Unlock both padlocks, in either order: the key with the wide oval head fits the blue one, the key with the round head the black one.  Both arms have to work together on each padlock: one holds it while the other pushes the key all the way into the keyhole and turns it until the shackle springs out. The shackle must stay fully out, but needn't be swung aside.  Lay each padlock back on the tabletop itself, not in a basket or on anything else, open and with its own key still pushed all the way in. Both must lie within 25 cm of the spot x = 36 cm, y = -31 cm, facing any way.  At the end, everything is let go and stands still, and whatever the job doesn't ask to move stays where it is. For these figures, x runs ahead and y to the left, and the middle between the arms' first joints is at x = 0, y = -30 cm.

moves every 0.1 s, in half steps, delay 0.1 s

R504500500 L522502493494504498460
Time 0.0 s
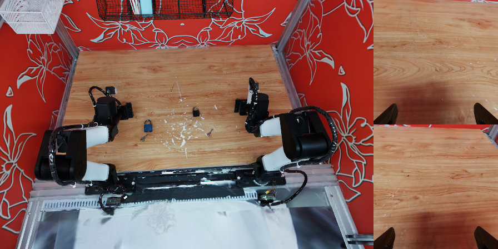C562 R574705394502551586600496501089 L426703384496554584600496508090

R508500500500502500500 L545504488490510495460
R512500501 L571502482484514495470
R516500499500506500500 L581494480482516493490
R516500499 L583494476480514493495
R512500499 L551498481484506495500
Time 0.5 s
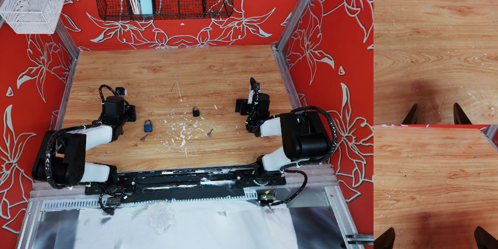C562 R576705394503551586600496499089 L439704382506561579600493497041

R514500499500504500500 L549506477480504497500
R516500499500506500500 L553508475478504499500
R518500499 L571502476478508499500
R514500499 L551504481482506499500
R514500499500504500500 L547512477480504503500
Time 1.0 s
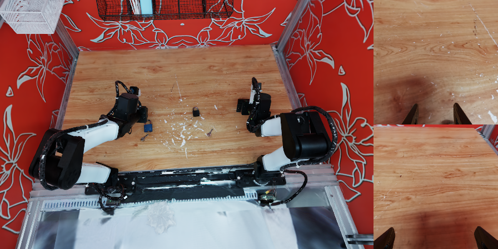C562 R578705394505551586600496497089 L454704378517569571599489487041

R514500499500504500500 L552518473476504505500
R516500499500506500500 L572514470474508505500
R514500499 L551510479480504503500
R512498499 L545512476480502505500
R512498499 L550516473478504507500
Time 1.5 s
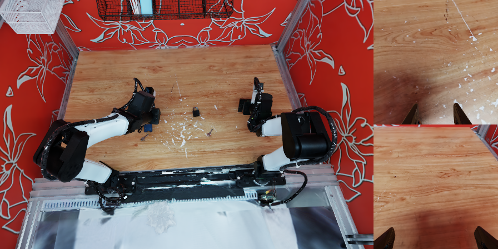C562 R580705394507551586600496494089 L468705374522577560597487480041

R514498499500504500500 L568514472475508509500
R510498499 L549512477482506507500
R508496500 L545512476481504509500
R506496500 L550516471477506511500
R504496500 L568514470475508513500
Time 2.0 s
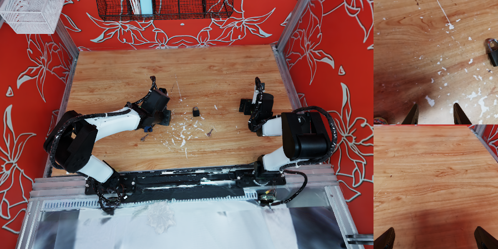C562 R581705394509551585600496493089 L480706370525584549596487474041

R504496500 L552512473481506511500
R504496500 L546514470479506513500
R504496500 L548518467477506515500
R502496500 L566518466475510517500
L548516467479508513500
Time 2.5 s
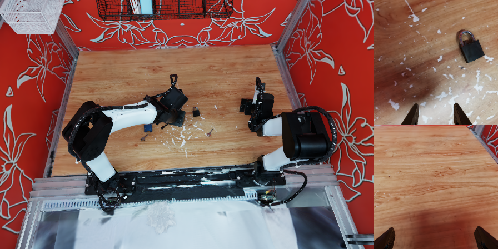C562 R582705394509551585600496492089 L495706367524589539594489468041

L542516464479506515500
L544518462479506517500
L562518463477510521500
L544518464481508517500
L538518462481508519500
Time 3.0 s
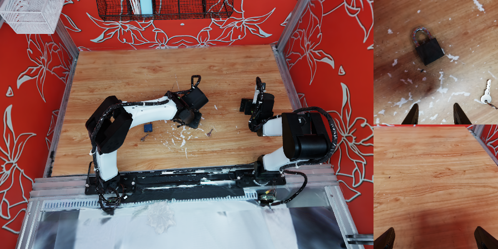C562 R582705394509551586600496492089 L511707364522593529591491461041

L534518462479506523500
L546518466481508523500
L538518462481508523500
L520520459483506523500
L508518466485504521500
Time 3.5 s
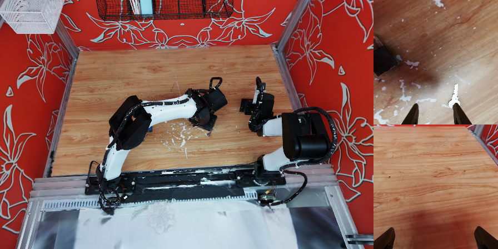C562 R582705394509551586600496492089 L525708360517597520589494454041

L502518472487502519500
L497518474487502519500
L495516476489502517500
L495516476489502517500
L495514476489502515500
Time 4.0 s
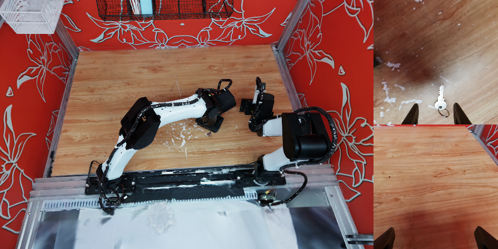C562 R582705394509551586600496492089 L529708358513598516588496452041

L497514478491502516500
L495516478491500516500
L489516479491500516500
L483516483493500514500
L479514485493498514500
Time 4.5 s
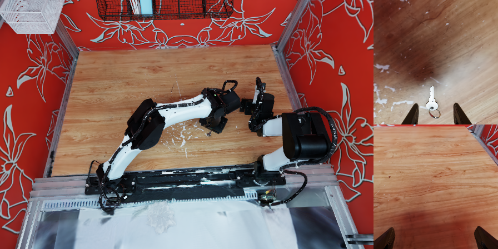C562 R582705394509551586600496492089 L532709357511598514587497451041

L481514485493498512500
L481514487493498512500
L483514487495498510500
L485512489495498510500
L490508491498500506500
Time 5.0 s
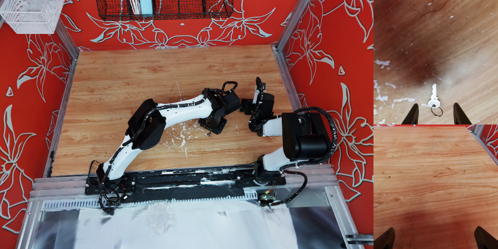C562 R582705394509551586600496492089 L530710356508599512587499451041

L492504494
L496502498
hold
hold
hold
L502502506496500504484
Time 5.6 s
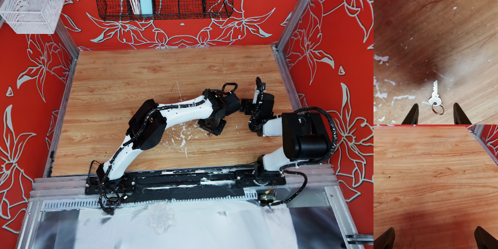C562 R582705394509551586600496492089 L530710355506599511587500451041

L503504512494500506484
L507512518488500507491
L505516518483502509500
L497516514481502509500
L489516509483502509500
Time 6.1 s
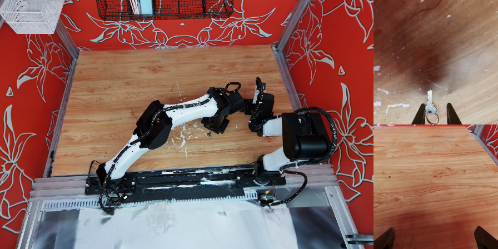C562 R582705394509551586600495492089 L533713357503600507587500451025

L486514501486502507500
L488514497488502505500
L492512500492502504500
L496512504494502502500
L498510506
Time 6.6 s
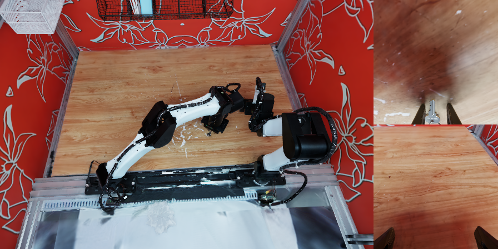C562 R582705394509551586600495492089 L532716357499600501587502451025

L498508508
L498508506
L498508506
L498508506
L498508508
L498508506
L498508506
L498508506
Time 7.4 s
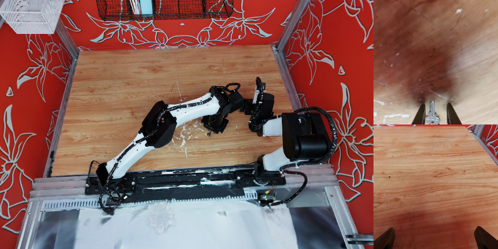C562 R582705394509551586600495492089 L532716357500600500587500450025

L498506506
L496506506
L496506504
L496506504
L496502508
L493496512
L493498510
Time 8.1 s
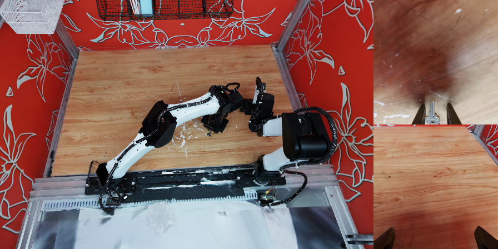C562 R582705394509551586600495492089 L532716357500600499587500450025

L494498508
L496500504
L498504502
L498504502
L496504502
L496504502502500502476
L496504502502500502476
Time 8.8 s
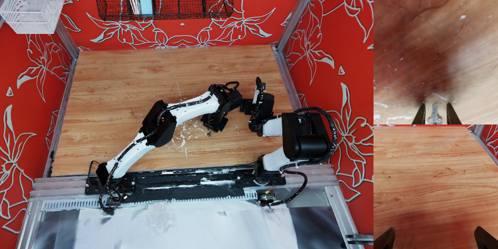C562 R582705394509551586600495492089 L531716358500600499587500450017

L498504500502500502491
L498504498
L498504498
L498504498
L498504498
L498504496
L498504496
L498504498
L498504498
L498504498
L498504498
L498504498
R478498495504496498460 L492484494502498502497
R456496490506492496460 L487464489502496502497
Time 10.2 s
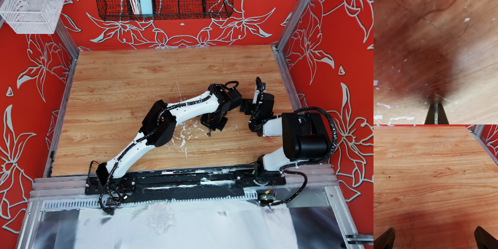C562 R582705394509551586600495492080 L531716359500600499587500451005

R433492482510488497467 L472448491502486502497
R421486482514488497487 L460430492502476502497
R425480482516490497493 L450416493502468502497
R427480484516494497500 L444412507504464500497
R429478484518494499500 L439412519508462498497
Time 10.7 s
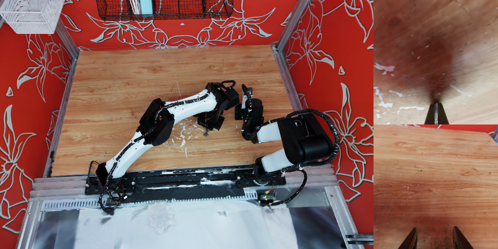C562 R565705389498547588599492507038 L525713358496600497592502461005

R431478484518496501500 L437418523508462498497
R433482482518496501500 L432428526508462498497
R431486482516496501500 L434434529508462498497
R431490482516496503500 L436438527510464499497
R431488484516498505500 L438438529512464497497
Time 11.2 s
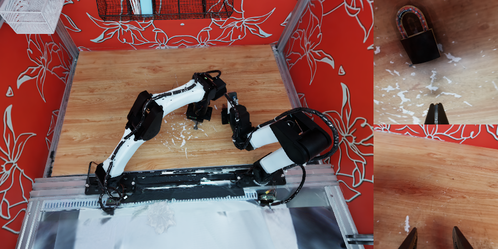C562 R549702385489539591598489517038 L513708364494600495598505481005

R431486484516498505500 L438438529512464497497
R429480486516498507500 L440438531512466497497
R424474490518496509500 L442440535512464497497
R420472494519496511500 L440442533512464499497
R420474492517496513500 L438444529512466499497
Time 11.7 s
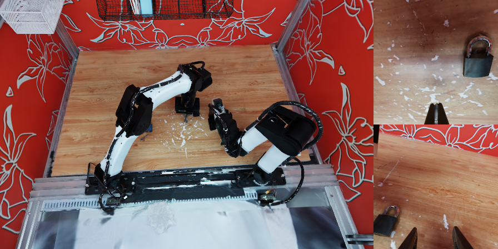C562 R533702379479533592596487526038 L500705371493600495600507503005

R418474490517496513500 L436444527510466499497
R416472489515496515500 L434444527512466499497
R416474489515494515500 L436444527512464501497
R417478487513494515500 L435444525510464501497
R417482485513494515500 L435444525510464501497
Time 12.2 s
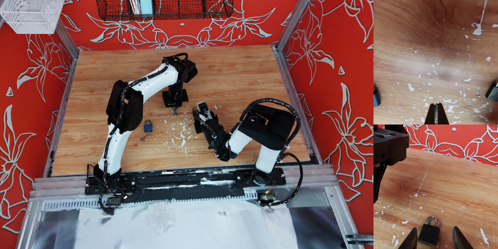C562 R515700375469524592593489534038 L488703378493600495597508524005

R415482485511492515500 L433444522510466503497
R415482483511492515500 L452444501510470503497
R419484484509492513500 L473446481510476503497
R427488486507494510500 L490448467508480502497
R441492489508496508500 L498450468508484500497
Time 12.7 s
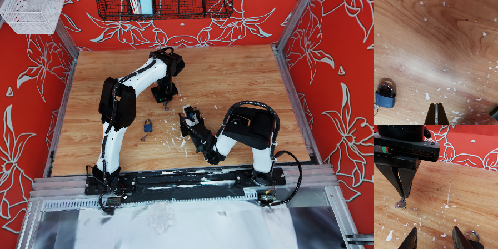C562 R498697371459516590590495543038 L477702383492600494590509543005

R452496491506498506500 L501454476508490500497
R460498492504498506500 L501458480508494500497
R466498494 L503458482508496500497
R470498494504498504500 L501458482508498500497
R472502496 L501458484508498500497
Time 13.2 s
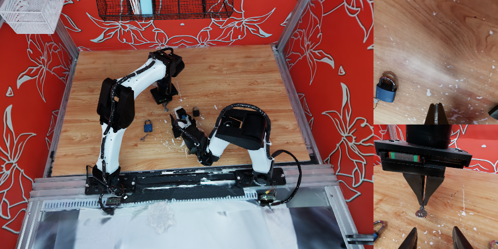C562 R490696369454512588589497546038 L477701381492600494587510548005

R474504495 L501462486508500500497
R472504494502498502500 L498474492
R474502495 L496490496
R478506497 L496502498
R482506497 L498506500
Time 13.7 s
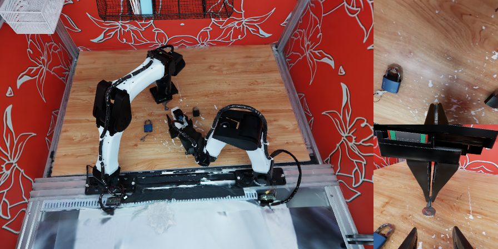C562 R486695368453510588588498548038 L477695379492600499587508548005

R486508497 L500504502
R490510499 L502504502
R492510500 L502504502
R490510499 L502504502
R490510499 L502504502
R492508500
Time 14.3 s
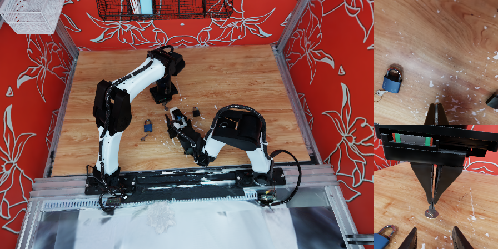C562 R485695368452510587588499548038 L477695379492600498587508548005

R498504500
hold
hold
hold
hold
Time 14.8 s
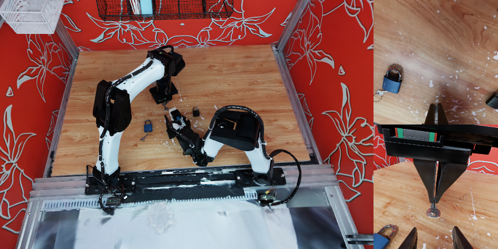C562 R484696368453509588588498547038 L477695379492600498587508548005

hold
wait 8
R496500504500498502500
R489498509
R485496517500498506500
R483494521500496506500
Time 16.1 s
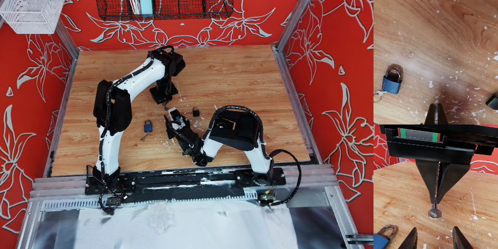C562 R483696368453509588588498547038 L477696379492600498587508548005

R485496521498496506500
R491498522498498506500
R491498522
R491500520
R493500522
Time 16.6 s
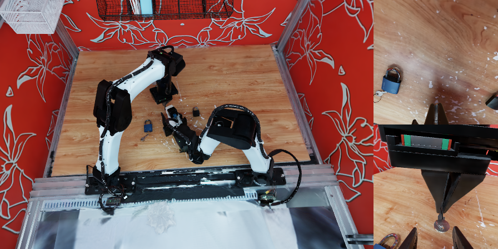C562 R480695371452508587587500549038 L477696379492600498587508548005

R495500522498498504500
R497502516
R499502512
R502500508
R502498508
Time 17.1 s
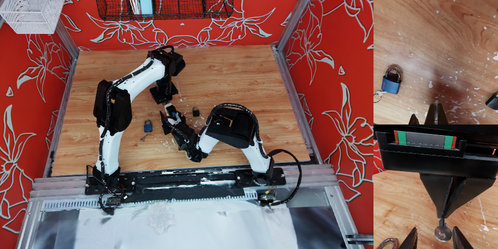C562 R479695373451508587587500549038 L477696379492600498587508548005

R502498508
R502498508
R502498506
R502498504
hold
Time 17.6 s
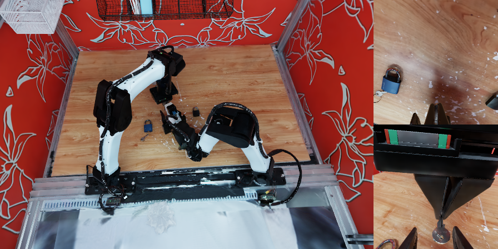C562 R479696374451509587587501549038 L477696379492600498587508548005

hold
hold
R504498502
R508498504
R508498504
R506498500
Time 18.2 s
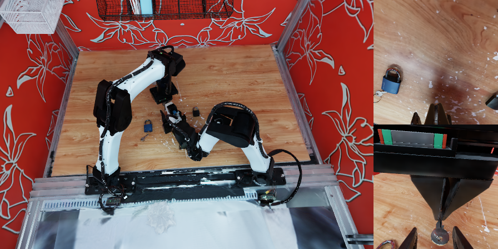C562 R479696374451509587587502549038 L477696379492600498587508548005

R504498498500500500461
R504498496500498500461
R502498496500498502482
R502498496500498500482
R502498496500498500482
R502498496
R502498496
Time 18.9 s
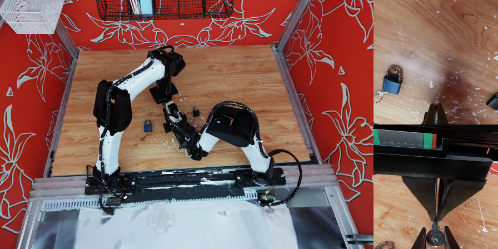C562 R480696375451509587587502549018 L477696379491600498587509548005

R502498496
R502498496
R500498496
hold
hold
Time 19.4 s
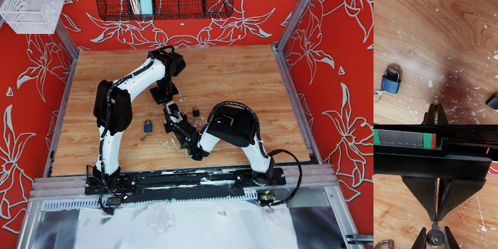C562 R481696375451509587587502549018 L478696379492600498587508548005

hold
L498498502500500500527
L498498500500500500527
L498498500500500500519
R500494504
R500494504
R500496502
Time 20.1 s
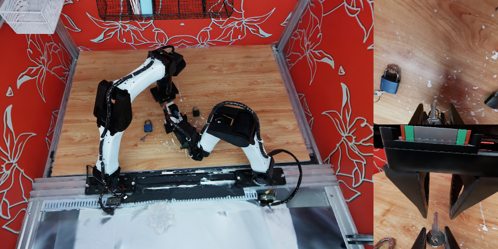C562 R480696374450509586587502550018 L478696379492600498587508548030

R500494502 L487494517
R500494502 L476488537
R528502496502504496490 L472490539500502500528
R557510487503508490490 L467502526498504502528
R583520480501510484490 L468508506494508504515
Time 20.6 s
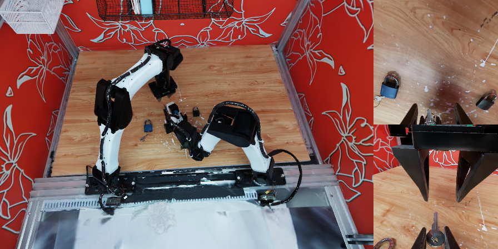C562 R482696374450510586587501550018 L476693385494600501587504548050

R563510487503508490490 L480510501496508504500
R534498498504506496490 L473520473498514502500
R510492503506504500490 L463530446502520500500
R506494502 L461524442506520498500
R506496502 L470502454516524493500
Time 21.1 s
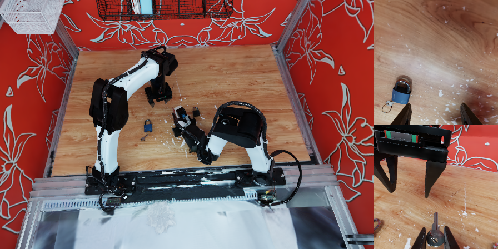C562 R490698371453513587588496548018 L470699378491600495591510541058

R506498502 L476498465525526489500
R506500500 L476508463520524493500
R504504500 L476514461518524495500
R504506500 L482512469518522495500
R502508500 L482512471518520495500
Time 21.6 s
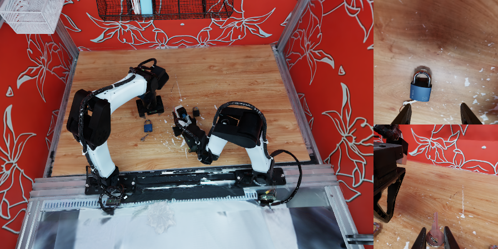C562 R491697372454510588588496546018 L464702366495600502596504528058

R502508498 L485508477516518497500
R500508500 L489504485516516497500
R500508500 L493504488514514497500
R500508500 L493504488512512499500
R500506500 L495502490512510499500
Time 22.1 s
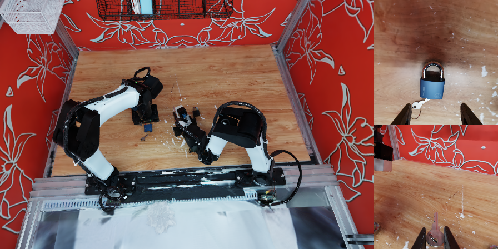C562 R491697372454511588589496546018 L460704360498600507598501519058

R500506500 L494502492510508499500
R500506500 L494502492510508501500
R500504500 L495502490510508501500
L494502492508506500500
L496500496508504500500
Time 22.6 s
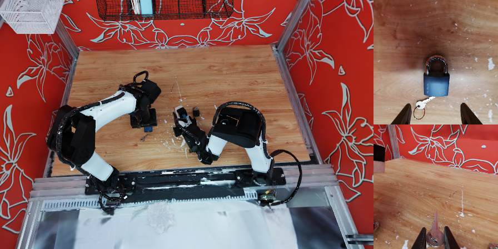C562 R491698372454511588589495546018 L459706357499600510599500514058

L498498502508504498500
L498498502506502500500
L498496502506502500500
L498496502
L498496502
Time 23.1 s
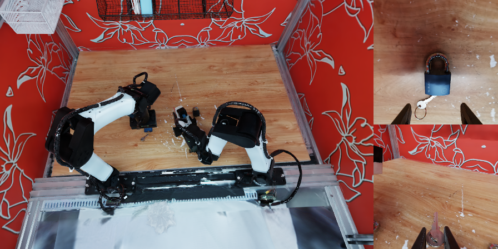C562 R491698372454511588589495546018 L458706356499599511599500513058

hold
hold
hold
hold
hold
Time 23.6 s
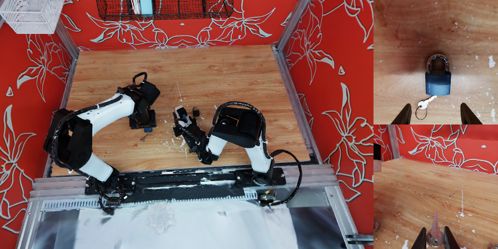C562 R491698372454511588589495546018 L458705357499599513599500513058

L502508504496500500500
L501516510492500500500
L503528514486500499500
L505536518482500499500
L507534522482500495500
L509522519486498493500
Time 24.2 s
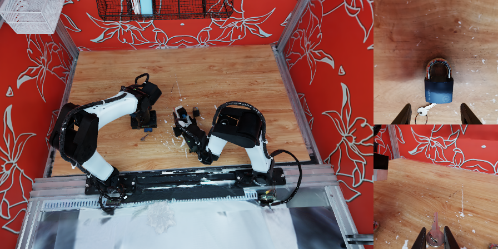C562 R491698372454511588589495546018 L458709358497600508599502511058

L509518511488498493500
L510518507490498493500
L508520504490498493500
L506522504490498493500
L504520502490498495500
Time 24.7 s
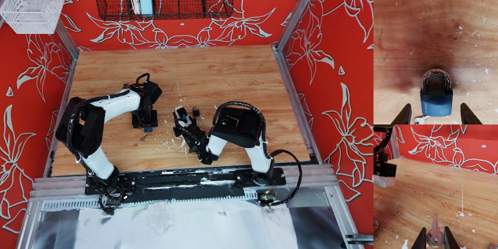C562 R491698372454511588588495546018 L459713359498600503599502511058

L504520502492498496500
L504522500492498496500
L502520500492496496500
L500518496492496496500
L500516494492496498500
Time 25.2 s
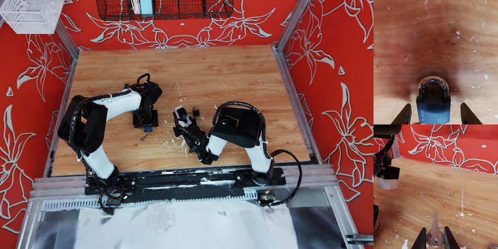C562 R491698372454511588588495546018 L459714360499600504599501510058

L498514492490496497500
L498514492490496497500
L498514492490496497500
L498510494492498498500
L500506496
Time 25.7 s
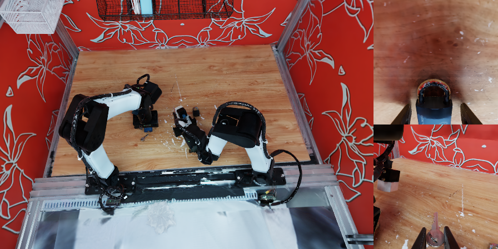C562 R491698372454511588588495546018 L459715360500600502599500511058

hold
hold
hold
L500500500500500500460
L500500500500500500460
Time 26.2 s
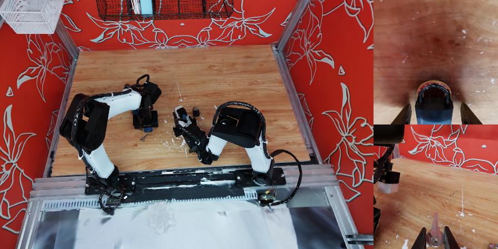C562 R491698372454511588588495546018 L459716360500600500599500512049

L500500500500500502461
L500500500500500502464
L500500500500500502464
L500500500500500502464
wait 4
R494500500 L498480502
R488500501500500502490 L498462502502498500490
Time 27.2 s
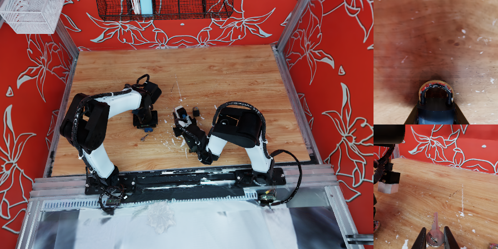C562 R491698372454511588588495546018 L459716359501600500599500512037

R480500503500498502490 L503440520502490502490
R470500504 L508422538502482500490
R468500504 L508430536504482500490
R468506504498496502490 L508454542500480502490
R468510504 L502476546494476506490
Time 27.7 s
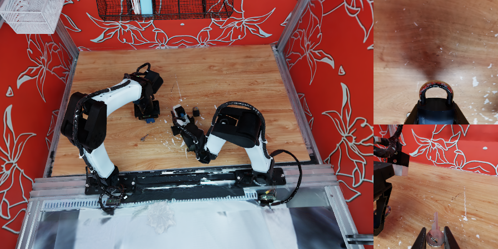C562 R488696373454510588588496547018 L462705366502600503599498517037

R470512504 L503482554494476506490
R466512504498496502490 L508478567498476504490
R466512504 L508474569500476502490
R468512504 L509476563500478502490
R472508506498496504490 L505480556498478502490
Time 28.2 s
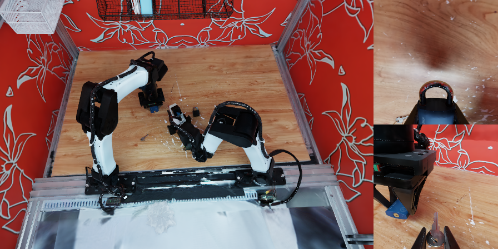C562 R484697374453511588588496548018 L466703380500600501596500529037

R475508509 L504482544498480504490
R477510509 L504482538498482504490
R479508509 L500482530498484504490
R481508511 L499482522498486504490
R485508509 L495484516498488502490
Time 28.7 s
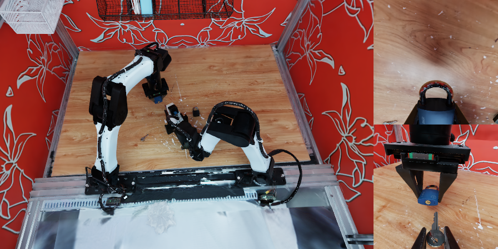C562 R481697374451510587587497549018 L469702390499600500593501538037

R487508511 L496486504498488502490
R487510511 L500488494498490502490
R485508513 L505488490500490502490
R485508513 L511488491500490502490
R485508511 L513488491502490502490
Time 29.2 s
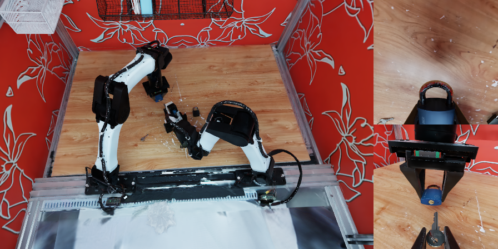C562 R480697376451510587587497549018 L469701391498600499590502543037

R487508509 L515488491502492500490
R490508507 L510488493
R490508505 L504488496
R490508505 L500488498
R494506506 L500488498
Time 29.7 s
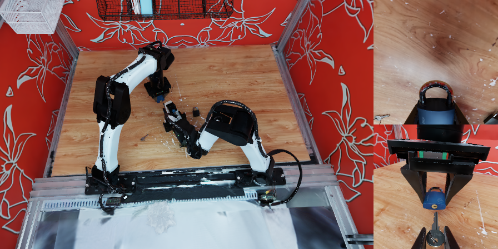C562 R479698377451510586587497550018 L471701390498600498589503546037

R496504504 L500488498
L500488498
L500488498
L500488498
L502490498
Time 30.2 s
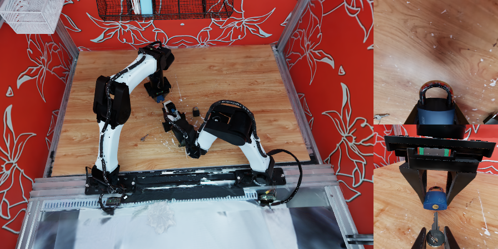C562 R479698377451511586587498549018 L471701390498600498588503547037

L502490500
L502490500
L502490500
L500490500
L500492500
L500496500
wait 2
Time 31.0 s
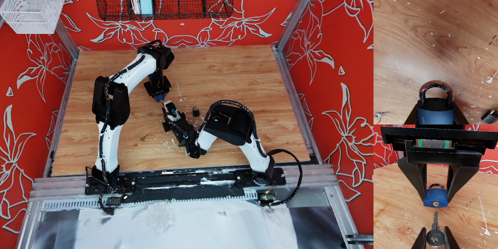C562 R479698377451511586587498549018 L471699390498600500588502547037

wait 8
R500496504
R500492508
R497492512
R497494514
R497496510
R498498504
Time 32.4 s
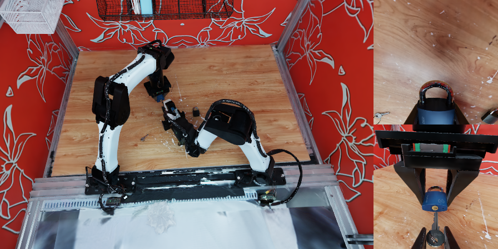C562 R478697379451510587587499549018 L471699390498600500588502547037

hold
hold
hold
hold
hold
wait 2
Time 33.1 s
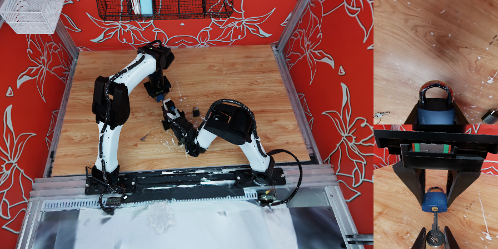C562 R478698379451511586587498549018 L471699390498600499588502547037

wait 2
L502502496498502502490
L507502490
L507502490496504502490
L505502488
L503500488
L501502490
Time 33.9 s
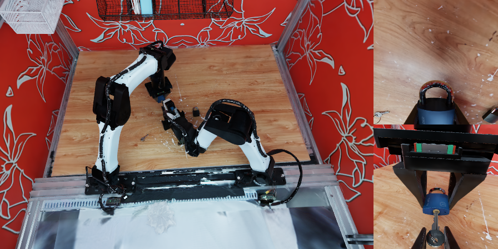C562 R478698379451511586587498550018 L472699389497600499589503545037

L500500492
L502498494
L502498494
L502498494
L502498496
hold
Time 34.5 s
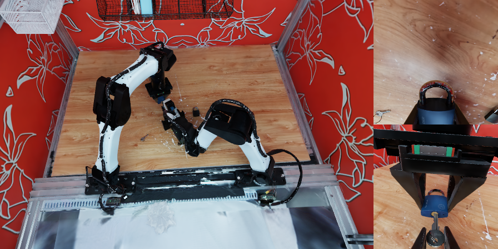C562 R478698379451511586587498549018 L472700388497600498589504545037

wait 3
R496496508502500502490
R493496516504502502490
R491496520
R491496516504504504490
R493498516502502506490
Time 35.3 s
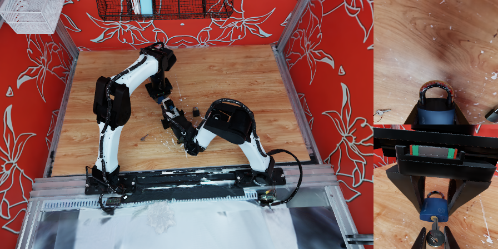C562 R477698381451511587587497549018 L472700388497600498589504545037

R491498518502502506490
R491496520502502506490
R491496522
R493498516
R493498512
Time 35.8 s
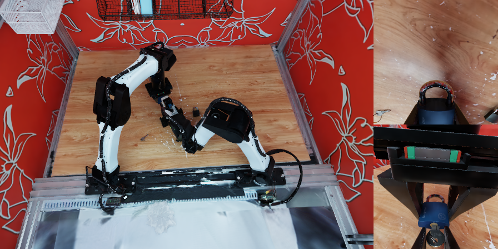C562 R476698383452511587587497549018 L472700388497600498589504545037

R496498508
R496498508
R496498506
R496498506
R498498506 L500498496
R500498504 L504498496
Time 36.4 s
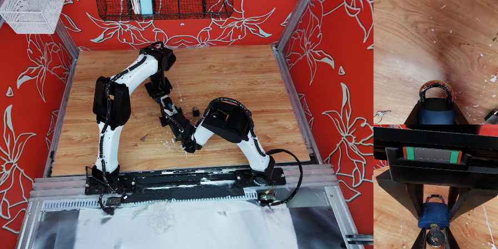C562 R475698384452510587587498549018 L472700389496600499589504546037

R502498504 L504498494
R502498504 L504500494
L504502492
L502502492
L502502492
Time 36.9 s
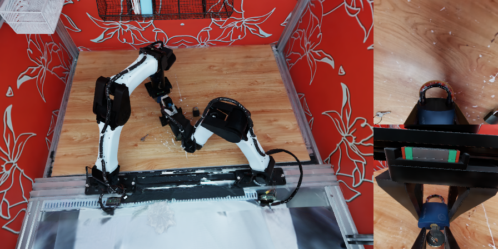C562 R475698384452509587587499549018 L472699389496600500589504546037

L502502492
L502502492
L502502492
L502502492
R500500500493500514490 L502502492
R500500500487500527490 L502500492
R500500500482500537490 L502500492
R500500500478500543490 L502500492
R502500500478500545490 L502500492
R502500500475500547490 L502500492
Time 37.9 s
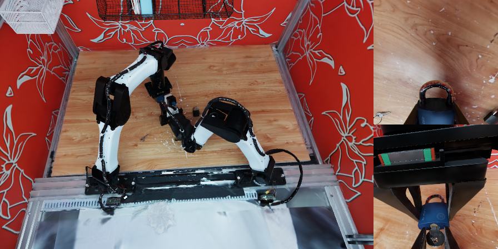C562 R475698384451509587587517547018 L472699389496600500589504546037

R502500500475500549490 L502502492
R502500500475500549490 L505502490
R502500498475500549490 L505502490
R502498498475500549490 L505500490
R502500498475500549490 L505500490
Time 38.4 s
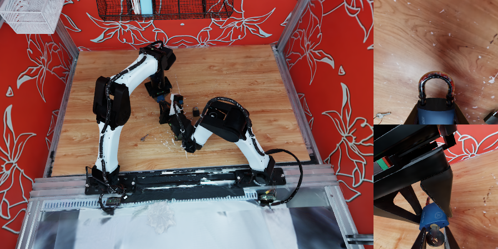C562 R475698385450507586578548541018 L472699389496600500589504545037

R504498498475500549490 L505502490
R504498498482500535490 L505502490
R504498498489500521490 L505502490
R504500498495500512490 L505502490
R504500498 L505500488
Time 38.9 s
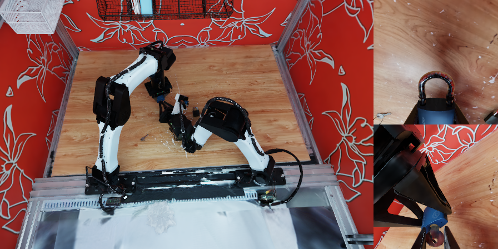C562 R475698385449506586565568533018 L471699389496600500589504545037

R504498498 L505502488
R504498498 L505500490
R504498498 L505502488
R504500498 L505502490
R504500498500500498520 L505502490
R504498498500500498520 L505502490
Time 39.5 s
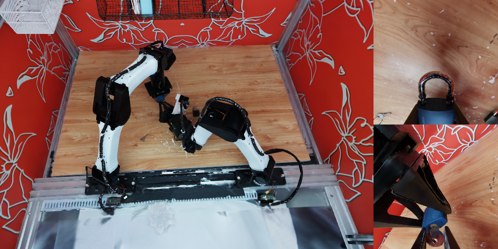C562 R475698385449505586563570533020 L472699389496600500589504545037

R504500498500500498517 L505502490
R500504492 L498502506
R499504490 L491502512
R499504490 L491502512
R503504486 L485502527
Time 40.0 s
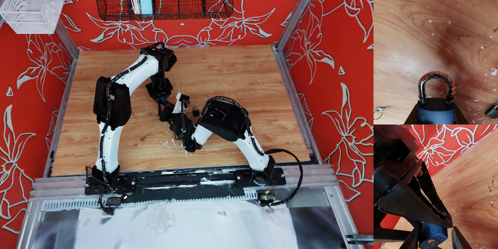C562 R475697386450504586563571533036 L473699387498600496590504544037

R505504482 L478502541
R511504479 L475526559
R514506471 L470550574506500504490
R512504471 L468556568506500504490
R509494472 L466560564508502502490
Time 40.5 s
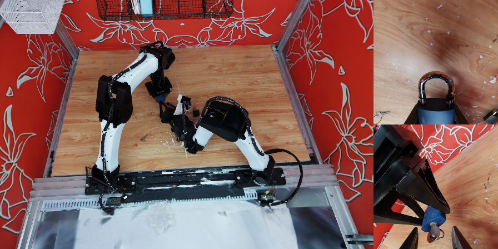C562 R477699383449506586564570533037 L471704391498600493589505545037

R511488477 L469552562512502503490
R513488479 L469548562514502501490
R511490481 L467548554512500503490
R509490482 L465546546510500505490
R509490484 L466538540510502505490
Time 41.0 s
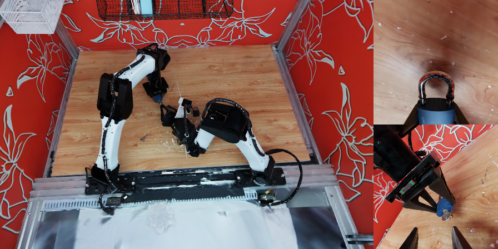C562 R478699380449506586563570533037 L467710396499600495589503545037

R509490484 L468532536510502505490
R509492486 L466530534508502504490
R507492486 L468528534508500504490
R507494486 L468528534508500504490
R507492486 L468530532508500506490
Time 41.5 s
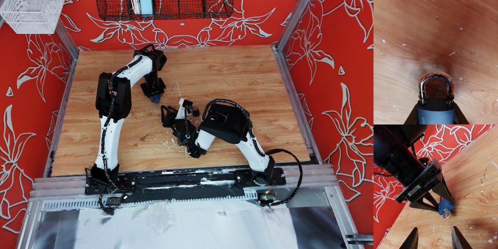C562 R479698379449506586563570533037 L464713398499600496590502544037

R507492486 L470530530508500506490
R507492490 L474526529508500506490
R506494492 L479522527508500506490
R504496492 L481520527506500506490
R504496492 L479520525506500506490
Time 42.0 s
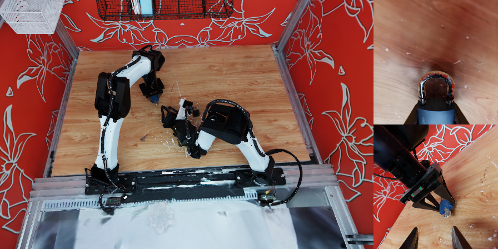C562 R479698378449505586563570533037 L463714399499600496590502544037

R504496492 L481516523506498506490
R502496496 L487506521508500504490
L491506516506500504490
L493506512
L496506508
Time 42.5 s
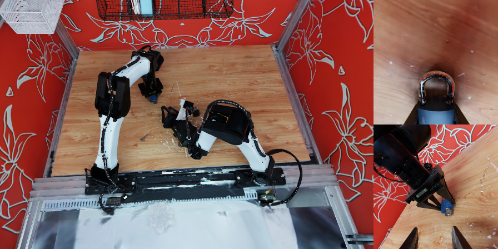C562 R480697377450505586563570533037 L461716401498600498590503544037

L496506508
L498506506
L498506504
L498506502
L498506502
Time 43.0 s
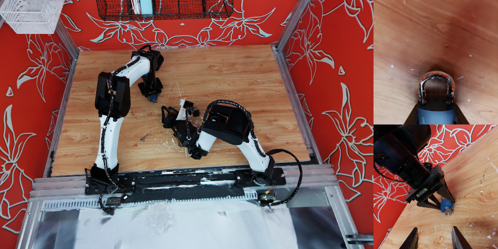C562 R480697377450505586563570533037 L460716401497600499590503544037

L498506502
L498506502
L498506502
L498506502500498500516
L498506502500498500516
L498506500500498500515
L506506498
L508506498
L508506498
R504498494 L508482498
R511494491 L508458498
R521488483 L508442498498504498488
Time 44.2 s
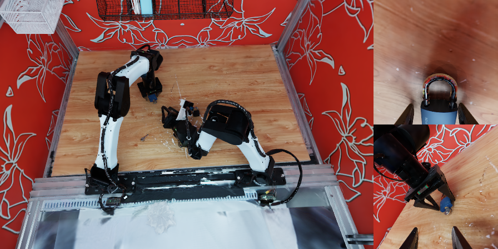C562 R480698377450506586564570533037 L459715403496600500590504544052

R527478477 L509428490498510496488
R529472474 L504436460496524496493
R531472474 L500450430494536496500
R531474474502500504500 L499454408496546494500
R533476474 L505442412505552490500
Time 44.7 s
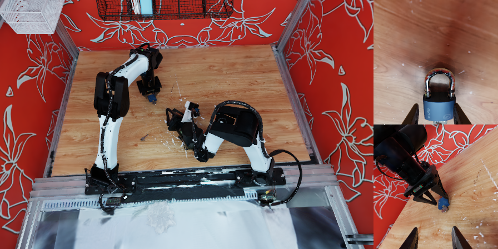C562 R486694373449507586564569533037 L458712399495600498593506535041

R533474476 L510444420511554487500
R531470476504500506500 L514452427513556485500
R531468476504500506500 L518460427513558485500
R533470474 L524464425513558485500
R529472476 L524466425513558485500
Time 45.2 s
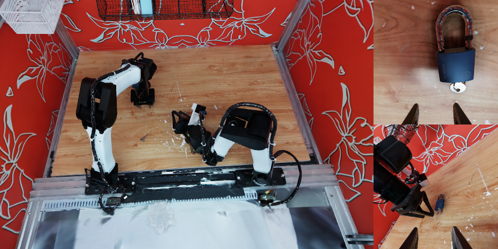C562 R492691367448507585564569534037 L454710383495600500600505507041

R527474479 L524468423511558485500
R517484489 L524470425511558485500
R510494495 L524472423511560485500
R504500498 L522474421511560485500
R502504498 L522476423511558485500
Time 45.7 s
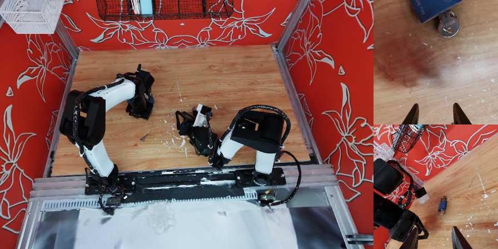C562 R496686364448504585562570535037 L453710368498600504597503475041

R502504498 L523476445509544484500
R502504498 L525478453507540484500
L524480455507536486500
L523482449505536486500
L523480453505530486500
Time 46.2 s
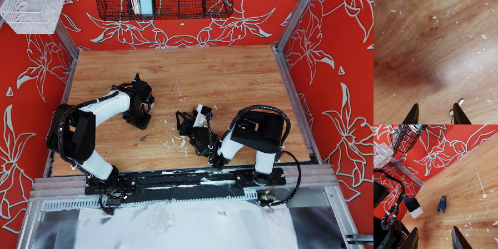C562 R496687364448505586563570534037 L452710358500600507588503453041

L522480461505526486500
L522482465503524486500
L522484465503522488500
L522484467503520488500
L522484465503520488500
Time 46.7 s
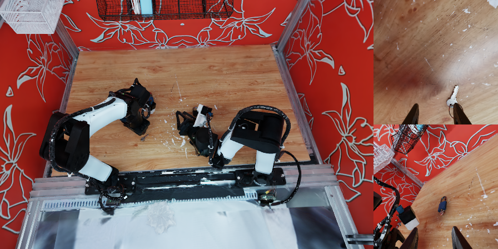C562 R496686364449504586562570534037 L451709353502600509582504443041

L520482467503520486500
L519482473503516486500
L521482479501512488500
L523484483501510488500
L523486483501508488500
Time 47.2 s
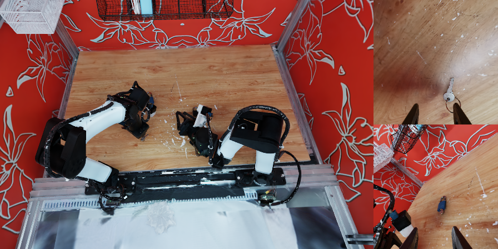C562 R496687364449504586563570534037 L451709351502600510579504439041

L523484483501508488500
L521486483501508488500
L517486485499506490500
L511492489498504494500
L505498490
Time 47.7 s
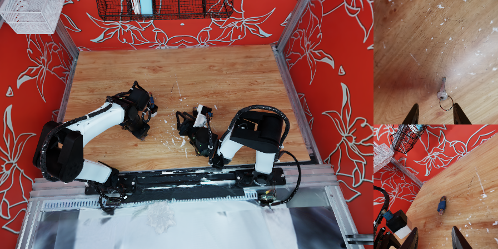C562 R496687364449504586563570534037 L454707350507599511577502436041

L502500494
hold
hold
hold
hold
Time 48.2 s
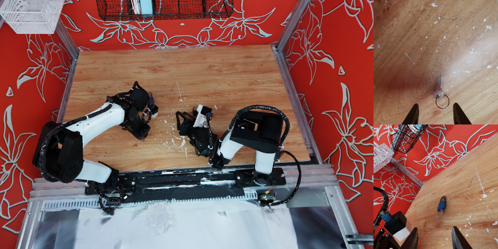C562 R496687364449504586563570534037 L454707349508599510576500436041

hold
L504506502496500502484
L508512504494502506484
L514524509489504509492
L517530513487504511500
L517526519489502511500
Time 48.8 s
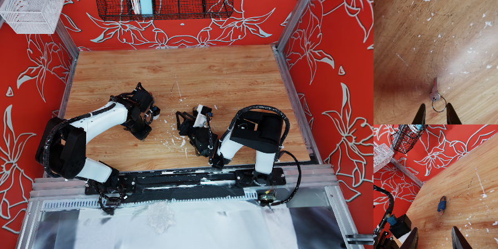C562 R496687364449504586563570534037 L456711348505600503574498433025

L511522519494502508500
L505518516498500506500
L499518514498498506500
L499518514500500506500
L499516514
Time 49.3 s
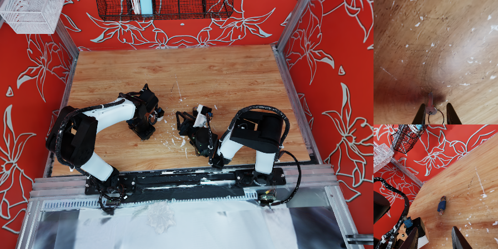C562 R496687364449504586563570534037 L457714348502600498573497432025

L499516514
L499516514
L499516512
L498514508
L496512506
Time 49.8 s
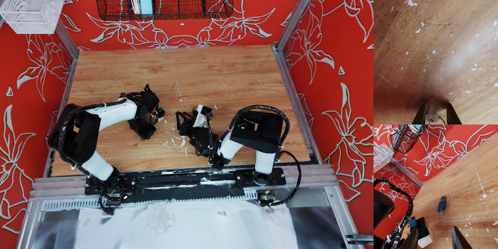C562 R496687364449504586563570534037 L458715350503600499573498432025

L494510506
L494510504
L494510504500498506500
L496510504
L496508504
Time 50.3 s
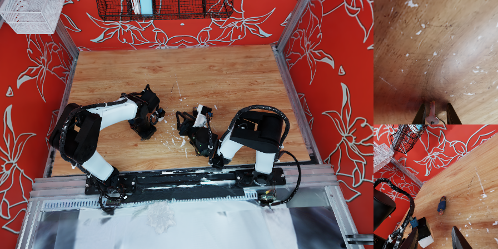C562 R496687364449504586563570534037 L458716350502600499573498432025

L496508504
L496508504
L498502506
L497496510
L497498510
L497498510
L498502508
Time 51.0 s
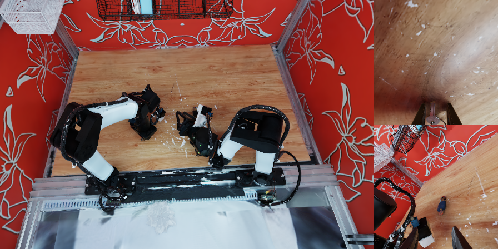C562 R496687364449504586563570534037 L458716350501600499573498432025

L498504508
L498504508
L498504508
L498504508500498502475
L498504508500498502475
L502504502498498500491
L502504500
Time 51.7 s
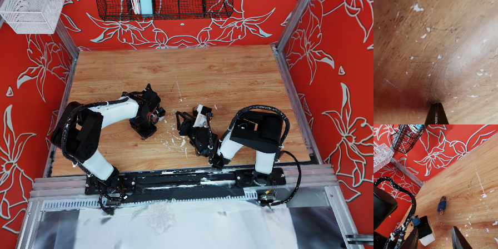C562 R496687364449504586563570534037 L458716351500600499573500432004

L502504498
hold
hold
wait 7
L502486500498496498497
L502468500498494500497
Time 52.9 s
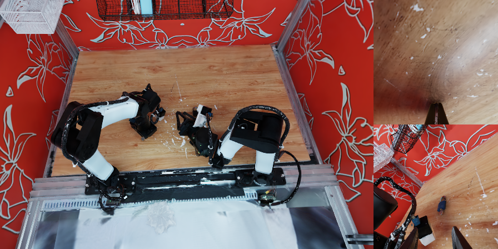C562 R496687364449504586563570534037 L458716351499600499573500432004

L502452500498478502497
L502440498498464502497
L500440502498452504497
L500440504498446506497
L505444514498444508497
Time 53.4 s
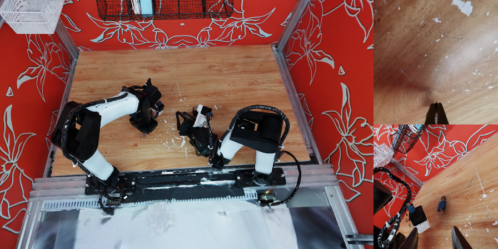C562 R496687364449504586563570534037 L459710353499600499583500444004

L509452521497442510497
R496502500502500492500 L511464523495442512497
R490504497507500486500 L509470521493442512497
R480508497511498475500 L509468523495442512497
R472508496518498467500 L511468525497442512497
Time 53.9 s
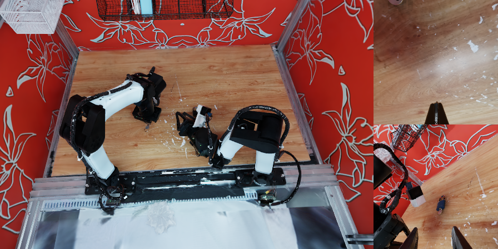C562 R496688364448505585565567536037 L462703360495600498596504474004

R466506498522498461500 L511468525497442512497
R464506498524500457500 L511470525497442512497
R466506498524500455500 L509472523499442514497
R468506500524500455500 L509472523499442514497
R470508500524500455500 L509470521499442514497
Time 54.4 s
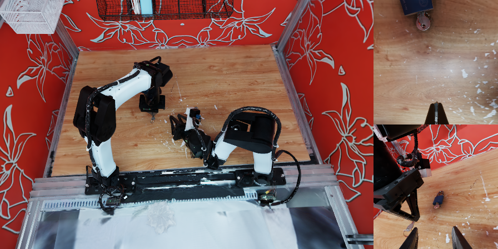C562 R489690362446507584577545546037 L466699369492600497599509507004

R470510500526500455500 L509470521499444514497
R480506503520502467500 L502476506497458512497
R480504503518502469500 L502476498497460514497
R482500503517502473500 L502476494497462514497
R478500503517502475500 L506476498497464512497
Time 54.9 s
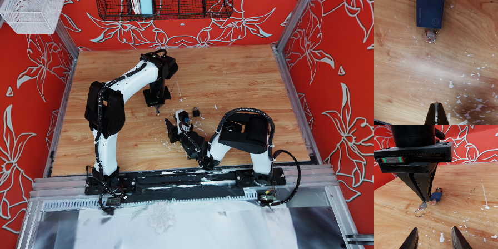C562 R485693361445510583583519552037 L470696375488599496593513535004

R482502503513502479500 L505482486497470510497
R488500503511502483500 L499486474495476510497
R490496503509502486500 L498486466495482510497
R490494503509502488500 L500486468497484510497
R488496503509502490500 L498488468498484508497
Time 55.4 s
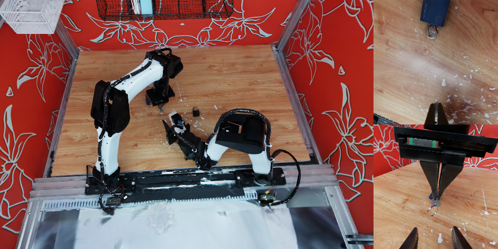C562 R482694361445511583584504555037 L473695375486599494586515548004

R488496503506502492500 L496488470498486508497
R492494506504504496500 L491488473498490508497
R494492506 L489484479498494506497
R496490506 L487484481498496506497
R496492506 L485484481498496506497
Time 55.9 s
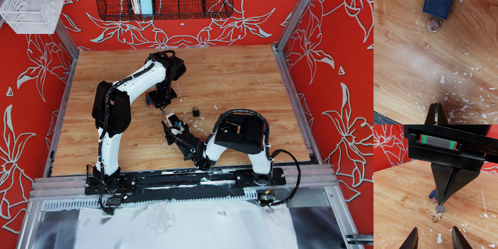C562 R481695361445511583583498555037 L475695373485599494584516553004

R496492504 L485484481496498506497
R496492504 L485484481496498506497
R498496502 L489484483
L493486490
L496486494
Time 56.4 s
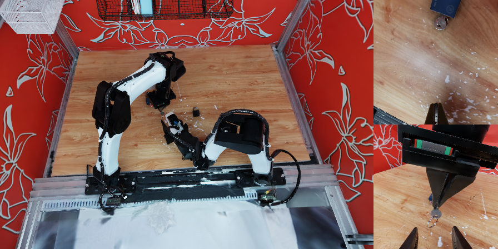C562 R481693361447510584584498554037 L473695371482598491582520553004

L498488498
L500492500
L502496502
hold
hold
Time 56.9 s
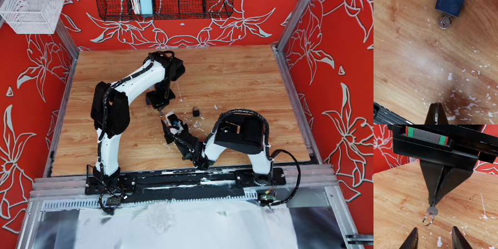C562 R481693361447510584584498554037 L473693371482598492582520553004

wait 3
R496498506
R489496509500496502500
R485494517
R483496519500494502500
R483496521500494502500
R487498519500494500500
R489500515498494500500
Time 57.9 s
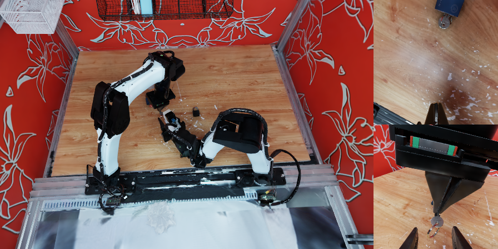C562 R477692363445509583583500555037 L473693371482598492582519553004

R489500515500494500500
R489502517
R489502517
R493502514
R497500510
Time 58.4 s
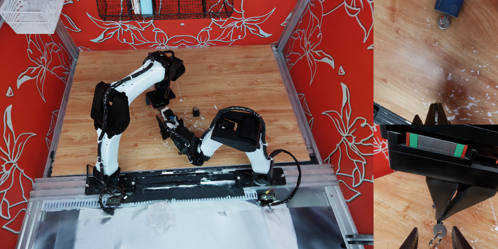C562 R475692365444509582582501557037 L473693371482598492582519553004

R500500506
R502500506
R502500506
R502500506
R502500506
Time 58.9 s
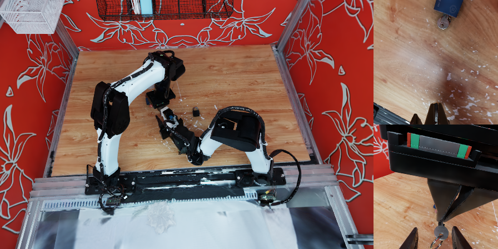C562 R475692366443509582582501557037 L473693371482598492582519553004

hold
hold
hold
hold
hold
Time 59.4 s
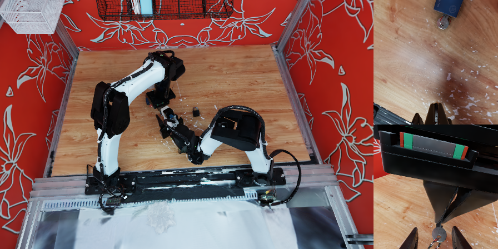C562 R475692366443509581582501557037 L473693371482598492582519553004

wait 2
R504500506
R505500510
R505500510
R502500506
R500500500500498500463
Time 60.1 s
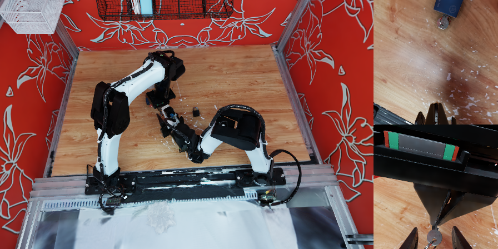C562 R476692368443509582582501557037 L473693371482598492582519553004

R498500498500498500463
R500500498500498500484
R500500498500500500485
R500500500500500500485
R502500500500500500485
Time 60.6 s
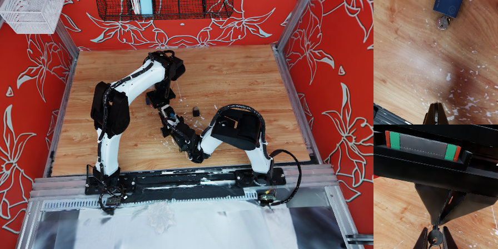C562 R476692368443509581582501557015 L473693371483598493582519554004

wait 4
L498500498500500500527
L500500498500500500527
L500500498500500500519
hold
hold
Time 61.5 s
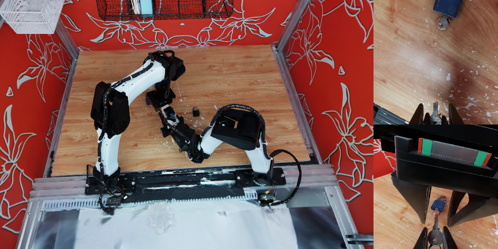C562 R476693368442509581582500558015 L473693371482598493582519553030

hold
L487496519
L476490539
R506498494 L479488547502504498522
R515500489 L481488547504508498522
R523500479502500498490 L515502527504516496512
R527490473 L547512515506522496500
R525480475506500502490 L560518509508522496500
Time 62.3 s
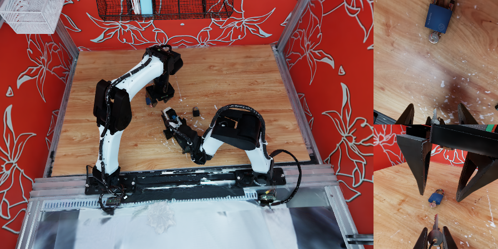C562 R479696367443513581582497558015 L473693378484599494585517551052

R525470473508500506490 L578522510512526493500
R526468471508500506490 L583520513515526491500
R526470471508502506490 L577518518515522489500
R526472471506502506490 L581520518515522489500
R526472471508502506490 L585520519517522489500
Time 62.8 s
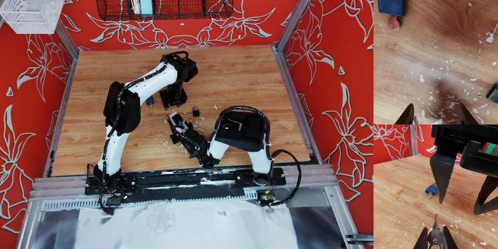C562 R485697362442514581581494559015 L487698376486599500592513537052

R525474475506502506490 L581518518515522489500
R527474475506502506490 L581518516515522489500
R525474477506502506490 L575516518515520489500
R523476477506502506490 L569512518515518489500
R517476481506504506490 L559508517513516489500
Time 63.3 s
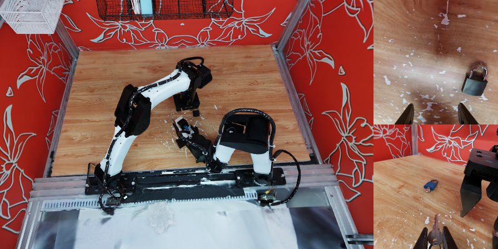C562 R492697357442513580580491559015 L502704376491599506597507523052

R513478485506504506490 L551504519513514491500
R511476487506504506490 L545502520511512491500
R511478489504502506490 L539502518511510491500
R509478490504502506490 L535500516510508493500
R507480490504502506490 L531498516508508492500
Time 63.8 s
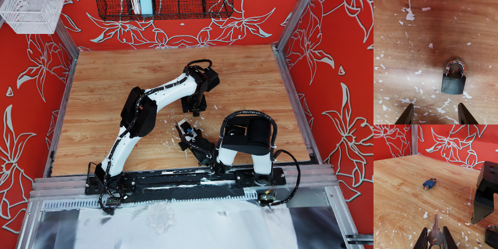C562 R494697355442512581580489559015 L509706376495599510599503517052

R507482490504502506490 L529500516508506494500
R507482488504502506490 L529500516508506494500
R507484490502502506490 L529500514508506492500
R502482492502502506490 L523496515508506494500
R500482494502502506490 L519494515508504494500
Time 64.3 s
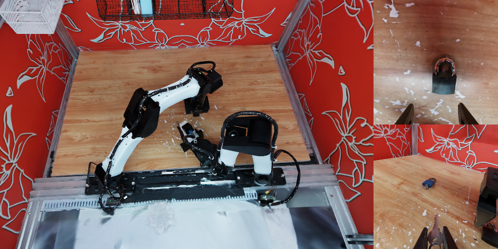C562 R496697354442512581580488559015 L512708375496599511599503514052

R500482494502502506490 L513494517506504494500
R500484494502502506490 L511494517506502494500
R500484496502502506490 L511492517506502494500
R500486498 L511492515506502494500
R500490500 L509494515506502496500
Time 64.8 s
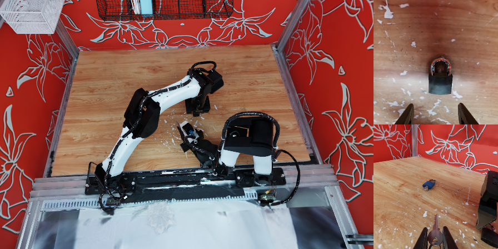C562 R496695353442511581580489558015 L513708376497599512599502513052

R500496500 L507494510
L504496508
L500500506
L498502502
hold
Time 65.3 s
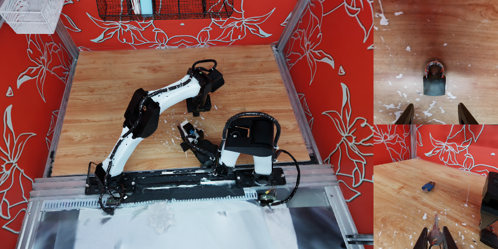C562 R496694353443509582581490558015 L515707377499599514599499512052

hold
hold
L498506506494500500500
L495512510490500499500
L495520512482502499500
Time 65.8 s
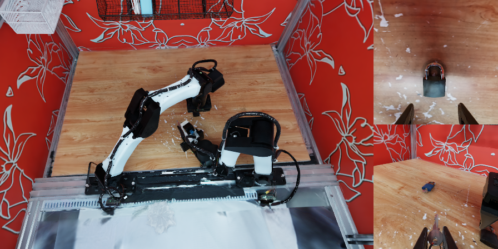C562 R496694353443509582581490558015 L515707378499599514599500511052

L490526507476502501500
L488526503474500501500
L488522491478500499500
L491518481480502499500
L493514480482502499500
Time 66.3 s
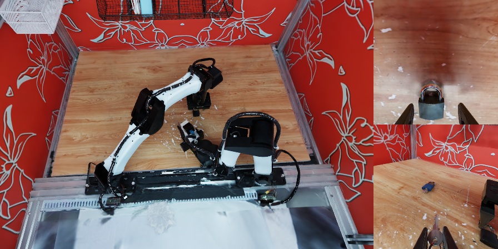C562 R496694353443509582581490558015 L515712382499600507599501511052

L495516482484502499500
L495518486486500499500
L495516488488498497500
L495510490490498497500
L495508490492498498500
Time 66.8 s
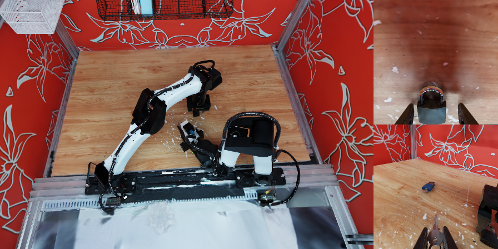C562 R496694353443509582581490558015 L515715381498600503600501510052

L495508490492498498500
L495506490492498498500
L497502490492498498500
L496502492492498498500
L496500492494498498500
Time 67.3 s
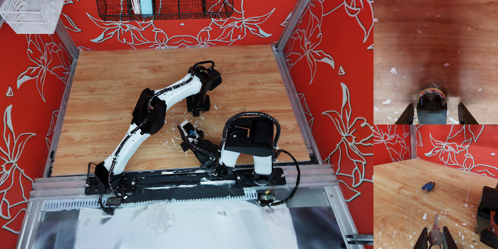C562 R496694353443509582581490558015 L515715381499600502600501510052

L494500494
L496500494
L498498496
L498498494
L498498496
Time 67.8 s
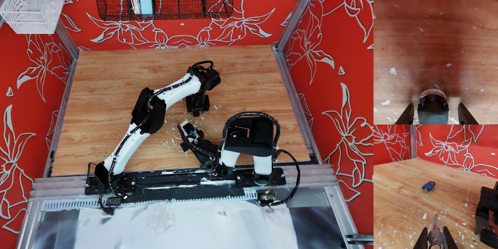C562 R496694353443509582581490558015 L514716381500600500599500511052

L498498496
L498498496
L498498496
L498498496
L498498496
L496498496
L496498498
L496498498
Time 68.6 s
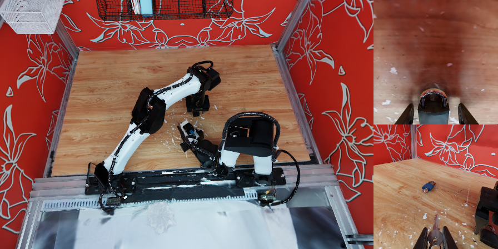C562 R496694353443509582581490558015 L514716380500600500599500511052

hold
hold
L498498500500500502460
L498498500500500502460
L500498502500500500467
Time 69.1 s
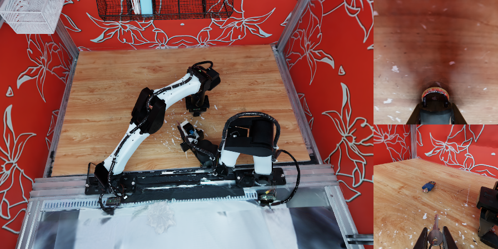C562 R496694353443509582581490558015 L514716380499600499599501511033

L504498504502500498470
L504498504502502498470
L506498504502502498470
L504498504
L504498504
L504498504
L504498504
L504498504
L504498504
L504498504
L504498504
L504498504
L504498504
L504498504
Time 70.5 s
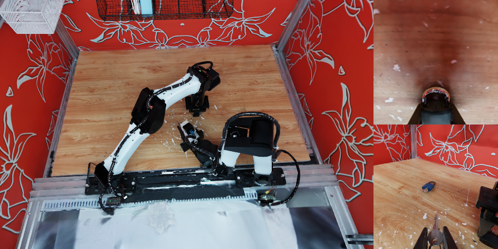C562 R496694353443509582581490558015 L514716380499600499599501510031

L502498502
hold
hold
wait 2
R492500504 L494480496500498500490
R485500509 L489462489
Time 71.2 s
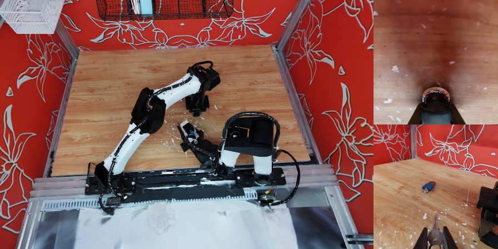C562 R496694353443509582581490558015 L514716380500600499599501510031

R475500517498500502490 L469442486500490500490
R471506522 L447422483498482500490
R475510523 L445424485498480500490
R479514525496502498490 L428440498498478498490
R479516525494502498490 L416464501496476500490
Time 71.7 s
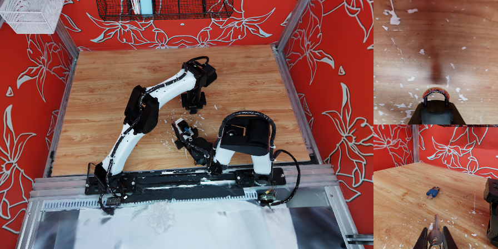C562 R489693355442507581581493559015 L509706378500600500599500515031

R477514525494502498490 L414480501494478502490
R477514527494502498490 L417480510498476498490
R477514527494502498490 L421478514500478494490
R479516525494502498490 L427478510500480494490
R477516525494502498490 L425476514500478494490
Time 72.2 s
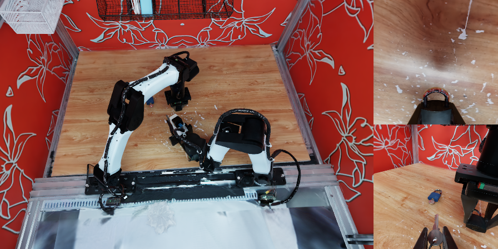C562 R484693360442507581581494558015 L491703380499600497596502528031

R477516527494502498490 L423480512500480494490
R477516527494502498490 L428484506498482494490
R481514527494502500490 L432484504498482494490
R485514525494502498490 L444484503498486494490
R487514523494502498490 L452486499498488494490
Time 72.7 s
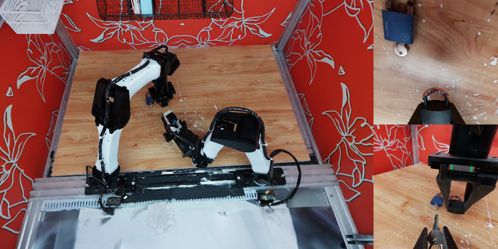C562 R478693364443507582582496558015 L475700383500600497591501542031

R489514519494502498490 L460488498498492496490
R493514518 L466490496498494496490
R497514514 L476492495498496496490
R499512516 L485494485498494496490
R497512518 L493492480498494496490
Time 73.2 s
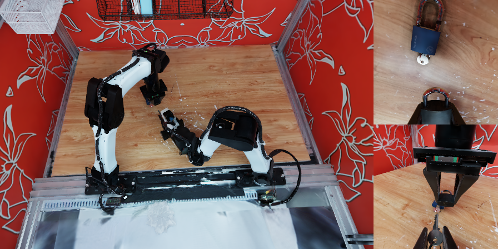C562 R475694366443508581582497558015 L468699384501600497589500546031

R495510520 L497492476498494496490
R495510522 L499490476498492494490
R497510522 L499492474498490494490
R499510518496502500490 L501494476498492496490
R501512514 L503494484498492496490
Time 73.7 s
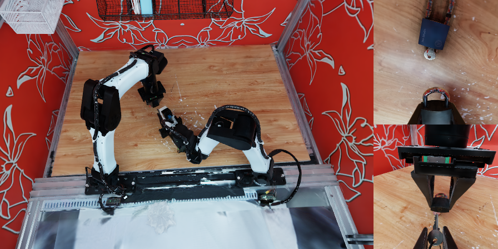C562 R474694368443508582582497557015 L467699381502600497588500548031

R503512510 L505496490498494496490
R504510508 L503498490498496496490
R504506508 L503498490
R503506510 L503498490
R504506508 L502496492
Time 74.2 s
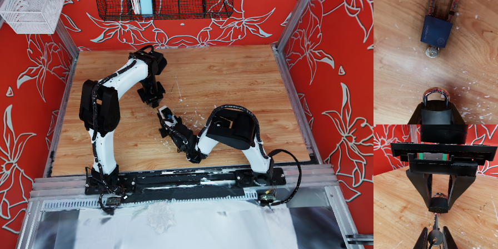C562 R474695369443509582582498558015 L467698380502600497587500549031

R502506506 L502496496
R502504502 L500498496
hold
hold
hold
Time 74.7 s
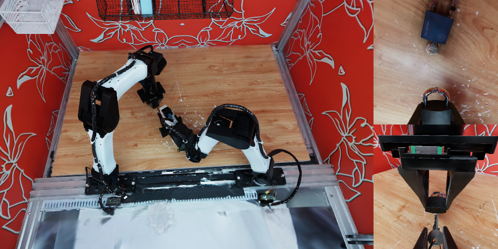C562 R474696370443510582582498557015 L467698380504600497586499550031

hold
L504500494
L507500490498502502490
L509500488496504502490
L509498486496504502490
L509500484496504502490
L507498488
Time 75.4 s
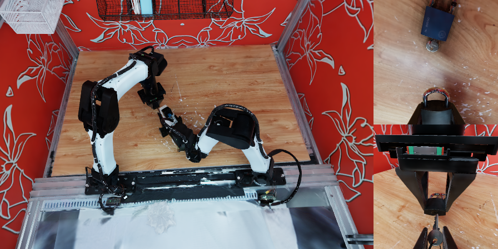C562 R474696370443510582582498557015 L468698378503600496587499550031

L504500492
L502500492
L500500494
L500500494
L500500494
L502500494
L502500496
L500500496
hold
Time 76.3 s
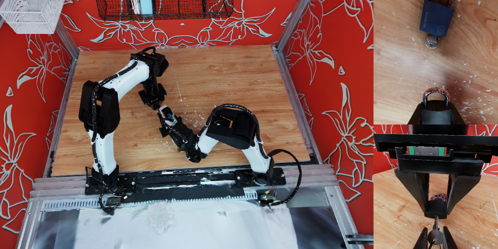C562 R474696370443510581582498557015 L468698377503600495587500549031

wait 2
R496498508498502500490
R491498514498504502490
R489498517496506502490
R491498516496506502490
R493500518498506502490
R493500520
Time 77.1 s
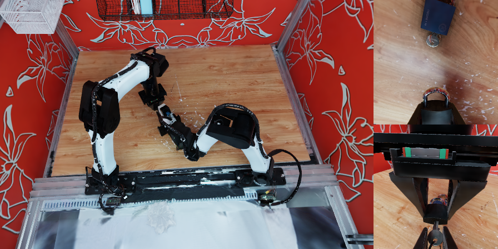C562 R472695371444512582582499557015 L468698377502600494587501549032

R491500522
R491500524
R493500518
R495500514
R497500510
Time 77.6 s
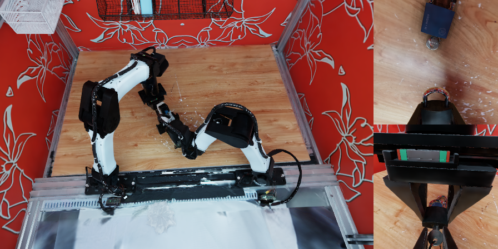C562 R471696373445512582583498556015 L468698378502600496587501549032

R497500510
R497500510
R498500508
R500498506
R502500504 L502500496
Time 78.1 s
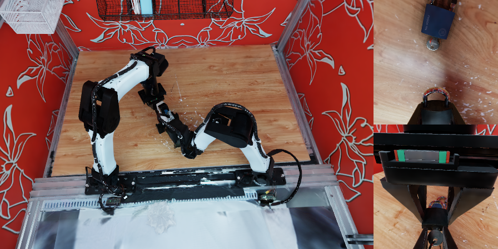C562 R471696374445512583583499556015 L468698378502600496587501549032

L502500496
L502500494
L502500494
L502500494
L502500494
L502500494
L502500494
R500500502493500514490 L502500494
R500500502485500527490 L502500494
R502500500478500537490 L500502492
R502502500476500541490 L500502492
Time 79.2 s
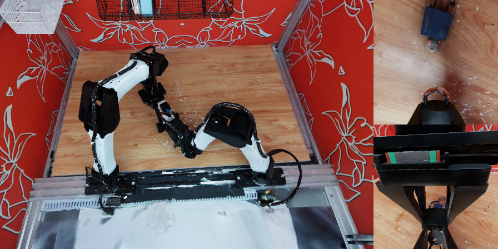C562 R471695374445510583583507555015 L468698379502600497587500549032

R502502500474500545490 L502502492
R502502498473500547490 L503502490
R504502498473500547490 L505502490
R504502498473500547490 L505502490
R504502498473500547490 L505502490
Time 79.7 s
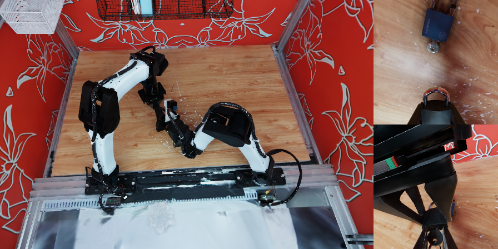C562 R471695375444508582578537550015 L467698379501600497587501549032

R506502498473500547490 L505502490
R506502498473500547490 L507502490
R506502498471500547490 L507502490
R506502496480500533490 L507502490
R506502496487500519490 L507502488494502498490
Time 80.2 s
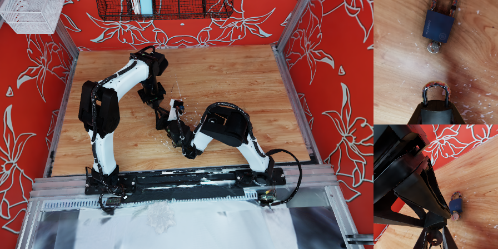C562 R471695375443505582564565540015 L467698379501600497587501549032

R506502496493500510490 L507502488494502498490
R506502496 L507502488494502498490
R506504496 L507504488494502498490
R506504496 L507504488494502498490
R506504496 L507504488494500498490
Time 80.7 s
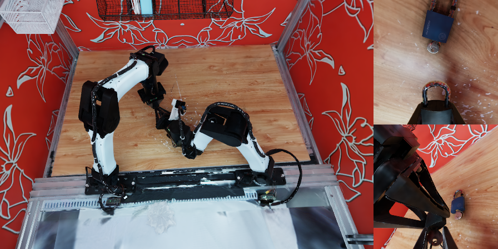C562 R471695375443505582560571537015 L467697379501600497587501549032

R506504496 L507504488494500498490
R506504496500498498523 L507504488494500498490
R506504496500498498523 L507504488494502498490
R506504496500498498519 L507504490
R499506486 L499506512
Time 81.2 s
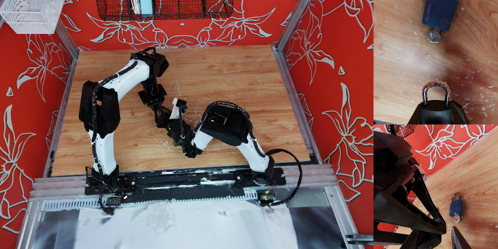C562 R472695377444504583559572536036 L469697375503600491587501549032

R497508482500494496500 L493506522510498503490
R497508484500496496500 L493506524510498505490
R501508484 L484506537510498505490
R501506482 L475508547510500505490
R505504476 L466534544508500502490
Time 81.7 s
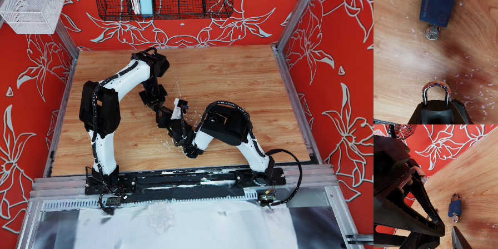C562 R473695376444504583559572536037 L469697376504600492588501548032

R507500472 L456558538510498503490
R507492478 L463562524508500502490
R507480480 L463562518506502502490
R509472484504502506500 L469550526510502501490
R509470486504504506500 L464548528510502501490
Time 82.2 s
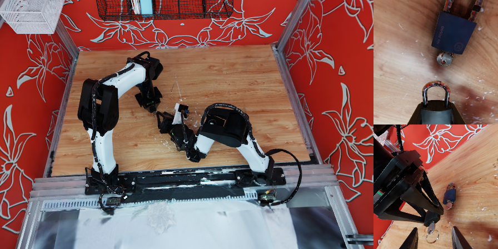C562 R474700371442508581562570537037 L463706379503600493587501549032

R507464488506504508500 L467544522508500502490
R505460490505504510500 L471534522508502502490
R504460492505504510500 L475528523506502502490
R504462494506504508500 L475526521
R502462496506504508500 L475526517
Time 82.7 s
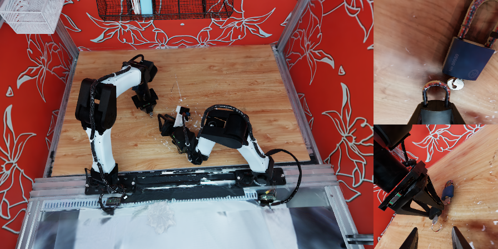C562 R476700369443509581562569537037 L457712382504600497587498549032

R502462496506502508500 L475524513
R502464494506502508500 L475524511
R502464494504502508500 L475524511
R502464494504502508500 L477522509
R500464496504502508500 L482520507
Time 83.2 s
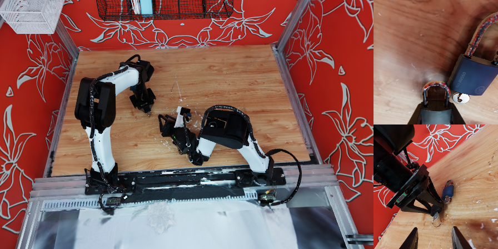C562 R476700368442508581562569537037 L455713383504600497587498549032

R500466498504504508500 L486520505
R500468500504504508500 L488520503
R500470500504504508500 L488518503
R500472500504502506500 L488518503
R500480500 L490518501
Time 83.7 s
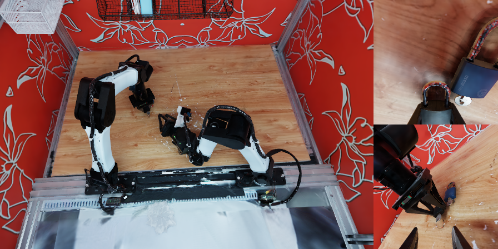C562 R476697368443507582561570537037 L454714384504600497587498549032

R498490500 L492516502
hold
hold
hold
L498500498502500500516
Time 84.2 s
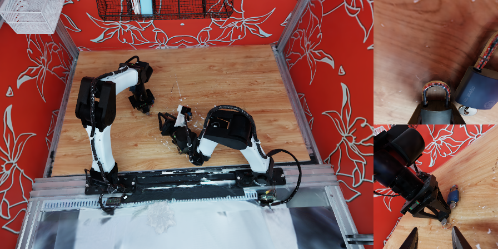C562 R477695368443505582560571537037 L453716384503600497587499549032

L498500498502500502516
L498500498502500502514
L494500494
L494500492
L494500492
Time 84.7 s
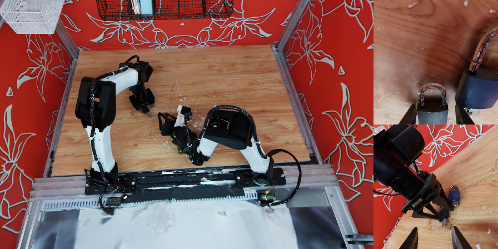C562 R477695368443505582560570537037 L454716385504600498587497549046

L494484492498500504525
L494468492498500504525
L493436484498500502513
L495406482
L493388476
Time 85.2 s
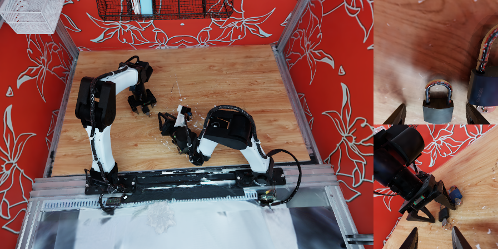C562 R476695368443505582560570537037 L453714383502600496587500549070

L492380470
L494408472
L497438480
L499462488
L500468494
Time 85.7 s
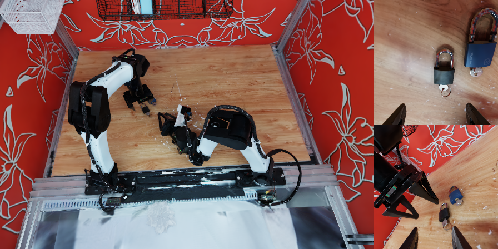C562 R476695368443505582560571537037 L452702380502600496587500549070

L500468498
L502468500
L502470502
L502476502
L502486500
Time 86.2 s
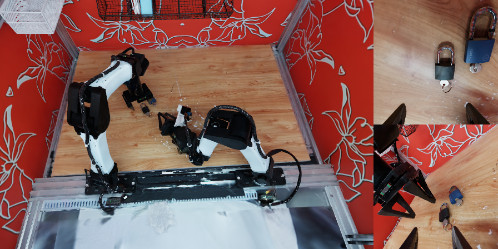C562 R476695368443505582560571537037 L452699379502600497587499549070

hold
hold
hold
hold
hold
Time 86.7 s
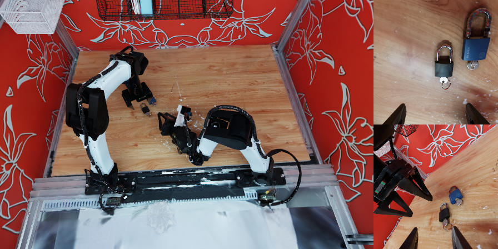C562 R476695368443505582560571537037 L452698379503600498587499549070

hold
hold
hold
hold
hold
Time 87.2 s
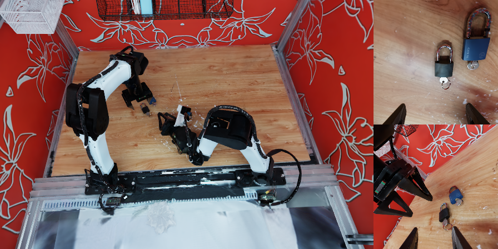C562 R476695368443505582560571537037 L452698379503600498587499549070

hold
hold
hold
hold
hold
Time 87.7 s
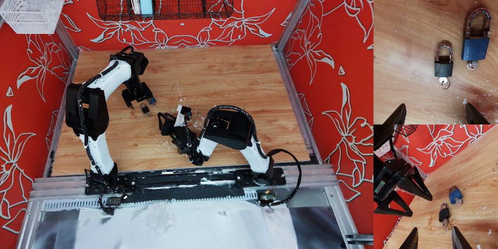C562 R476695368443505582560571537037 L452698379503600498587499549070

done
